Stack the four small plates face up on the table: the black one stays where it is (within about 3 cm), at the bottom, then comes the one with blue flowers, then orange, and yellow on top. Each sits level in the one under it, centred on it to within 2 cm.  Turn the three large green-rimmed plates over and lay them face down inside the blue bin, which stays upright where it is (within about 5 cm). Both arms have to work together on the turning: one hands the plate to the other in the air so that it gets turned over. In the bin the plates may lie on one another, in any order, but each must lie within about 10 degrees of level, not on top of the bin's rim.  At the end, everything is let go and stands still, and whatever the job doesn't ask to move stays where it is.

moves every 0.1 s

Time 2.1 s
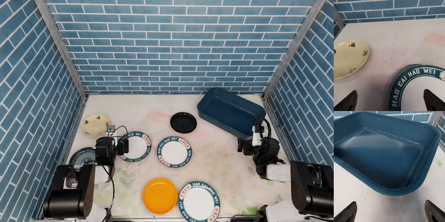C550 R606707375503547588600501497093 L441705376498544590600505500093

L502497499499500499500
L504494498498500497500
L520489490493499489490
L535483484489498482490
L551484477482497471482
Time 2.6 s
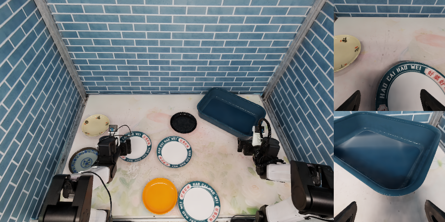C550 R606707375503547588600501497093 L449702373505550587600494498081

L555493470474494464488
L555508464466493459481
L555516459462493457487
L557518457461493455480
L560514457463493454486
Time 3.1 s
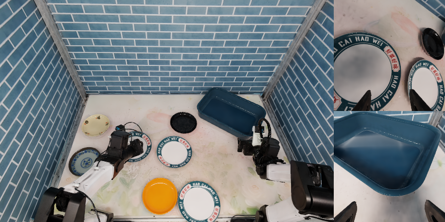C550 R606707375503547588600501497093 L468702363527568568589455510054

L564514459465494455482
L566514462467494457489
L554518470474495466491
L540521477481495475500
L523514489490496484500
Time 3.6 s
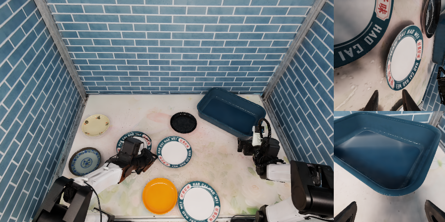C550 R606707375503547588600501497093 L490711348556571543560430539034

L515506498496497490500
L509498503500498493500
L506497503501499496500
L504499500
L503500499
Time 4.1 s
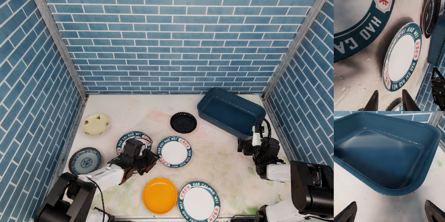C550 R606707375503547588600501497093 L492711349559568544554427541034

L503501498
L503501498
L502502498
L501502498
hold
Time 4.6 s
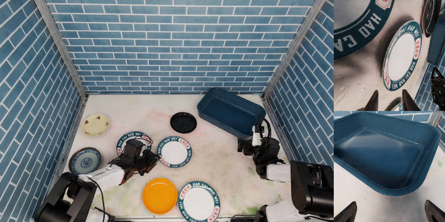C550 R606707375503547588600501497093 L493712348559568543554427541034

hold
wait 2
R500496498 L501506502
R500492497 L501512504
R498480493498501503500 L501518505
R497469490496502505500 L501519507
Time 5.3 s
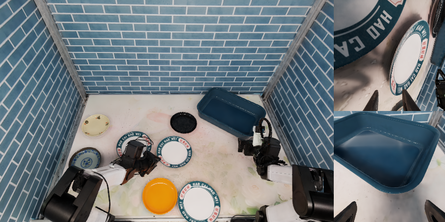C550 R606706374503548588600501497093 L493716349559569542554428543034

R491459488491503510495 L501512507
R487456489487505514495 L501507507503500498500
R476460486480506519492 L501500506504500498500
R469468481473508523494 L501498505503501499500
R460472478466510529490 L500498503
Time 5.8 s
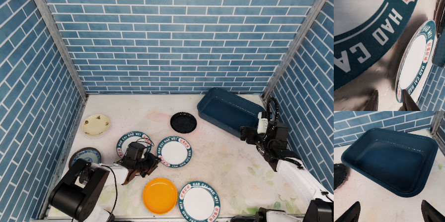C550 R598681373496556582598519492082 L494720349560568542554427542034

R455471476463512532493 L499499502
R448472477459514535488 L499499502
R443476476455515538491 L499499502
R438478477453516539488 L502499505
R434477476453516540492 L506499507
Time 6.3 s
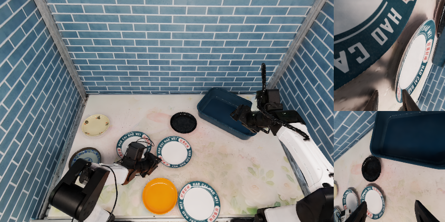C550 R579664374478577560583547470065 L494720349560568542554427541034

R427475480453516541488 L511499511
R422473483453516541492 L515498515
R422476490457514538490 L515498514
R424479495460512534494 L512498512
R440488498468509525495 L506498509501497500500
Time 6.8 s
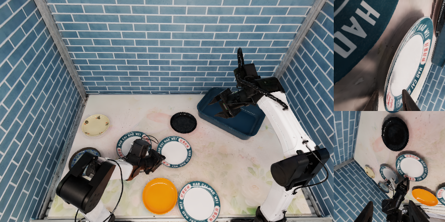C550 R548652378444578528547557433047 L499720353562567541554426540033

R455494502475507518500 L503498507501497500500
R474499499483505511500 L501498506501497501500
R485500497489503506500 L501498505
R491499494493501504500 L501498504500497501482
R493498494495500502500 L500498504500497501482
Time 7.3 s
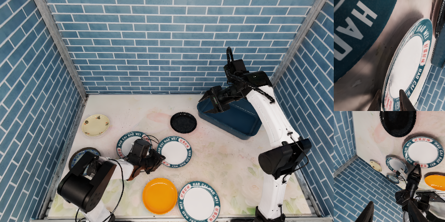C550 R540652381437575520537551422046 L499720353561567542554426540021

R494499495496499502500 L500498504500498500475
R495500495496499502500 L500497503500499500484
R495501494496499501500 L500497502501500500494
R495501495497499501500 L496504496498500501495
R496500496497499501500 L495502494497500502500
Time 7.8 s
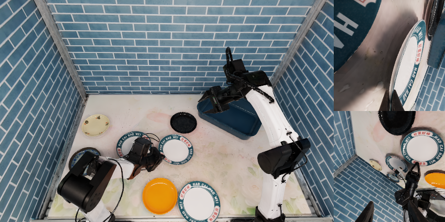C550 R540652380437575519536550421046 L500718356562565544553424539005

R497500497 L495497494497500502496
R499500498 L497480495499500503496
L498463497501500504496
L501452501513502513496
L505445506526506520496
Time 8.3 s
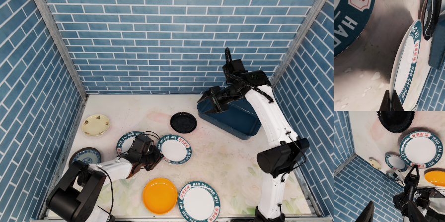C550 R539652379436575517536549421046 L499711354555570545559429538004

L508447510536509527496
L505450514541509530496
L502452519544507532496
L502448523547507532496
L504442526549506531496
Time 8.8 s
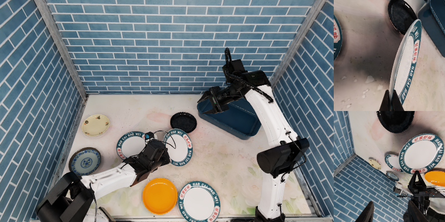C550 R539652379436575517536549421046 L502702353539568562585448504004

L508435528551507530496
L511430530553507528496
L513428530553507527496
L514433528548505524496
R500498500 L514441524543504522496
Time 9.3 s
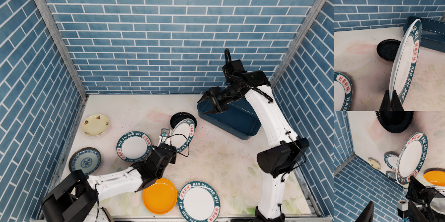C550 R539652379436575516536548420046 L507687360528539588596496471004

R500498500 L510451518532502514496
R500498500 L507456514525501507496
L504462509518500500496
L504468507513500496496
L504473505510500494496
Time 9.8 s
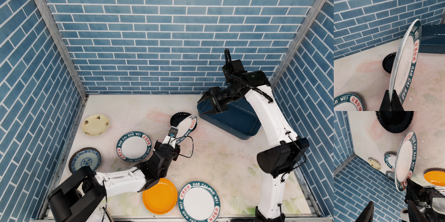C550 R539652379436575516536548420046 L509681363526526593594516469004

L504476504509500494496
L503477504508499493496
L503477504508499493496
L503479503507500493496
L503482502506500494496
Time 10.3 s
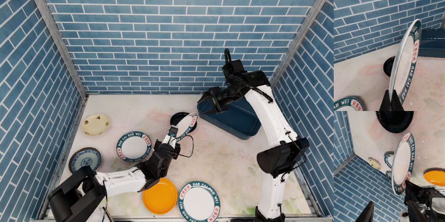C550 R539652379436575516536548420046 L509678364526522594594516470004

L503486501504500495496
L502490501503500496496
L501494500
L500497500
L500499500
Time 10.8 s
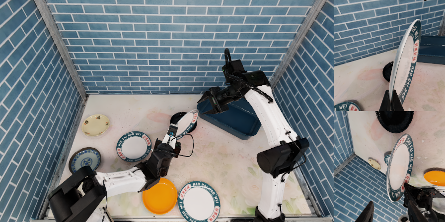C550 R539652379436575516536548420046 L510675364527517595595513470004

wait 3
R496502502501499500500
R492504503501498499500
R484511505501497499500
R479517507501497499500
R478527510
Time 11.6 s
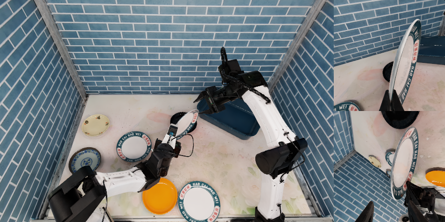C550 R535651379435574517538551423046 L510675364527517595595513470004

R480535512498499498500
R485534512497500497500
R489529512498501498500
R493524511498501498500
R497523509497502498500
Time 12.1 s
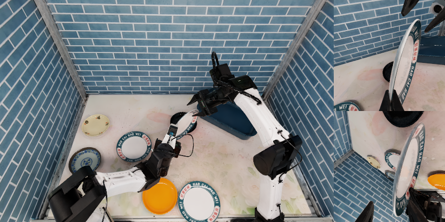C550 R529657380435574516540552424046 L510675364527517595595513470004

R499519507497501498500
R500519506497501498500
R500518505497501497500
R500518504496501497500
R500516504497501498476
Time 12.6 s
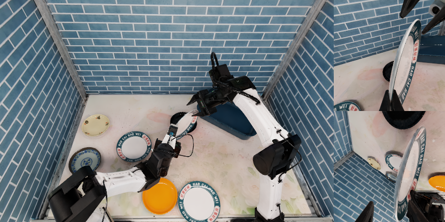C550 R528658381435574517539552424046 L510675364527518595595513470004

R500513503497500498476
R500508501498500499465
R500502501499500500477
R500498499501500500492
R500496500
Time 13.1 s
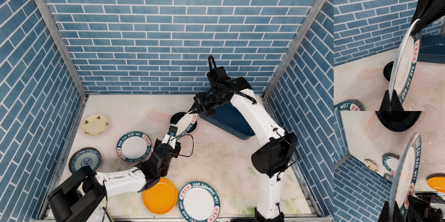C550 R528663382437576514540548422005 L509675364527518595595514471004

R500496500
R500496500
R500496500
R500496500
R500496500
R500496500
R500497500
R500496501
R500496501
R500496501
R500496501
R500496501 L500499500500500500514
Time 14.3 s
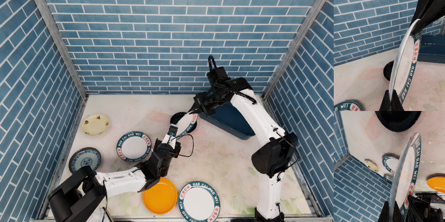C550 R528663382437576514540548422005 L509675364527518595595514471005

R500496501 L500498500500500499514
R499496500 L500498498500500500527
R499496498 L499504497499500503516
R499496497 L498508493498500504509
R499497497 L497509490497500505500
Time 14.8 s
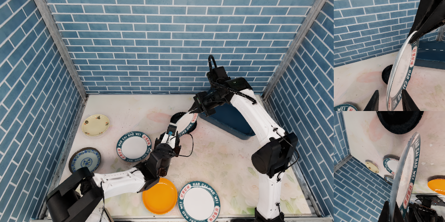C550 R529663383438577516540549422004 L510671363528514595595509470033

R501493497 L495513475495501506500
R503490498 L492519461492502507500
R517485506502500503496 L493531456481508510500
R531484514504501504496 L494539460472513512500
R551493527509504507496 L498549465462519514500
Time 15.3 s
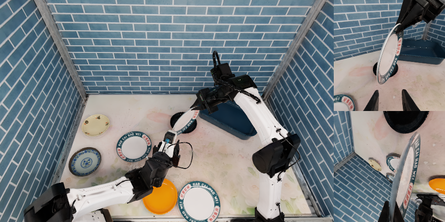C550 R533658385435574519539553425004 L511669350540522589591501458033

R568499539515507510496 L504556465456524515500
R573505546523509511496 L507561464451528515500
R568506551531508512496 L507564460449531515500
R559506555537506511496 L507564458447533514500
R555505558540505509496 L508564456446534513500
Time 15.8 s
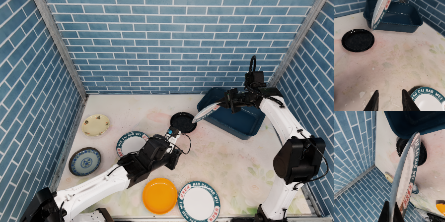C550 R563665399434560545520572434004 L515679343560560552575480436033

R554506559542505506496 L508561454446535511500
R557507559543505503496 L507555452447536509500
R555511555540505500496 L507550451448537507500
R551520552536504498496 L505546451448536505500
R537527539527502497496 L503545452448536504500
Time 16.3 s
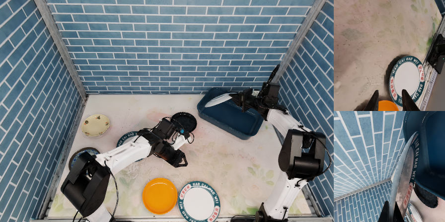C550 R584672418439535572513593466004 L522697336563577487551447433033

R524529527519501497496 L500543452448535504500
R512519515513499498496 L496538455454529503500
R507511509511498499496 L492532457461523502500
R505508505508498499496 L487517463471515502500
R505510503505499499496 L488507471480509502500
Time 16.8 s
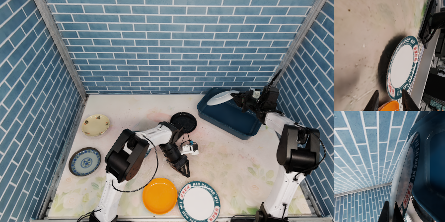C550 R587676422440526575515597478004 L526712329551565443535424445033

R506514503 L488500477485505502500
R506516502 L489499480487503502500
R506517502 L490500482488502503500
R506517502 L490501483488502504500
R506516502 L490502483488501504500
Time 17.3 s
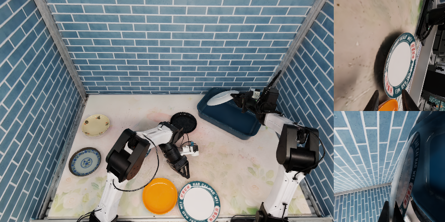C550 R588678423440525576515597480004 L525711328551563441532423445033

R505510501 L490502483488501504500
R502502500 L490502484489501505500
R500497500 L490503486490501505500
R499496500 L491501489492500505500
R499497500 L494499492494500504500
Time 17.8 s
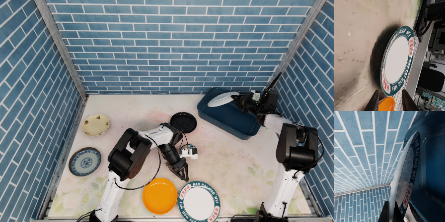C550 R589680423440525576515597480004 L524712325548559435533419451033

R499498500 L496498495497500503500
L497499498
hold
hold
hold
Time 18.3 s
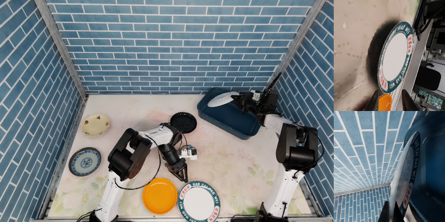C550 R589680423440525576515597480004 L523711324547558434534419453033

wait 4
R499504501 L501506501
R498509503 L501512501
R495520506 L501518500
R494530509 L501523499
R493536511 L500521499
R491538510 L501517500
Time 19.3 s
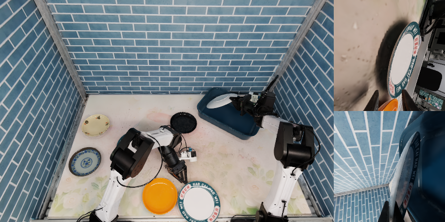C550 R589687425440526575516597480004 L523717324547558434534418453033

R492528508 L501510500
R494519507 L501506499
R497511505 L500505499
R498508504 L500504498
R498508503 L500504498
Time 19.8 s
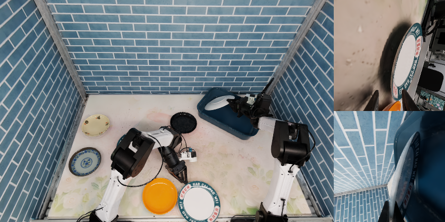C550 R587691426439525576516597481004 L523718324548558434534419452033

R498509503 L500504498
R498509502 L503503494
R498510502 L505502491
R500512499497501500514 L509501486
R502513497496501498513 L514499483
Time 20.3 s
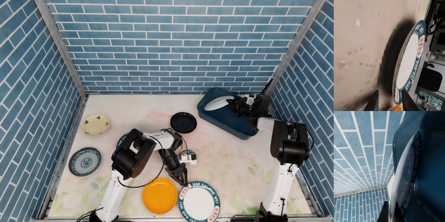C550 R587692427440525576516597480006 L523720322547558434535419454033

R506518492490501494523 L515496486
R509525489484501489512 L513496489503500499500
R510531486481501487514 L509496496504499499500
R512528487483501487508 L505496500504499499500
R511526487484500486513 L504496502504500499500
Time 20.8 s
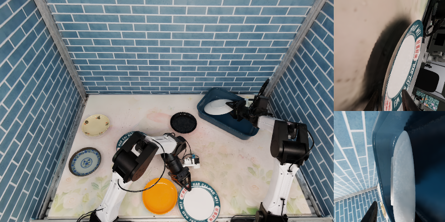C550 R588701424444542571525591466038 L527720317548556432536417457033

R510526488483500486509 L503496502505501498500
R510526489485500487508 L503496502505501498482
R509528488486500489500 L503496502505501498482
R507534485486499491500 L502495502504501499475
R506536484486499493500 L502492502502500498484
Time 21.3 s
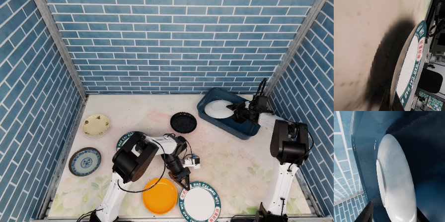C550 R591709422451557565536582455047 L527721317547558434535419454005

R508529483487499493500 L501492502501500498495
R510519483489499493500 L500495502
R512511482490500493500 L498493500
R515507481489500493500 L497489499
R515501480489500493500 L491473499500499500496
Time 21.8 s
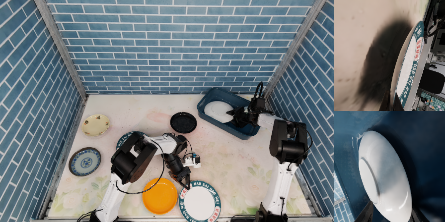C550 R593716417455568558542574447048 L527719318547560435535420451005

R514494480490499493500 L485458497501498500496
R510474483492499495500 L479445503512490499496
R506458483493500497500 L475441510523482498496
R494435479492499500500 L475447521532476498496
R482421474490499503500 L483456533537473497496
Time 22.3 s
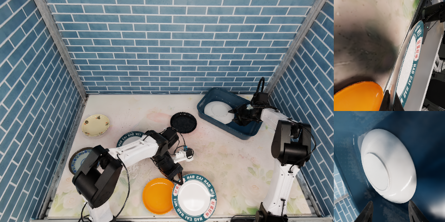C550 R594709415457572554545569443048 L518700317554571455540431439005

R469419464486498505500 L488468543539471498496
R457424454482497507500 L489476549539469498496
R447435444477497509500 L491477553541468498496
R445442439474497511500 L493473556544469496496
R444446436473498511500 L495469560547469495496
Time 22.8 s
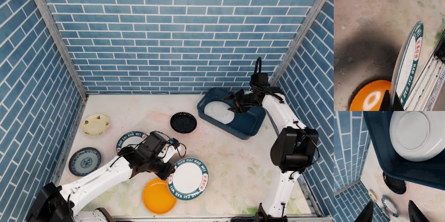C550 R576676407449574544543566439048 L509691328559579518564468430005

R443447434473498511500 L495466565549469494496
R441448432474498511500 L496462570550468493496
R439448431475499510500 L497456572552467492496
R443454434477500509500 L499451574552468490496
R447460438479500507500 L501446575552469489496
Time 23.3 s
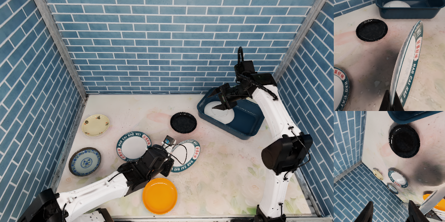C550 R550657391438574528540559430048 L506688346544557570584503445005

R459473448481501505500 L506449569546473489496
R470483457484502503500 L508451559541477490496
R485495469486503501500 L509452542532484489496
R495501477489503500500 L507455529525488489496
R502501481491503499500 L504459519519492489496
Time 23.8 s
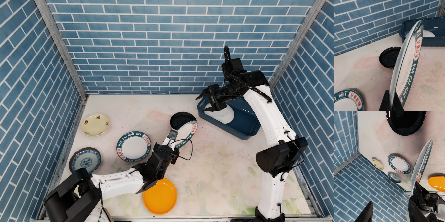C550 R538652383435573521537554425048 L509683361530530591592517464005

R505500483493502499500 L504465514514494490496
R505498484494501499500 L503472511511495492496
R505497484495501499500 L503476510509496493496
R505496484495500499500 L504478509508497493496
R505497484495500499500 L504480509508497493496
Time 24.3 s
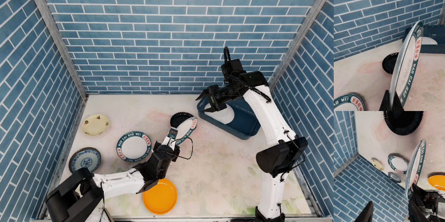C550 R538652382435574520536553423048 L508680362528525593593517468005

R505497485496500499500 L504480508507498493496
R504497488497500499500 L504480507506498493496
R503499492 L503481505505499494496
R501503496 L502486503504499495496
R500504499 L501495501
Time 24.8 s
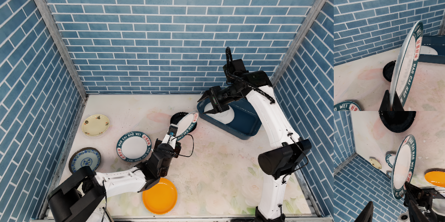C550 R539651379436575518537550422048 L510675364527517595595513471005

R500504501
R500503502 L500503499
R499502502 L500504499
R500501502 L500504499
R499501502 L500504499
R499501502 L500504499
R500501502 L500504499
R500501502 L500504499
R500501502 L500504499
R500501502 L500504499
L500504499
L500503499
L500503499
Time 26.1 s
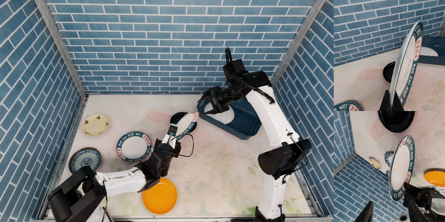C550 R539651379436575518537550421048 L510674364527517595595513471005

L500502499
hold
hold
hold
hold
hold
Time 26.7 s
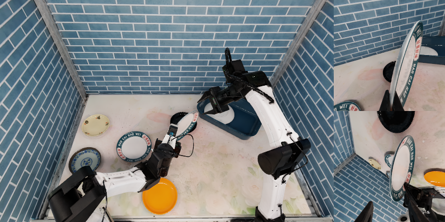C550 R539651379436575517537550421048 L510675364527518595595513471005

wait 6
R495503500
R491507500500499499500
R484515500500498499500
R478523499499497498500
R477528500499498498500
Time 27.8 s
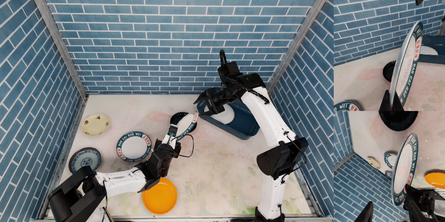C550 R535654379436575517539551423048 L510675364527518595595513471005

R479524503
R484520505
R488514505
R493508503
R497506501
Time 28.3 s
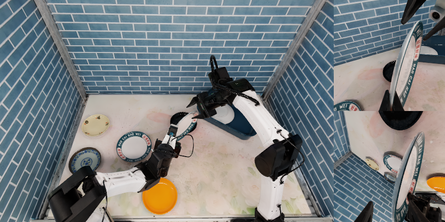C550 R529661381435575516540551424048 L510675364527518595595513471005

R499504499
R500504498
R500503497
R500503496
R500503496499501499474
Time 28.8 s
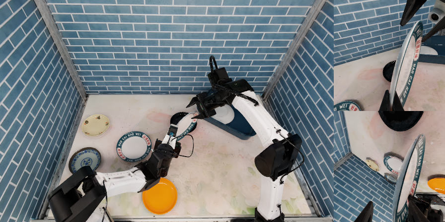C550 R528662381436575516540550423042 L510675364527518595595513471005

R500501497499500499474
R500497498500500500464
R500494499501500500478
R500494499501500501493
R499493500502500501495 L499499501
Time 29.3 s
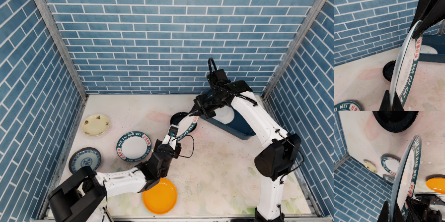C550 R529664380438577515540548422006 L510676364527518594594514470005

R499492500502499502495 L499498502
R498493500502499502495 L499498502
R499493501 L499498501
R499493500
R498493501
R498493501
R498493501
R498495501
R498496501
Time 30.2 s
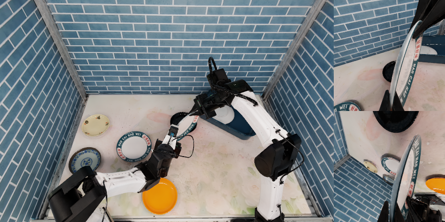C550 R529663380438577515540548422005 L510675364527517595594514470005

R498496501
R498496501
R498496501
R498496501
R498496501
R498496501
R498496501
R498496501
R498496501
R498497500
R498497500
R498497500
R499498500
R499498500
R499498500
R498498500
R499498500
R499498500
R499498500
R499498500
R499498500
hold
R499498500 L501501500500501500514
L501501500500501500514
L501501498500502502526
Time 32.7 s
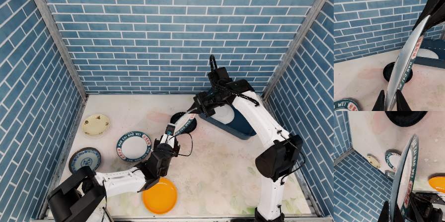C550 R527660380433573517540554426005 L508674365525517595596507474017

R505511499496504495496 L503502495501503507516
R507518499494505493496 L502501491501504508509
R509521499493505491496 L499501488502503509500
R512518500494504492496 L487503477501503508500
R513513501495504492496 L475508467499502508500
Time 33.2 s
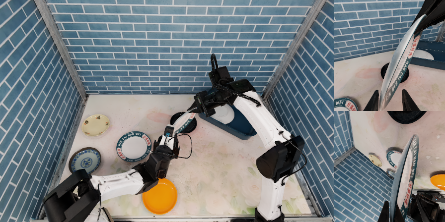C550 R527658380432571517538554425005 L509673362527516595596504472033

R525505510500504494496 L453519466489498499500
R536498518504504495496 L438528471480494490500
R556504534511506497496 L433539480471492483500
R570507544517507498496 L434550486465492480500
R573513549525507500496 L443559489461494479500
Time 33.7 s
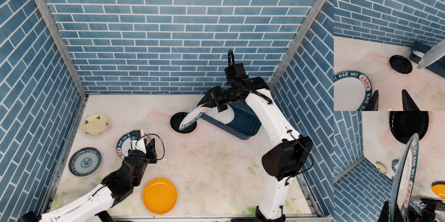C550 R544658390435570529531560426005 L483674354523528593594467487033

R571512550531506502496 L450565488459497477500
R564510552537505503496 L456565487458500475500
R560506557541504503496 L461562486459501472500
R557507559542504503496 L466558485461503470500
R556508559542504502496 L470554487464504467500
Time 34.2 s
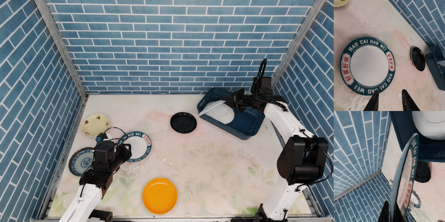C550 R572668406437551559519583447005 L457693354525559577570434528033

R551512555538504502496 L473548491469505467500
R547522552534503501496 L475544495474506468500
R534528540525502500496 L486536496483509476500
R523529528518502500496 L494526497493511484500
R511518516513501499496 L504515497501513493500
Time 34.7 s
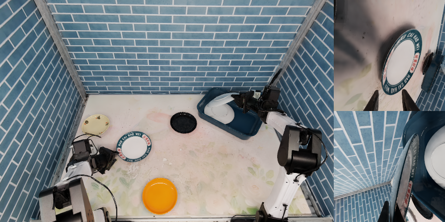C550 R588677421440530574514595473005 L445711353544570556539429559033

R506510510510500498496 L506509497504512498500
R503506507507500498496 L505503499506511502500
R503509505504501498496 L503502499507510503500
R504513504 L502503498506509504500
R504516504 L502504498505509504500
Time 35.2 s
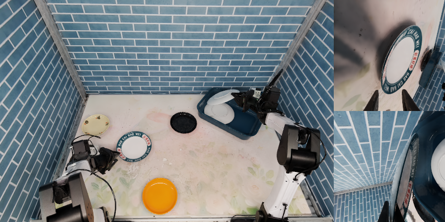C550 R588675422439524575514597480005 L445712354548568556538427557033

R504517503 L503505497504509504500
R504517503 L503505496504509504500
R504516503 L502504497504508504500
R504512502 L501503497504507504500
R504505502 L501503497503505503500
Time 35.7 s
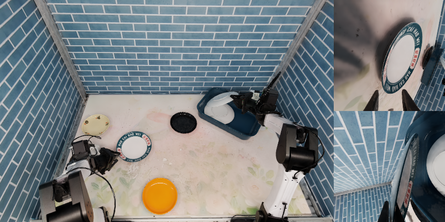C550 R588679422439525575514597479005 L446712353549567555542426553033

R504499502 L501503497502504503500
R503497502 L501502498501503502500
R502498501 L501502498
R502498501 L501502498
R501498500 L501502498
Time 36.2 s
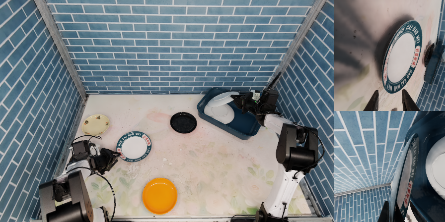C550 R589679423440525576515597480005 L446712353550567555545426550033

L501501499
hold
R499498500
R499498500
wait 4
R499504501 L499505501
R499509503 L499510502
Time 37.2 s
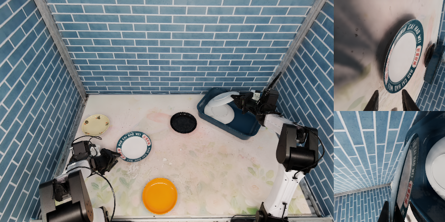C550 R589679423440525576515597480005 L446714353550568554545426551033

R498520506 L499515504
R497530508 L498516505
R495536509 L498513505
R495535508 L498509505503499501500
R495525506 L498503505504499502500
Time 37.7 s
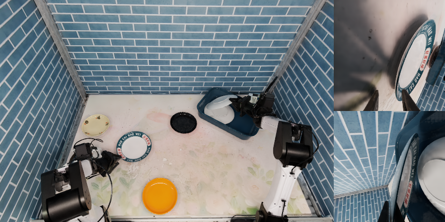C550 R590689426441526576515597479005 L446719353551568553543427553033

R494517505 L498501504503499501500
R493510503 L498499504503500501500
R493508501 L498500503
R493507500 L499500502
R493507500 L500499502
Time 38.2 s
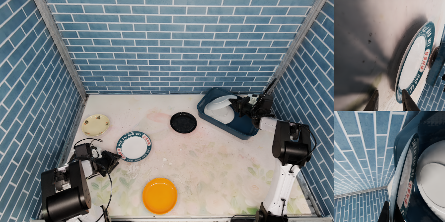C550 R590690427441525577516597481005 L446720354550567554543426552033

R493508500 L503499505
R493508500 L505500507
R495511497497499500514 L510500511
R499512495495499498513 L511501514
R505518491489500493523 L509500515
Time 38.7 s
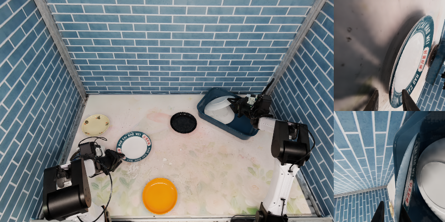C550 R588692426441526576517597480020 L450720356552566553544425550033

R509526488483500488513 L504499516500497502500
R511530486481501487515 L499498513500497502500
R512527487483500487509 L497498510500497503500
R511527486483500487512 L495498508501497503500
R510528487482500486508 L495498507501498503500
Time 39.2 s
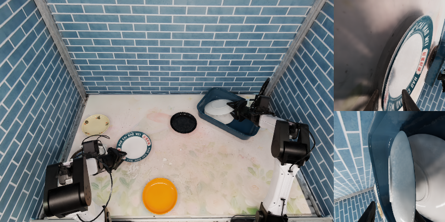C550 R590702423446547570529589463043 L451720358552567554543425551033

R511528487483501487508 L495498506501498502482
R510532486483500488500 L496498505501498502482
R509533482484500490500 L496498505501499502475
R509530480485499492500 L497497504501499501484
R510523478486499493500 L498497504501500501494
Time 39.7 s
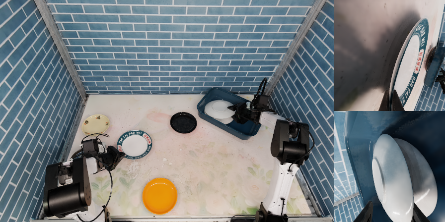C550 R593709420453561563539579452049 L451719360551566556544425549005

R512518478488499494500 L498503497498499501495
R514512478488500493500 L499500495
R514507478488500493500 L499496495
R510489480489500495500 L504479496498499501496
R506470483491500497500 L509464496499500502496
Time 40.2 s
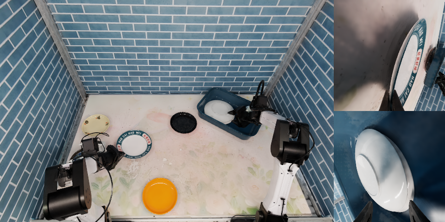C550 R595713416456571555544571445049 L451716360549568555545426551005

R495445480491499500500 L524448498509503511496
R484427474489499502500 L537436503520508519496
R470419464487498504500 L546437506528511526496
R458421454483498507500 L544445508532510529496
R447433444478497509500 L540456511534507531496
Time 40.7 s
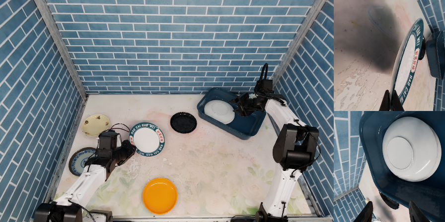C550 R589688413454571553544570444049 L467699358542566562567431528004

R444442438474497510500 L537459514537507533496
R442448435473498511500 L536458517541507533496
R440449432472498511500 L536455519543506533496
R438449430473499511500 L539452521545506532496
R438449431474499510500 L543452522545507532496
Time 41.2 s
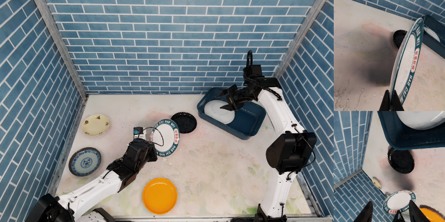C550 R561664398443574535541563434049 L489691358530552580594468486004

R441456433476500509500 L546450522545506529496
R445463436478500508500 L550444521545506526496
R458478447480501505500 L545441520539504518496
R469485456483502503500 L538439519534503510496
R485491469487503502500 L523443516526500502496
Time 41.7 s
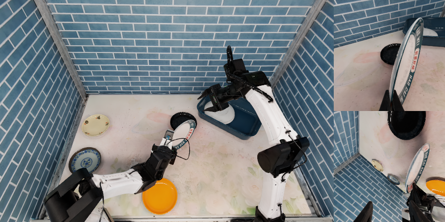C550 R540652384436573522539557428049 L506687361528534590594510467004

R495497477490504500500 L514453512520499498496
R502498481492503500500 L508462509514498495496
R505498483493502499500 L507468507511499494496
R505497484494501499500 L506471506509500493496
R505497484495501499500 L506472505508500492496
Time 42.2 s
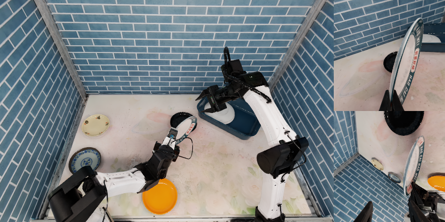C550 R537652383435573521537554424049 L508682363526526593593518469004

R505496484495501499500 L506473505508500492496
R505497484495501499500 L506473505508500492496
R505497485495500499500 L505475504507500492496
R504500487495500499500 L504480503506500494496
R503502492496500499500 L502487501504500496496
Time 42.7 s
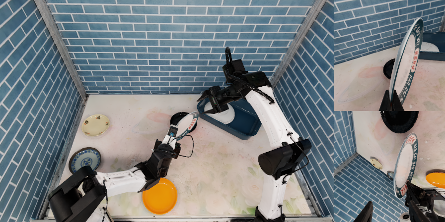C550 R538651379436574519536551422049 L509676364527519594594515470004

R501502496 L501493500502500497496
L501497500
hold
hold
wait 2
R494504502
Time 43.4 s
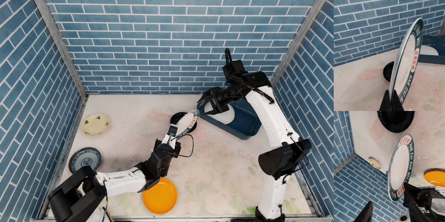C550 R539652378436575517537550421049 L509675364527517595595513471004

R488509503501499500500
R480517506
R474522509
R477520511503500500500
R483515513505501500500
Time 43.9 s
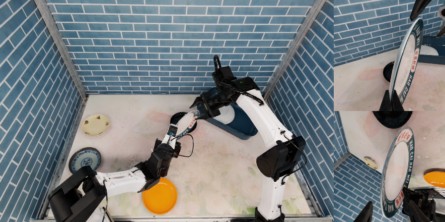C550 R531659378436575513539547421049 L509675364527517595595513471004

R491506513505502501500
R496503512505502500500
R499499509504502500500
R499498507504501500500
R500499505503501499500
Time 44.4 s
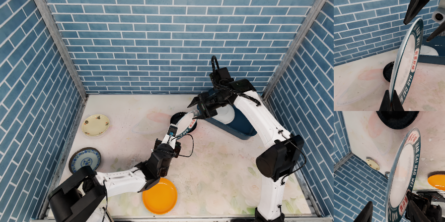C550 R529661380435574516538549422049 L509675364527517595595513471004

R500499504
R500499503502501499473
R500499502501500500473
R500499501501500500463
R500500501501500500477
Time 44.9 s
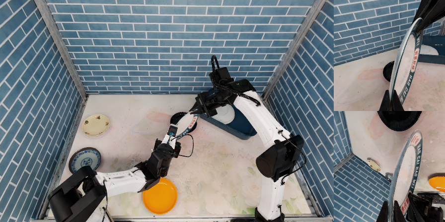C550 R529661381436575517537550422006 L509675364527518595595513471004

R500500501500500500493
hold
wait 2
L500499499500500500514
L500499499500500500514
L499499498500500500527
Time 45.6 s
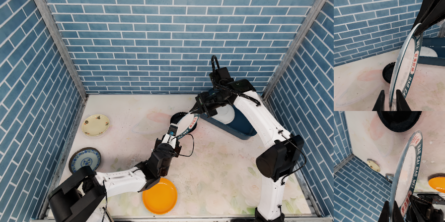C550 R530661381436575518537550422004 L510674364527517595595512471017

L498504496499500502516
L496507493499500503509
R499499500 L494509490498500503500
R500495501 L481512479497499505500
R502492501 L468517470496498506500
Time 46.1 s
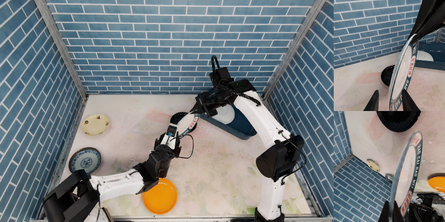C550 R530660381436575518537550422004 L509670361529513595595509469033

R517486509503501502496 L452527466489495513500
R530486516505502504496 L442534469484492518500
R549493529510504506496 L436543475478489525500
R564495540517506509496 L432556477473488530500
R570499546525506511496 L425568480466486537500
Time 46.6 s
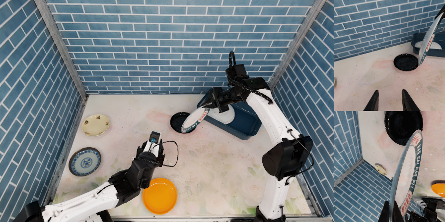C550 R546660389435571528529557423004 L490670351520527594596515475033

R567496549533506512496 L420568481463484539500
R560492552540504510496 L415563481461483541500
R557490555545504508496 L413561478459483541500
R556492558546503504496 L411562475456484541500
R558494558547504501496 L412562474454485541500
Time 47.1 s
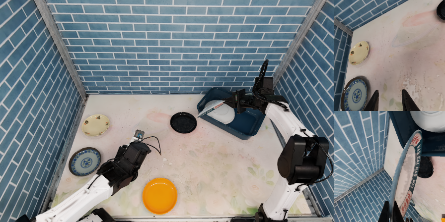C550 R573667406434549557513582444004 L460685349479561577589544489033

R558503556543506497496 L412562473454486540500
R552514551538504496496 L414558474456487537500
R535518537529501496496 L423553476461490532500
R522516525523499496496 L430547479467492529500
R510505514517498497496 L448541481474496522500
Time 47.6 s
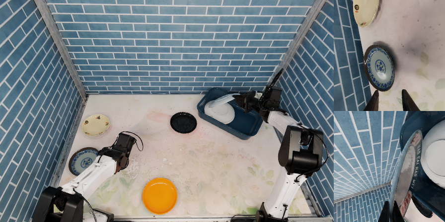C550 R590677420441532574512594469004 L432703346444572540572567481033

R505497509514497497496 L461537483480499517500
R503495505511498498496 L476527485486501512500
R504497503509498498496 L483521486489501509500
R504500502507499498496 L488515485490501507500
R504503501505499499496 L489513484490500507500
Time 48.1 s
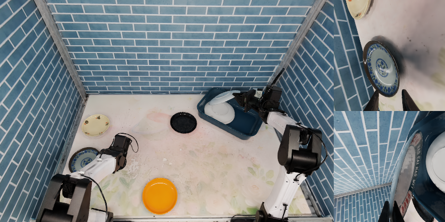C550 R590675422440527575514596476004 L426709347439570536567570478033

R504504501504499499496 L489513481489500506500
R504504501504499499496 L489514480489500506500
R504503501504500499496 L489514479488500506500
R503502501503500499496 L490514478488499506500
R502499501 L491511481490499505500
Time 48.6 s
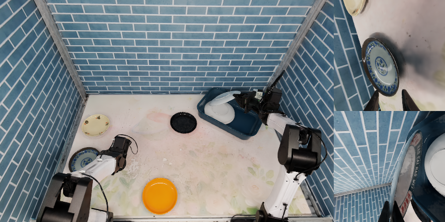C550 R591677422440526576515597479004 L425711345437570533565571475033

R500497501 L494507487492499504500
R500498501 L496503492496500502500
L498501496
hold
hold
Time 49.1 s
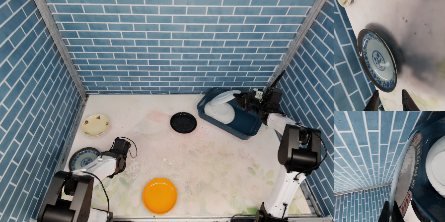C550 R591676422440525576515597480004 L423712342434570529563572470033

hold
L501498501
L501499501
hold
hold
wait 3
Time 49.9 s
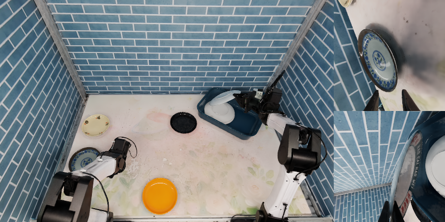C550 R591676422440525576515597480004 L423712342435570529563572471033

hold
R499504503 L500504502
R498509505 L500509503
R495518511 L500514504
R493523515 L499519505
R493521517 L499518504
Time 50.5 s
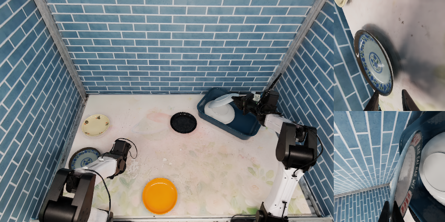C550 R591684424440527575515596477004 L423716342435570529563572471033

R492517516503501499496 L499515504
R491510513503501499496 L500508505
R492511509 L500506504
R495508506 L500505502
R497506504 L500505501
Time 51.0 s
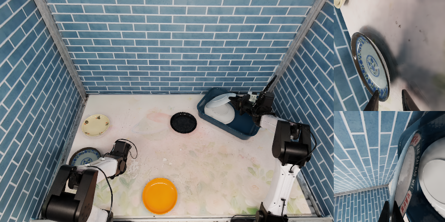C550 R589688427439524576516597482004 L423717344435569531564572472033

R498505503 L500505500
R498504503 L500505500
R498504503 L496504501
R498504502 L493502503
R498507502498501500514 L490501506
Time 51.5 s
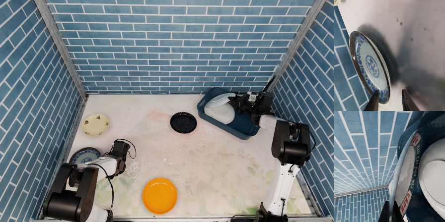C550 R589688428440525576516597481005 L421718344434569529563572472033

R498510502497501499512 L488501507
R502517497493501496518 L490502507
R505520492489500492509 L493502507
R508523489487499490513 L499502506
R509525487486499489508 L502503504
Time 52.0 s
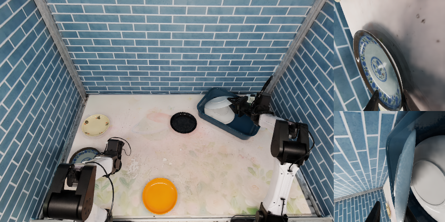C550 R589694428443535574521594472030 L417718345433568529563573472033

R509527485486499488512 L503503503
R509530484485499488509 L503503502
R508531485484499488512 L503503502500501498482
R508531487484499487507 L503503501500501498482
R509530486485499488506 L503502501500500499475
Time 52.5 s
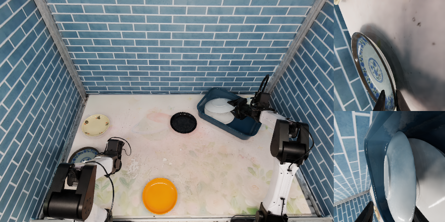C550 R592703425449553568533585458047 L417719346434569529563572471010

R507530483485499490500 L502501501500500499484
R507525480487499492500 L502500501500500500495
R508519479489499493500 L502498501
R509514479490498494500 L502493501
R511511478491498494500 L501488501
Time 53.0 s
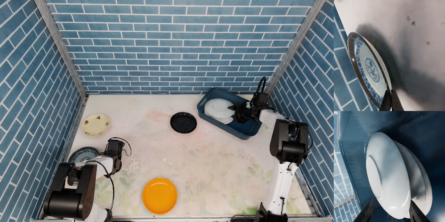C550 R594710421455566560541575448049 L418720345435570528564571470004

R512505478490498494500 L509474505
R511500479490499494500 L517459510
R511480481493501496500 L537449521503507500496
R510464482496502498500 L550448525503512501496
R509440474500507501500 L561457524500518502496
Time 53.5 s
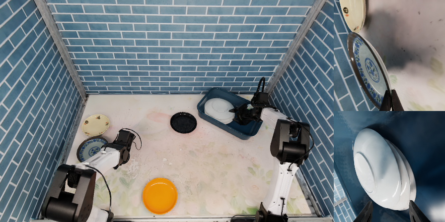C550 R596709417458573555544569442049 L432707354441571538561570464004

R509419469505512503500 L564465524499521502496
R511412456507517505500 L566475526498525503496
R511419444507520507500 L568481528497527503496
R513440440504520507500 L572486532497531503496
R513455440503518507500 L575486535498534501496
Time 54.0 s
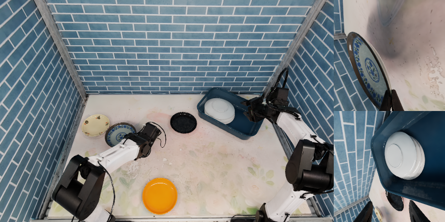C550 R598677401467563571531578445049 L461699364457572554543569443004

R510472450501514506500 L578488538500536500496
R508485457499510505500 L581489540501537499496
R504498473498506503500 L586491543502538498497
R502507484496504502500 L588491544502538498496
R502510489496502502500 L589493543502537497497
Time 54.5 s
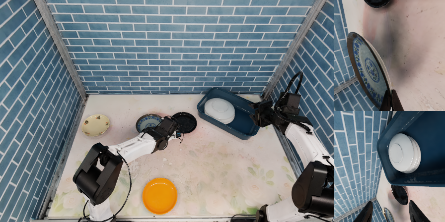C550 R600669391472559576523581445049 L487700376481575564517567427004

R501509491497502502500 L590494542503536497497
R501509491497501502500 L585496538503532496497
R501508491497501501500 L580499535503528496497
R501507491497501501500 L563500527504521496497
R501507491497501501500 L549500521504516496497
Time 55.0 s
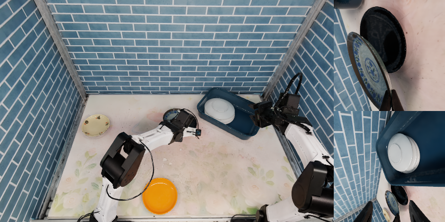C550 R600670391472560575522580444049 L517705390507576565490565425004

R501505492 L532498513504511497497
R501502493 L523495510504508497497
R501498495 L518490509504505496497
R501498496 L516487508505504495497
R500500498 L515486508505503495497
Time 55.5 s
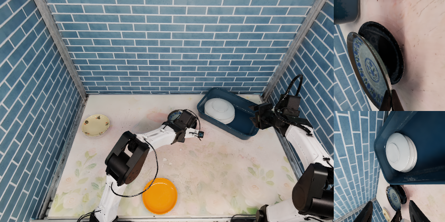C550 R600671389473561575521580443049 L521708391511576564484564425004

L514486508505502496497
L512487507504502496497
L512487507504502496497
L511489506504502496497
L508492504503501497497
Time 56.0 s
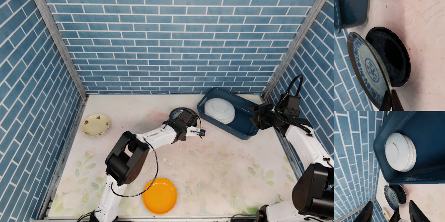C550 R600671389472561574521579443049 L523706392514574566485567427004

L505496502
L502498501
hold
hold
L499502499
L499502499
L499502499
L499502500
L499502499
L499502499
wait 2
L499506502
L500511504
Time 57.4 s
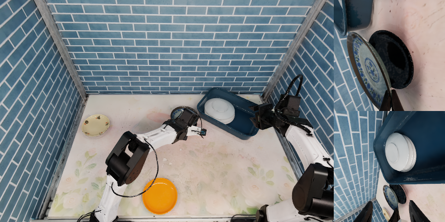C550 R601671389473561574521579443049 L525705393515573567485568428004

L500522507
L500529510
L500528509
L499524507
L498515505
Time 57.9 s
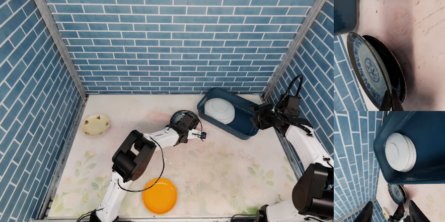C550 R601671389473561574521579443049 L526715395515574566485567428004

L496509504
L495506503
L494506502
L494507501
L493508500
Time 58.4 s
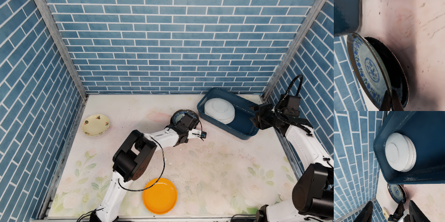C550 R601671389473561574521579443049 L527715396516572567486569429004

L493508500
L493507500
L494506500
L496504500
L498504499
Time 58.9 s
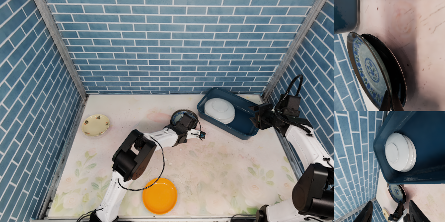C550 R601671389473561574521579443049 L526716396516573567486569429004

L498504498
L498504498
L498503498
L498503498
L498503498
L499503498
L499503498
L499502498
L499502498
L499502499
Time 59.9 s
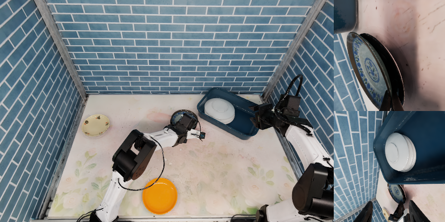C550 R601671389473561574521579442049 L526716396515573567486569429004

L499502499
hold
hold
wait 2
L500497501501500500514
L500494502501500500508
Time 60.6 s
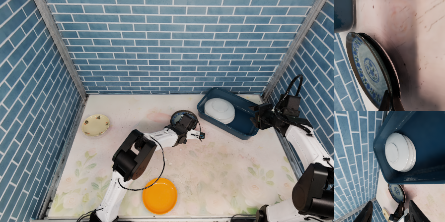C550 R601671389473561574521579442049 L525717396515574566485568428010

L501490503501500500511
L502486505
L502483502501500499500
L502482498500500499500
L501477493498500500500
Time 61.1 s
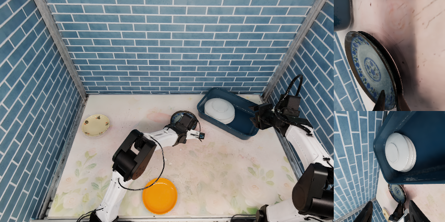C550 R601671389473561574521579442049 L525717395513575565484566427016

L500472487496500500500
L499467483494500500505
L499463480494500499505
L496458473493499497500
L493454466492497495500
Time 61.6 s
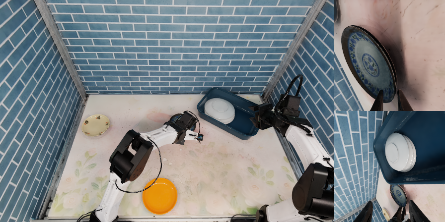C550 R601671389473561574521579442049 L520714389508582556482557420021

L485453453484491491500
L476459441474486488500
L469473434464482488500
L466483431457480488500
L464488434454478488506
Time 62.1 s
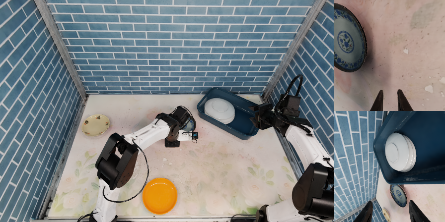C550 R601671389473561574521579442049 L512706372510595531499531405021

L467486434454478487506
L471483434454478486506
L474481434455478486500
L474483432455478485500
L473487429454479486500
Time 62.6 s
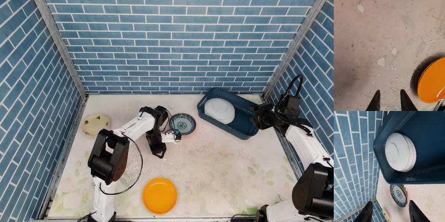C550 R601671389473561574521579442049 L495709351521594475532469410029

L472493428455480486500
L474495433459481486500
L483499447470486488500
L492500462480491490500
L501498479490496491500
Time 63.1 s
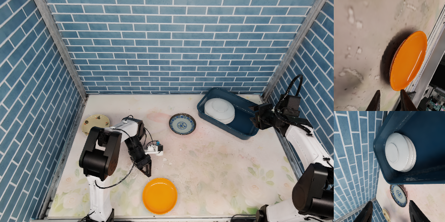C550 R601671389473561574521579442049 L483713331538574444545432441029

L505497487495499493500
L506496493498500494500
L505495495498500496500
L504494495498500496500
L503494495498500497500
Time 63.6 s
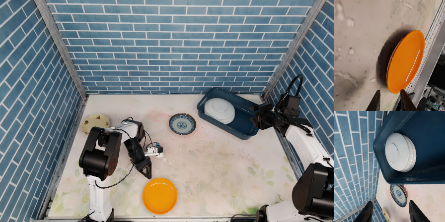C550 R601671389473561574521579442049 L483714329540572443543431442029

L503494495498500497500
L503494495498500497500
L503494495498500498500
L502495495
L501495496
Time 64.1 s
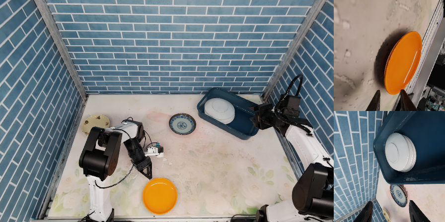C550 R601671389473561574521579442049 L484714329542571443541429443029

L500496497
L500497498
L500498499
hold
hold
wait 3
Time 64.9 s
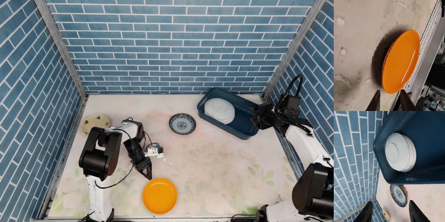C550 R601671389473561574521579442049 L484713328542570442541428444029

hold
hold
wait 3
L500506501
L500512501
L501518502
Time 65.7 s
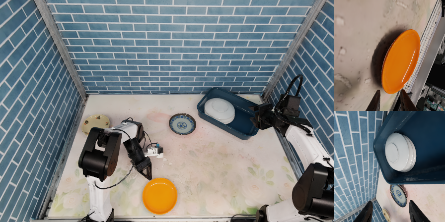C550 R601671389473561574521579442049 L484713328542570442541428444029

L501523503
L501524504
L501523503
L501518502
L500513502
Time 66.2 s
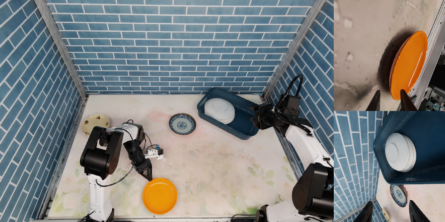C550 R601671389473561574521579442049 L484717328542570443541429443029

L500511501
L500510501
L500510500
L500510500
L502509497
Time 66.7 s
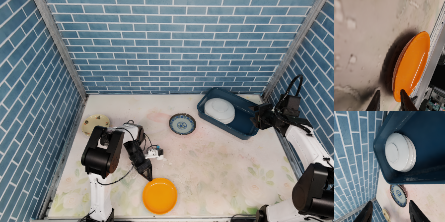C550 R601671389473561574521579442049 L484719328542570443541429443029

L504505495
L508502491
L511500489
L511498490
L509498494
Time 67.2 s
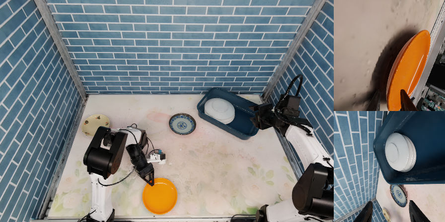C550 R601671389473561574521579442049 L486721324541568440541427446029

L506498499504499499500
L504498503504499499500
L502498504504499499500
L502498505504500499500
L502499505504500499486
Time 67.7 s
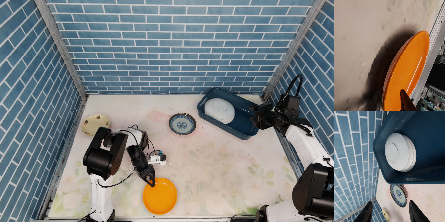C550 R601671389473561574521579442049 L487721323542568440542427446026

L502498505504500499486
L501498504503500499477
L500496502502500500485
L499496500501500500495
L499497499
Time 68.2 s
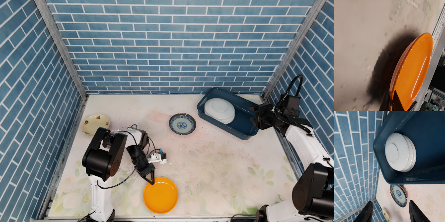C550 R601671389473561574521579442049 L488721324543570443541429443005

L498493499
L499490499
L501474506
L503459513499499501496
L511448535499487501496
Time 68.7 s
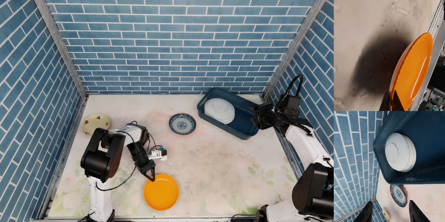C550 R601671389473561574521579442049 L488716326543570444541429443005

L517444549498474501496
L522453559496462501496
L525462565494453500496
L527472567494451499496
L528478570497450498496
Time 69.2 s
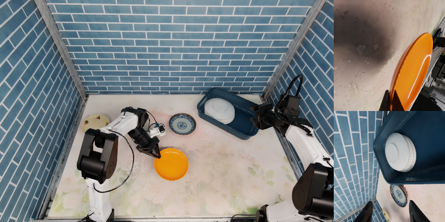C550 R601671389473561574521579442049 L496701349559574467566432467005

L529483574499451497496
L529484578502451496496
L530488583503450496496
L531491588504449497496
L530497589505452498496
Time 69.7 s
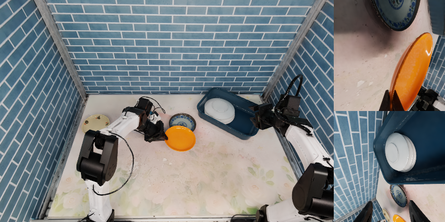C550 R601671389473561574521579442049 L505699372566575503574434511005

L528503591506454498496
L521510582506462498496
L515514569507470498496
L509509550507479498496
L507502539508486497496
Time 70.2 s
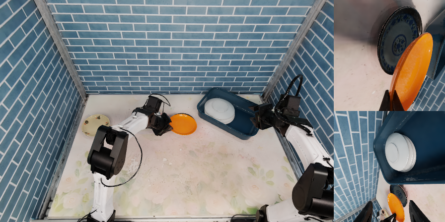C550 R601671389473561574521579442049 L510706389558577525567437539005

L507496531509492497496
L507494527509495497496
L506495524509497498496
L506495522509498498496
L506496522508498498496
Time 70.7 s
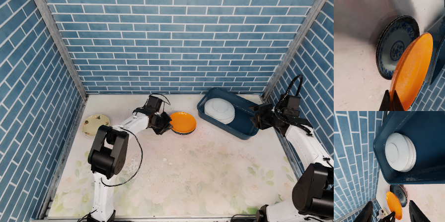C550 R601671389473561574521579442049 L510705391558577529565436541005

L506496521508499498496
L506496519508499498496
L505495514507499498496
L503494510505500499496
L502495506
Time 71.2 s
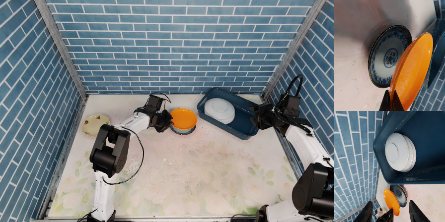C550 R601671389473561574521579442049 L512704396558574534563432538005

L501498502
hold
L500502498
L500502498
L500502498
L499502498
L499502498
L499502498
L499502498
L499502498
L501507500
L502513503500500499496
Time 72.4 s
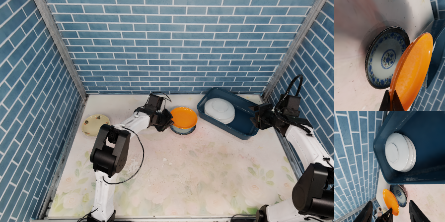C550 R601671389473561574521579442049 L512705397558573535563432537005

L504522507
L507528511501500497496
L506527510502500497496
L506522508502500497496
L504511505502500496496
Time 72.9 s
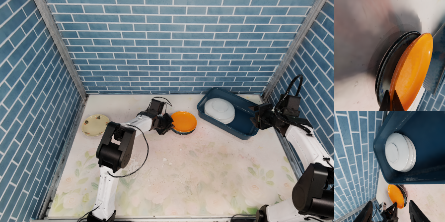C550 R601671389473561574521579442049 L513715399558574534564433538005

L504505503502500496496
L503502501502500497496
L502502500
L502502499
L502502498
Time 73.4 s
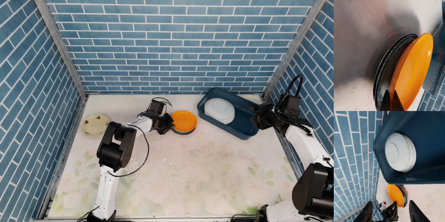C550 R601671389473561574521579442049 L514716401559572536563431536005

L501503498
L501503497
L501502498
L502500499
L502499500
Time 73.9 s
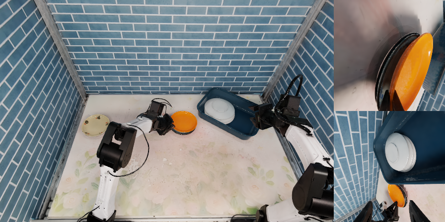C550 R601671389473561574521579442049 L514717400560572536562430536005

hold
hold
hold
hold
hold
L500497500499500500514
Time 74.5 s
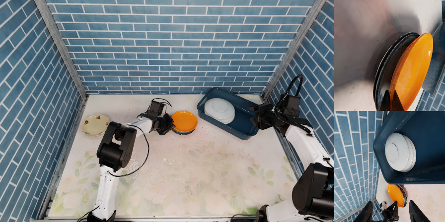C550 R601671389473561574521579442049 L514716400560571536561430536005

L501494500499500500507
L502490501500500500511
L502487502
L499484500499500502500
L496482499
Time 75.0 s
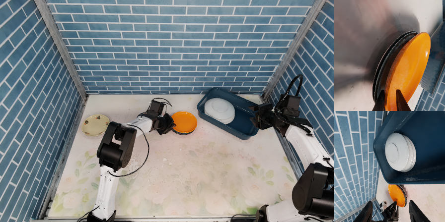C550 R601671389473561574521579442049 L514716400561572535561430537017

L491478496498500504500
L486475493498500506500
L482468493498500508500
L480465490498500509500
L469461491500498507500
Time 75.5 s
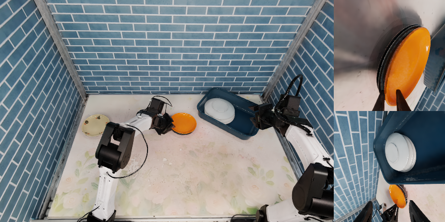C550 R601671389473561574521579442049 L512713396557577529565436540017

L458460491502496505500
L438462490504489504506
L422470487503484503506
L413479486503479503505
L411483490504475502500
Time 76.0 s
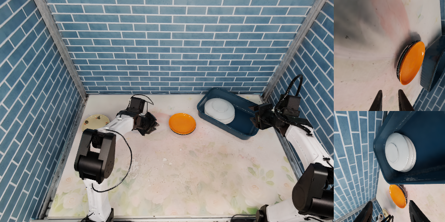C550 R601671389473561574521579442049 L488705391551577538559437550023

L411485492506472501500
L411486494507470501500
L411487496507468501500
L410488497507467501500
L410491496507467501506
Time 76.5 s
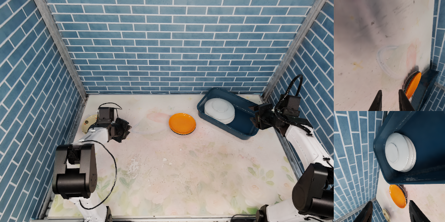C550 R601671389473561574521579442049 L453704387534575557534434566025

L409493495507467501506
L410496494506469501505
L410498494506470502500
L417501494506474502500
L424506494505478503500
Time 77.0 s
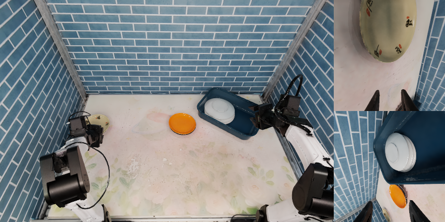C550 R601671389473561574521579442049 L422706385512571569509430571031

L444512495503485502500
L459518496501490502500
L477516496499494502500
L487511498500496502500
L492504498500498502500
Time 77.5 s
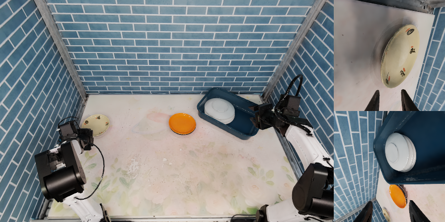C550 R601671389473561574521579442049 L407711384502569572500428569031

L493502497
L493502496
L494503496498498501500
L494503496498498501500
L495503496
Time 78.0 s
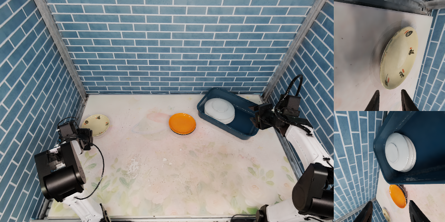C550 R601671389473561574521579442049 L406711384501568573500427568031

L496503496
L498503497
L499503497
L500503498
L500502498
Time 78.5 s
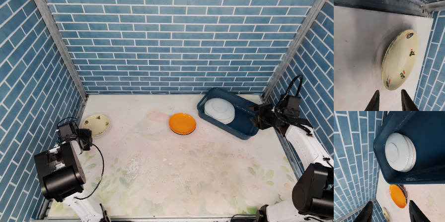C550 R601671389473561574521579442049 L406711384500569573499427569031

L500502498
L501501499
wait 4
L499506501
L499512502
L497518504
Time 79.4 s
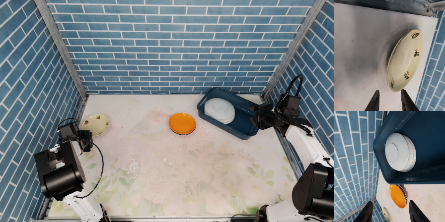C550 R601671389473561574521579442049 L406715383501571571499429571031

L496520506
L495513507503500501500
L495506506504500502500
L496499506504500502500
L497499504503500501500
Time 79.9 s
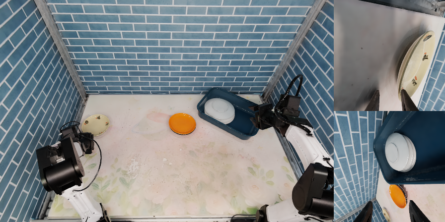C550 R601671389473561574521579442049 L405720384501571571499429571031

L498499503
L498499502
L498499502
L498499502
L498499505
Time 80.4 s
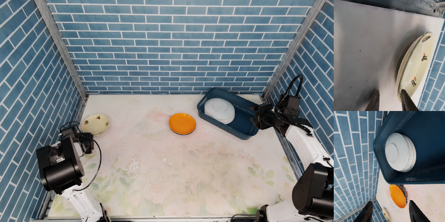C550 R601671389473561574521579442049 L405720384500570572499428570031

L499499508
L500499513
L500499518
L500499517
L502500515
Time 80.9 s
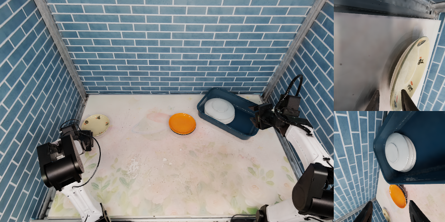C550 R601671389473561574521579442049 L403720388500568573500427568031

L503500509
L503500506
L503500503
L503500503
L503500503498499499484
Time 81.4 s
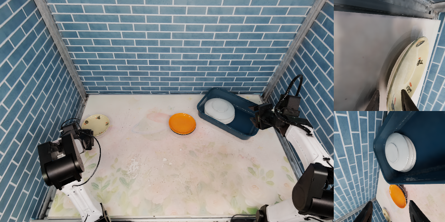C550 R601671389473561574521579442049 L404720390500569573500427569028

L502500502499499499484
L501499501499500500476
L499497501501500500484
L499496501501500501495
L499496501
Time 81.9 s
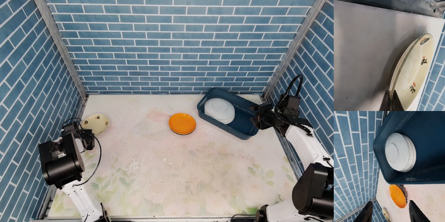C550 R601671389473561574521579442049 L405721389500570571499429570004

L499492501
L500487501
L508473501
L517459501
L539448502502503501496
L555440505504505501496
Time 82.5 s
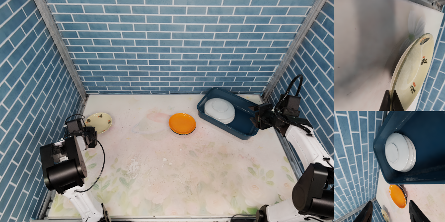C550 R601671389473561574521579442049 L412714389501572569501431572004

L569447505503507500496
L574457503502508500496
L575468501501508500496
L574473500500507500496
L573475502501507500496
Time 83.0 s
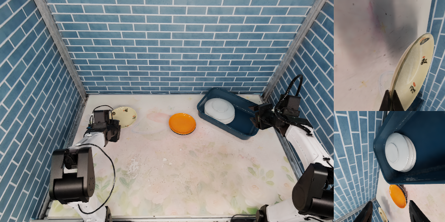C550 R601671389473561574521579442049 L442704390512573567511432572004

L573474504502508500496
L573476504503508500496
L574479505503508500496
L575485505503508500496
L575493505501507500496
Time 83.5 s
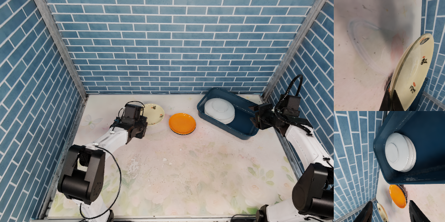C550 R601671389473561574521579442049 L476697390523573564524432569004

L574501505500507500496
L574502505500506500496
L568503506501505500496
L563504506501504500496
L546506506
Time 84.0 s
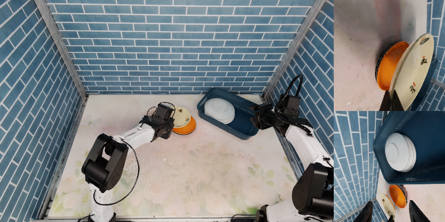C550 R601671389473561574521579442049 L511701390532575558535434566004

L531507506502500499496
L514506505
L506502507503498499496
L503495509504498498496
L502492510505498498496
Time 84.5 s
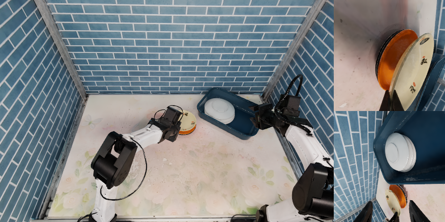C550 R601671389473561574521579442049 L516706389531577556536436568004

L502490510505498498496
L502490510505499498496
L502491509505499498496
L502491509505499498496
L503492508504499498496
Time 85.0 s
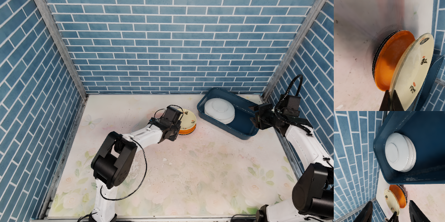C550 R601671389473561574521579442049 L517705390531575558535434567004

L502494506503499499496
L501496503
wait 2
L499502499
L499502499
L499502499
L500502499
L500501499
L500502499
L499502499
hold
L501506501
L502511502
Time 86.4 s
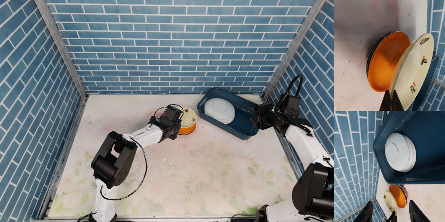C550 R601671389473561574521579442049 L517704392532573560534432565004

L504520506
L505525509
L505522509
L505516507
L504507505503501498496
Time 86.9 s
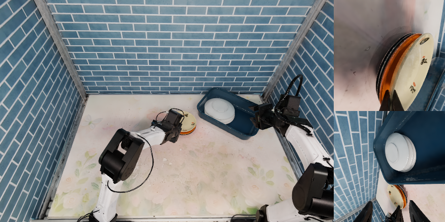C550 R601671389473561574521579442049 L518714393530575558535434567004

L503502504503501498496
L502501502
L500504499
L499505498
L499506497
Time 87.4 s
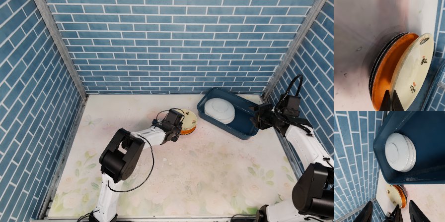C550 R601671389473561574521579442049 L519713395532573561533431565004

L499506497
L499505497
L499504498
hold
hold
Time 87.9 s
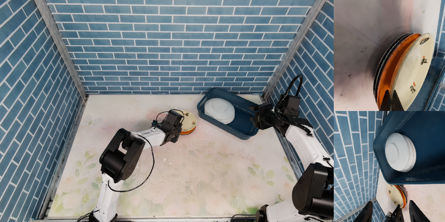C550 R601671389473561574521579442049 L519715394532573560534432565004

hold
hold
L501496500500500499514
L501493501500500499507
L501489502500500500511
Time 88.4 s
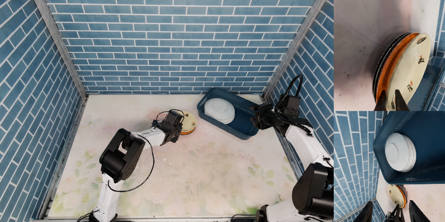C550 R601671389473561574521579442049 L519714394532573560534432565014

L501485503
L500483500498500500500
L498482497497500501500
L495478491495500502500
L492473487494500503500
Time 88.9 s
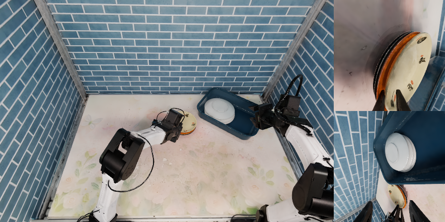C550 R601671389473561574521579442049 L519714393531576557536435567017

L490467483494500503500
L488464480493499503500
L486456475495499502511
L483451470497499501511
L478448463498499500524
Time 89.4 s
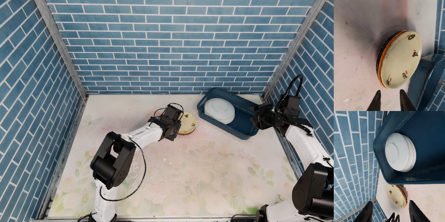C550 R601671389473561574521579442049 L515704388529579554538438569027

L474451458497499500518
L475462460496499501515
L478472464495499502506
L483486472494499502500
L486494478494499503500
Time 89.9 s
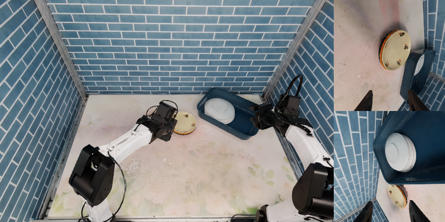C550 R601671389473561574521579442049 L508688378530578556537437568050

L490498483495499502500
L493498485496499501500
L494496487497499501500
L495494489
L495493490
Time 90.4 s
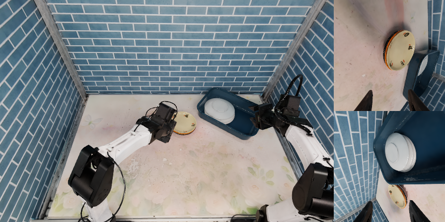C550 R601671389473561574521579442049 L507689376529579554538439570050

L494493490
L495494492
L497497494
L498502497
L499504498
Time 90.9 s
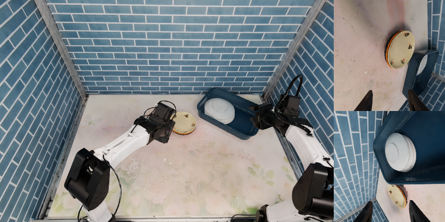C550 R601671389473561574521579442049 L506686374528580553537440571050

L500503499
hold
hold
hold
hold
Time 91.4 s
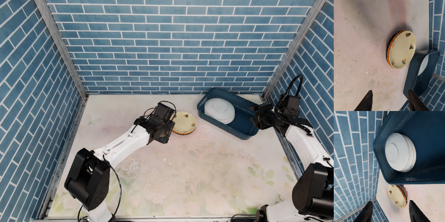C550 R601671389473561574521579442049 L506687374528580553537440571050

hold
hold
hold
hold
hold
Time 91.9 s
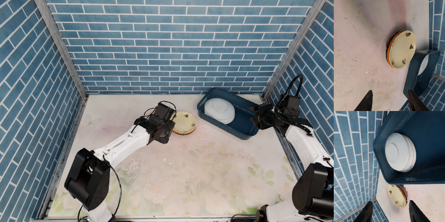C550 R601671389473561574521579442049 L506687374528580553537440571050

hold
hold
hold
hold
hold
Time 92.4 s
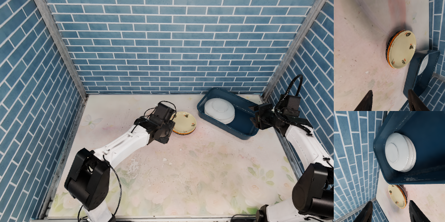C550 R601671389473561574521579442049 L506687374528580553537440571050

done
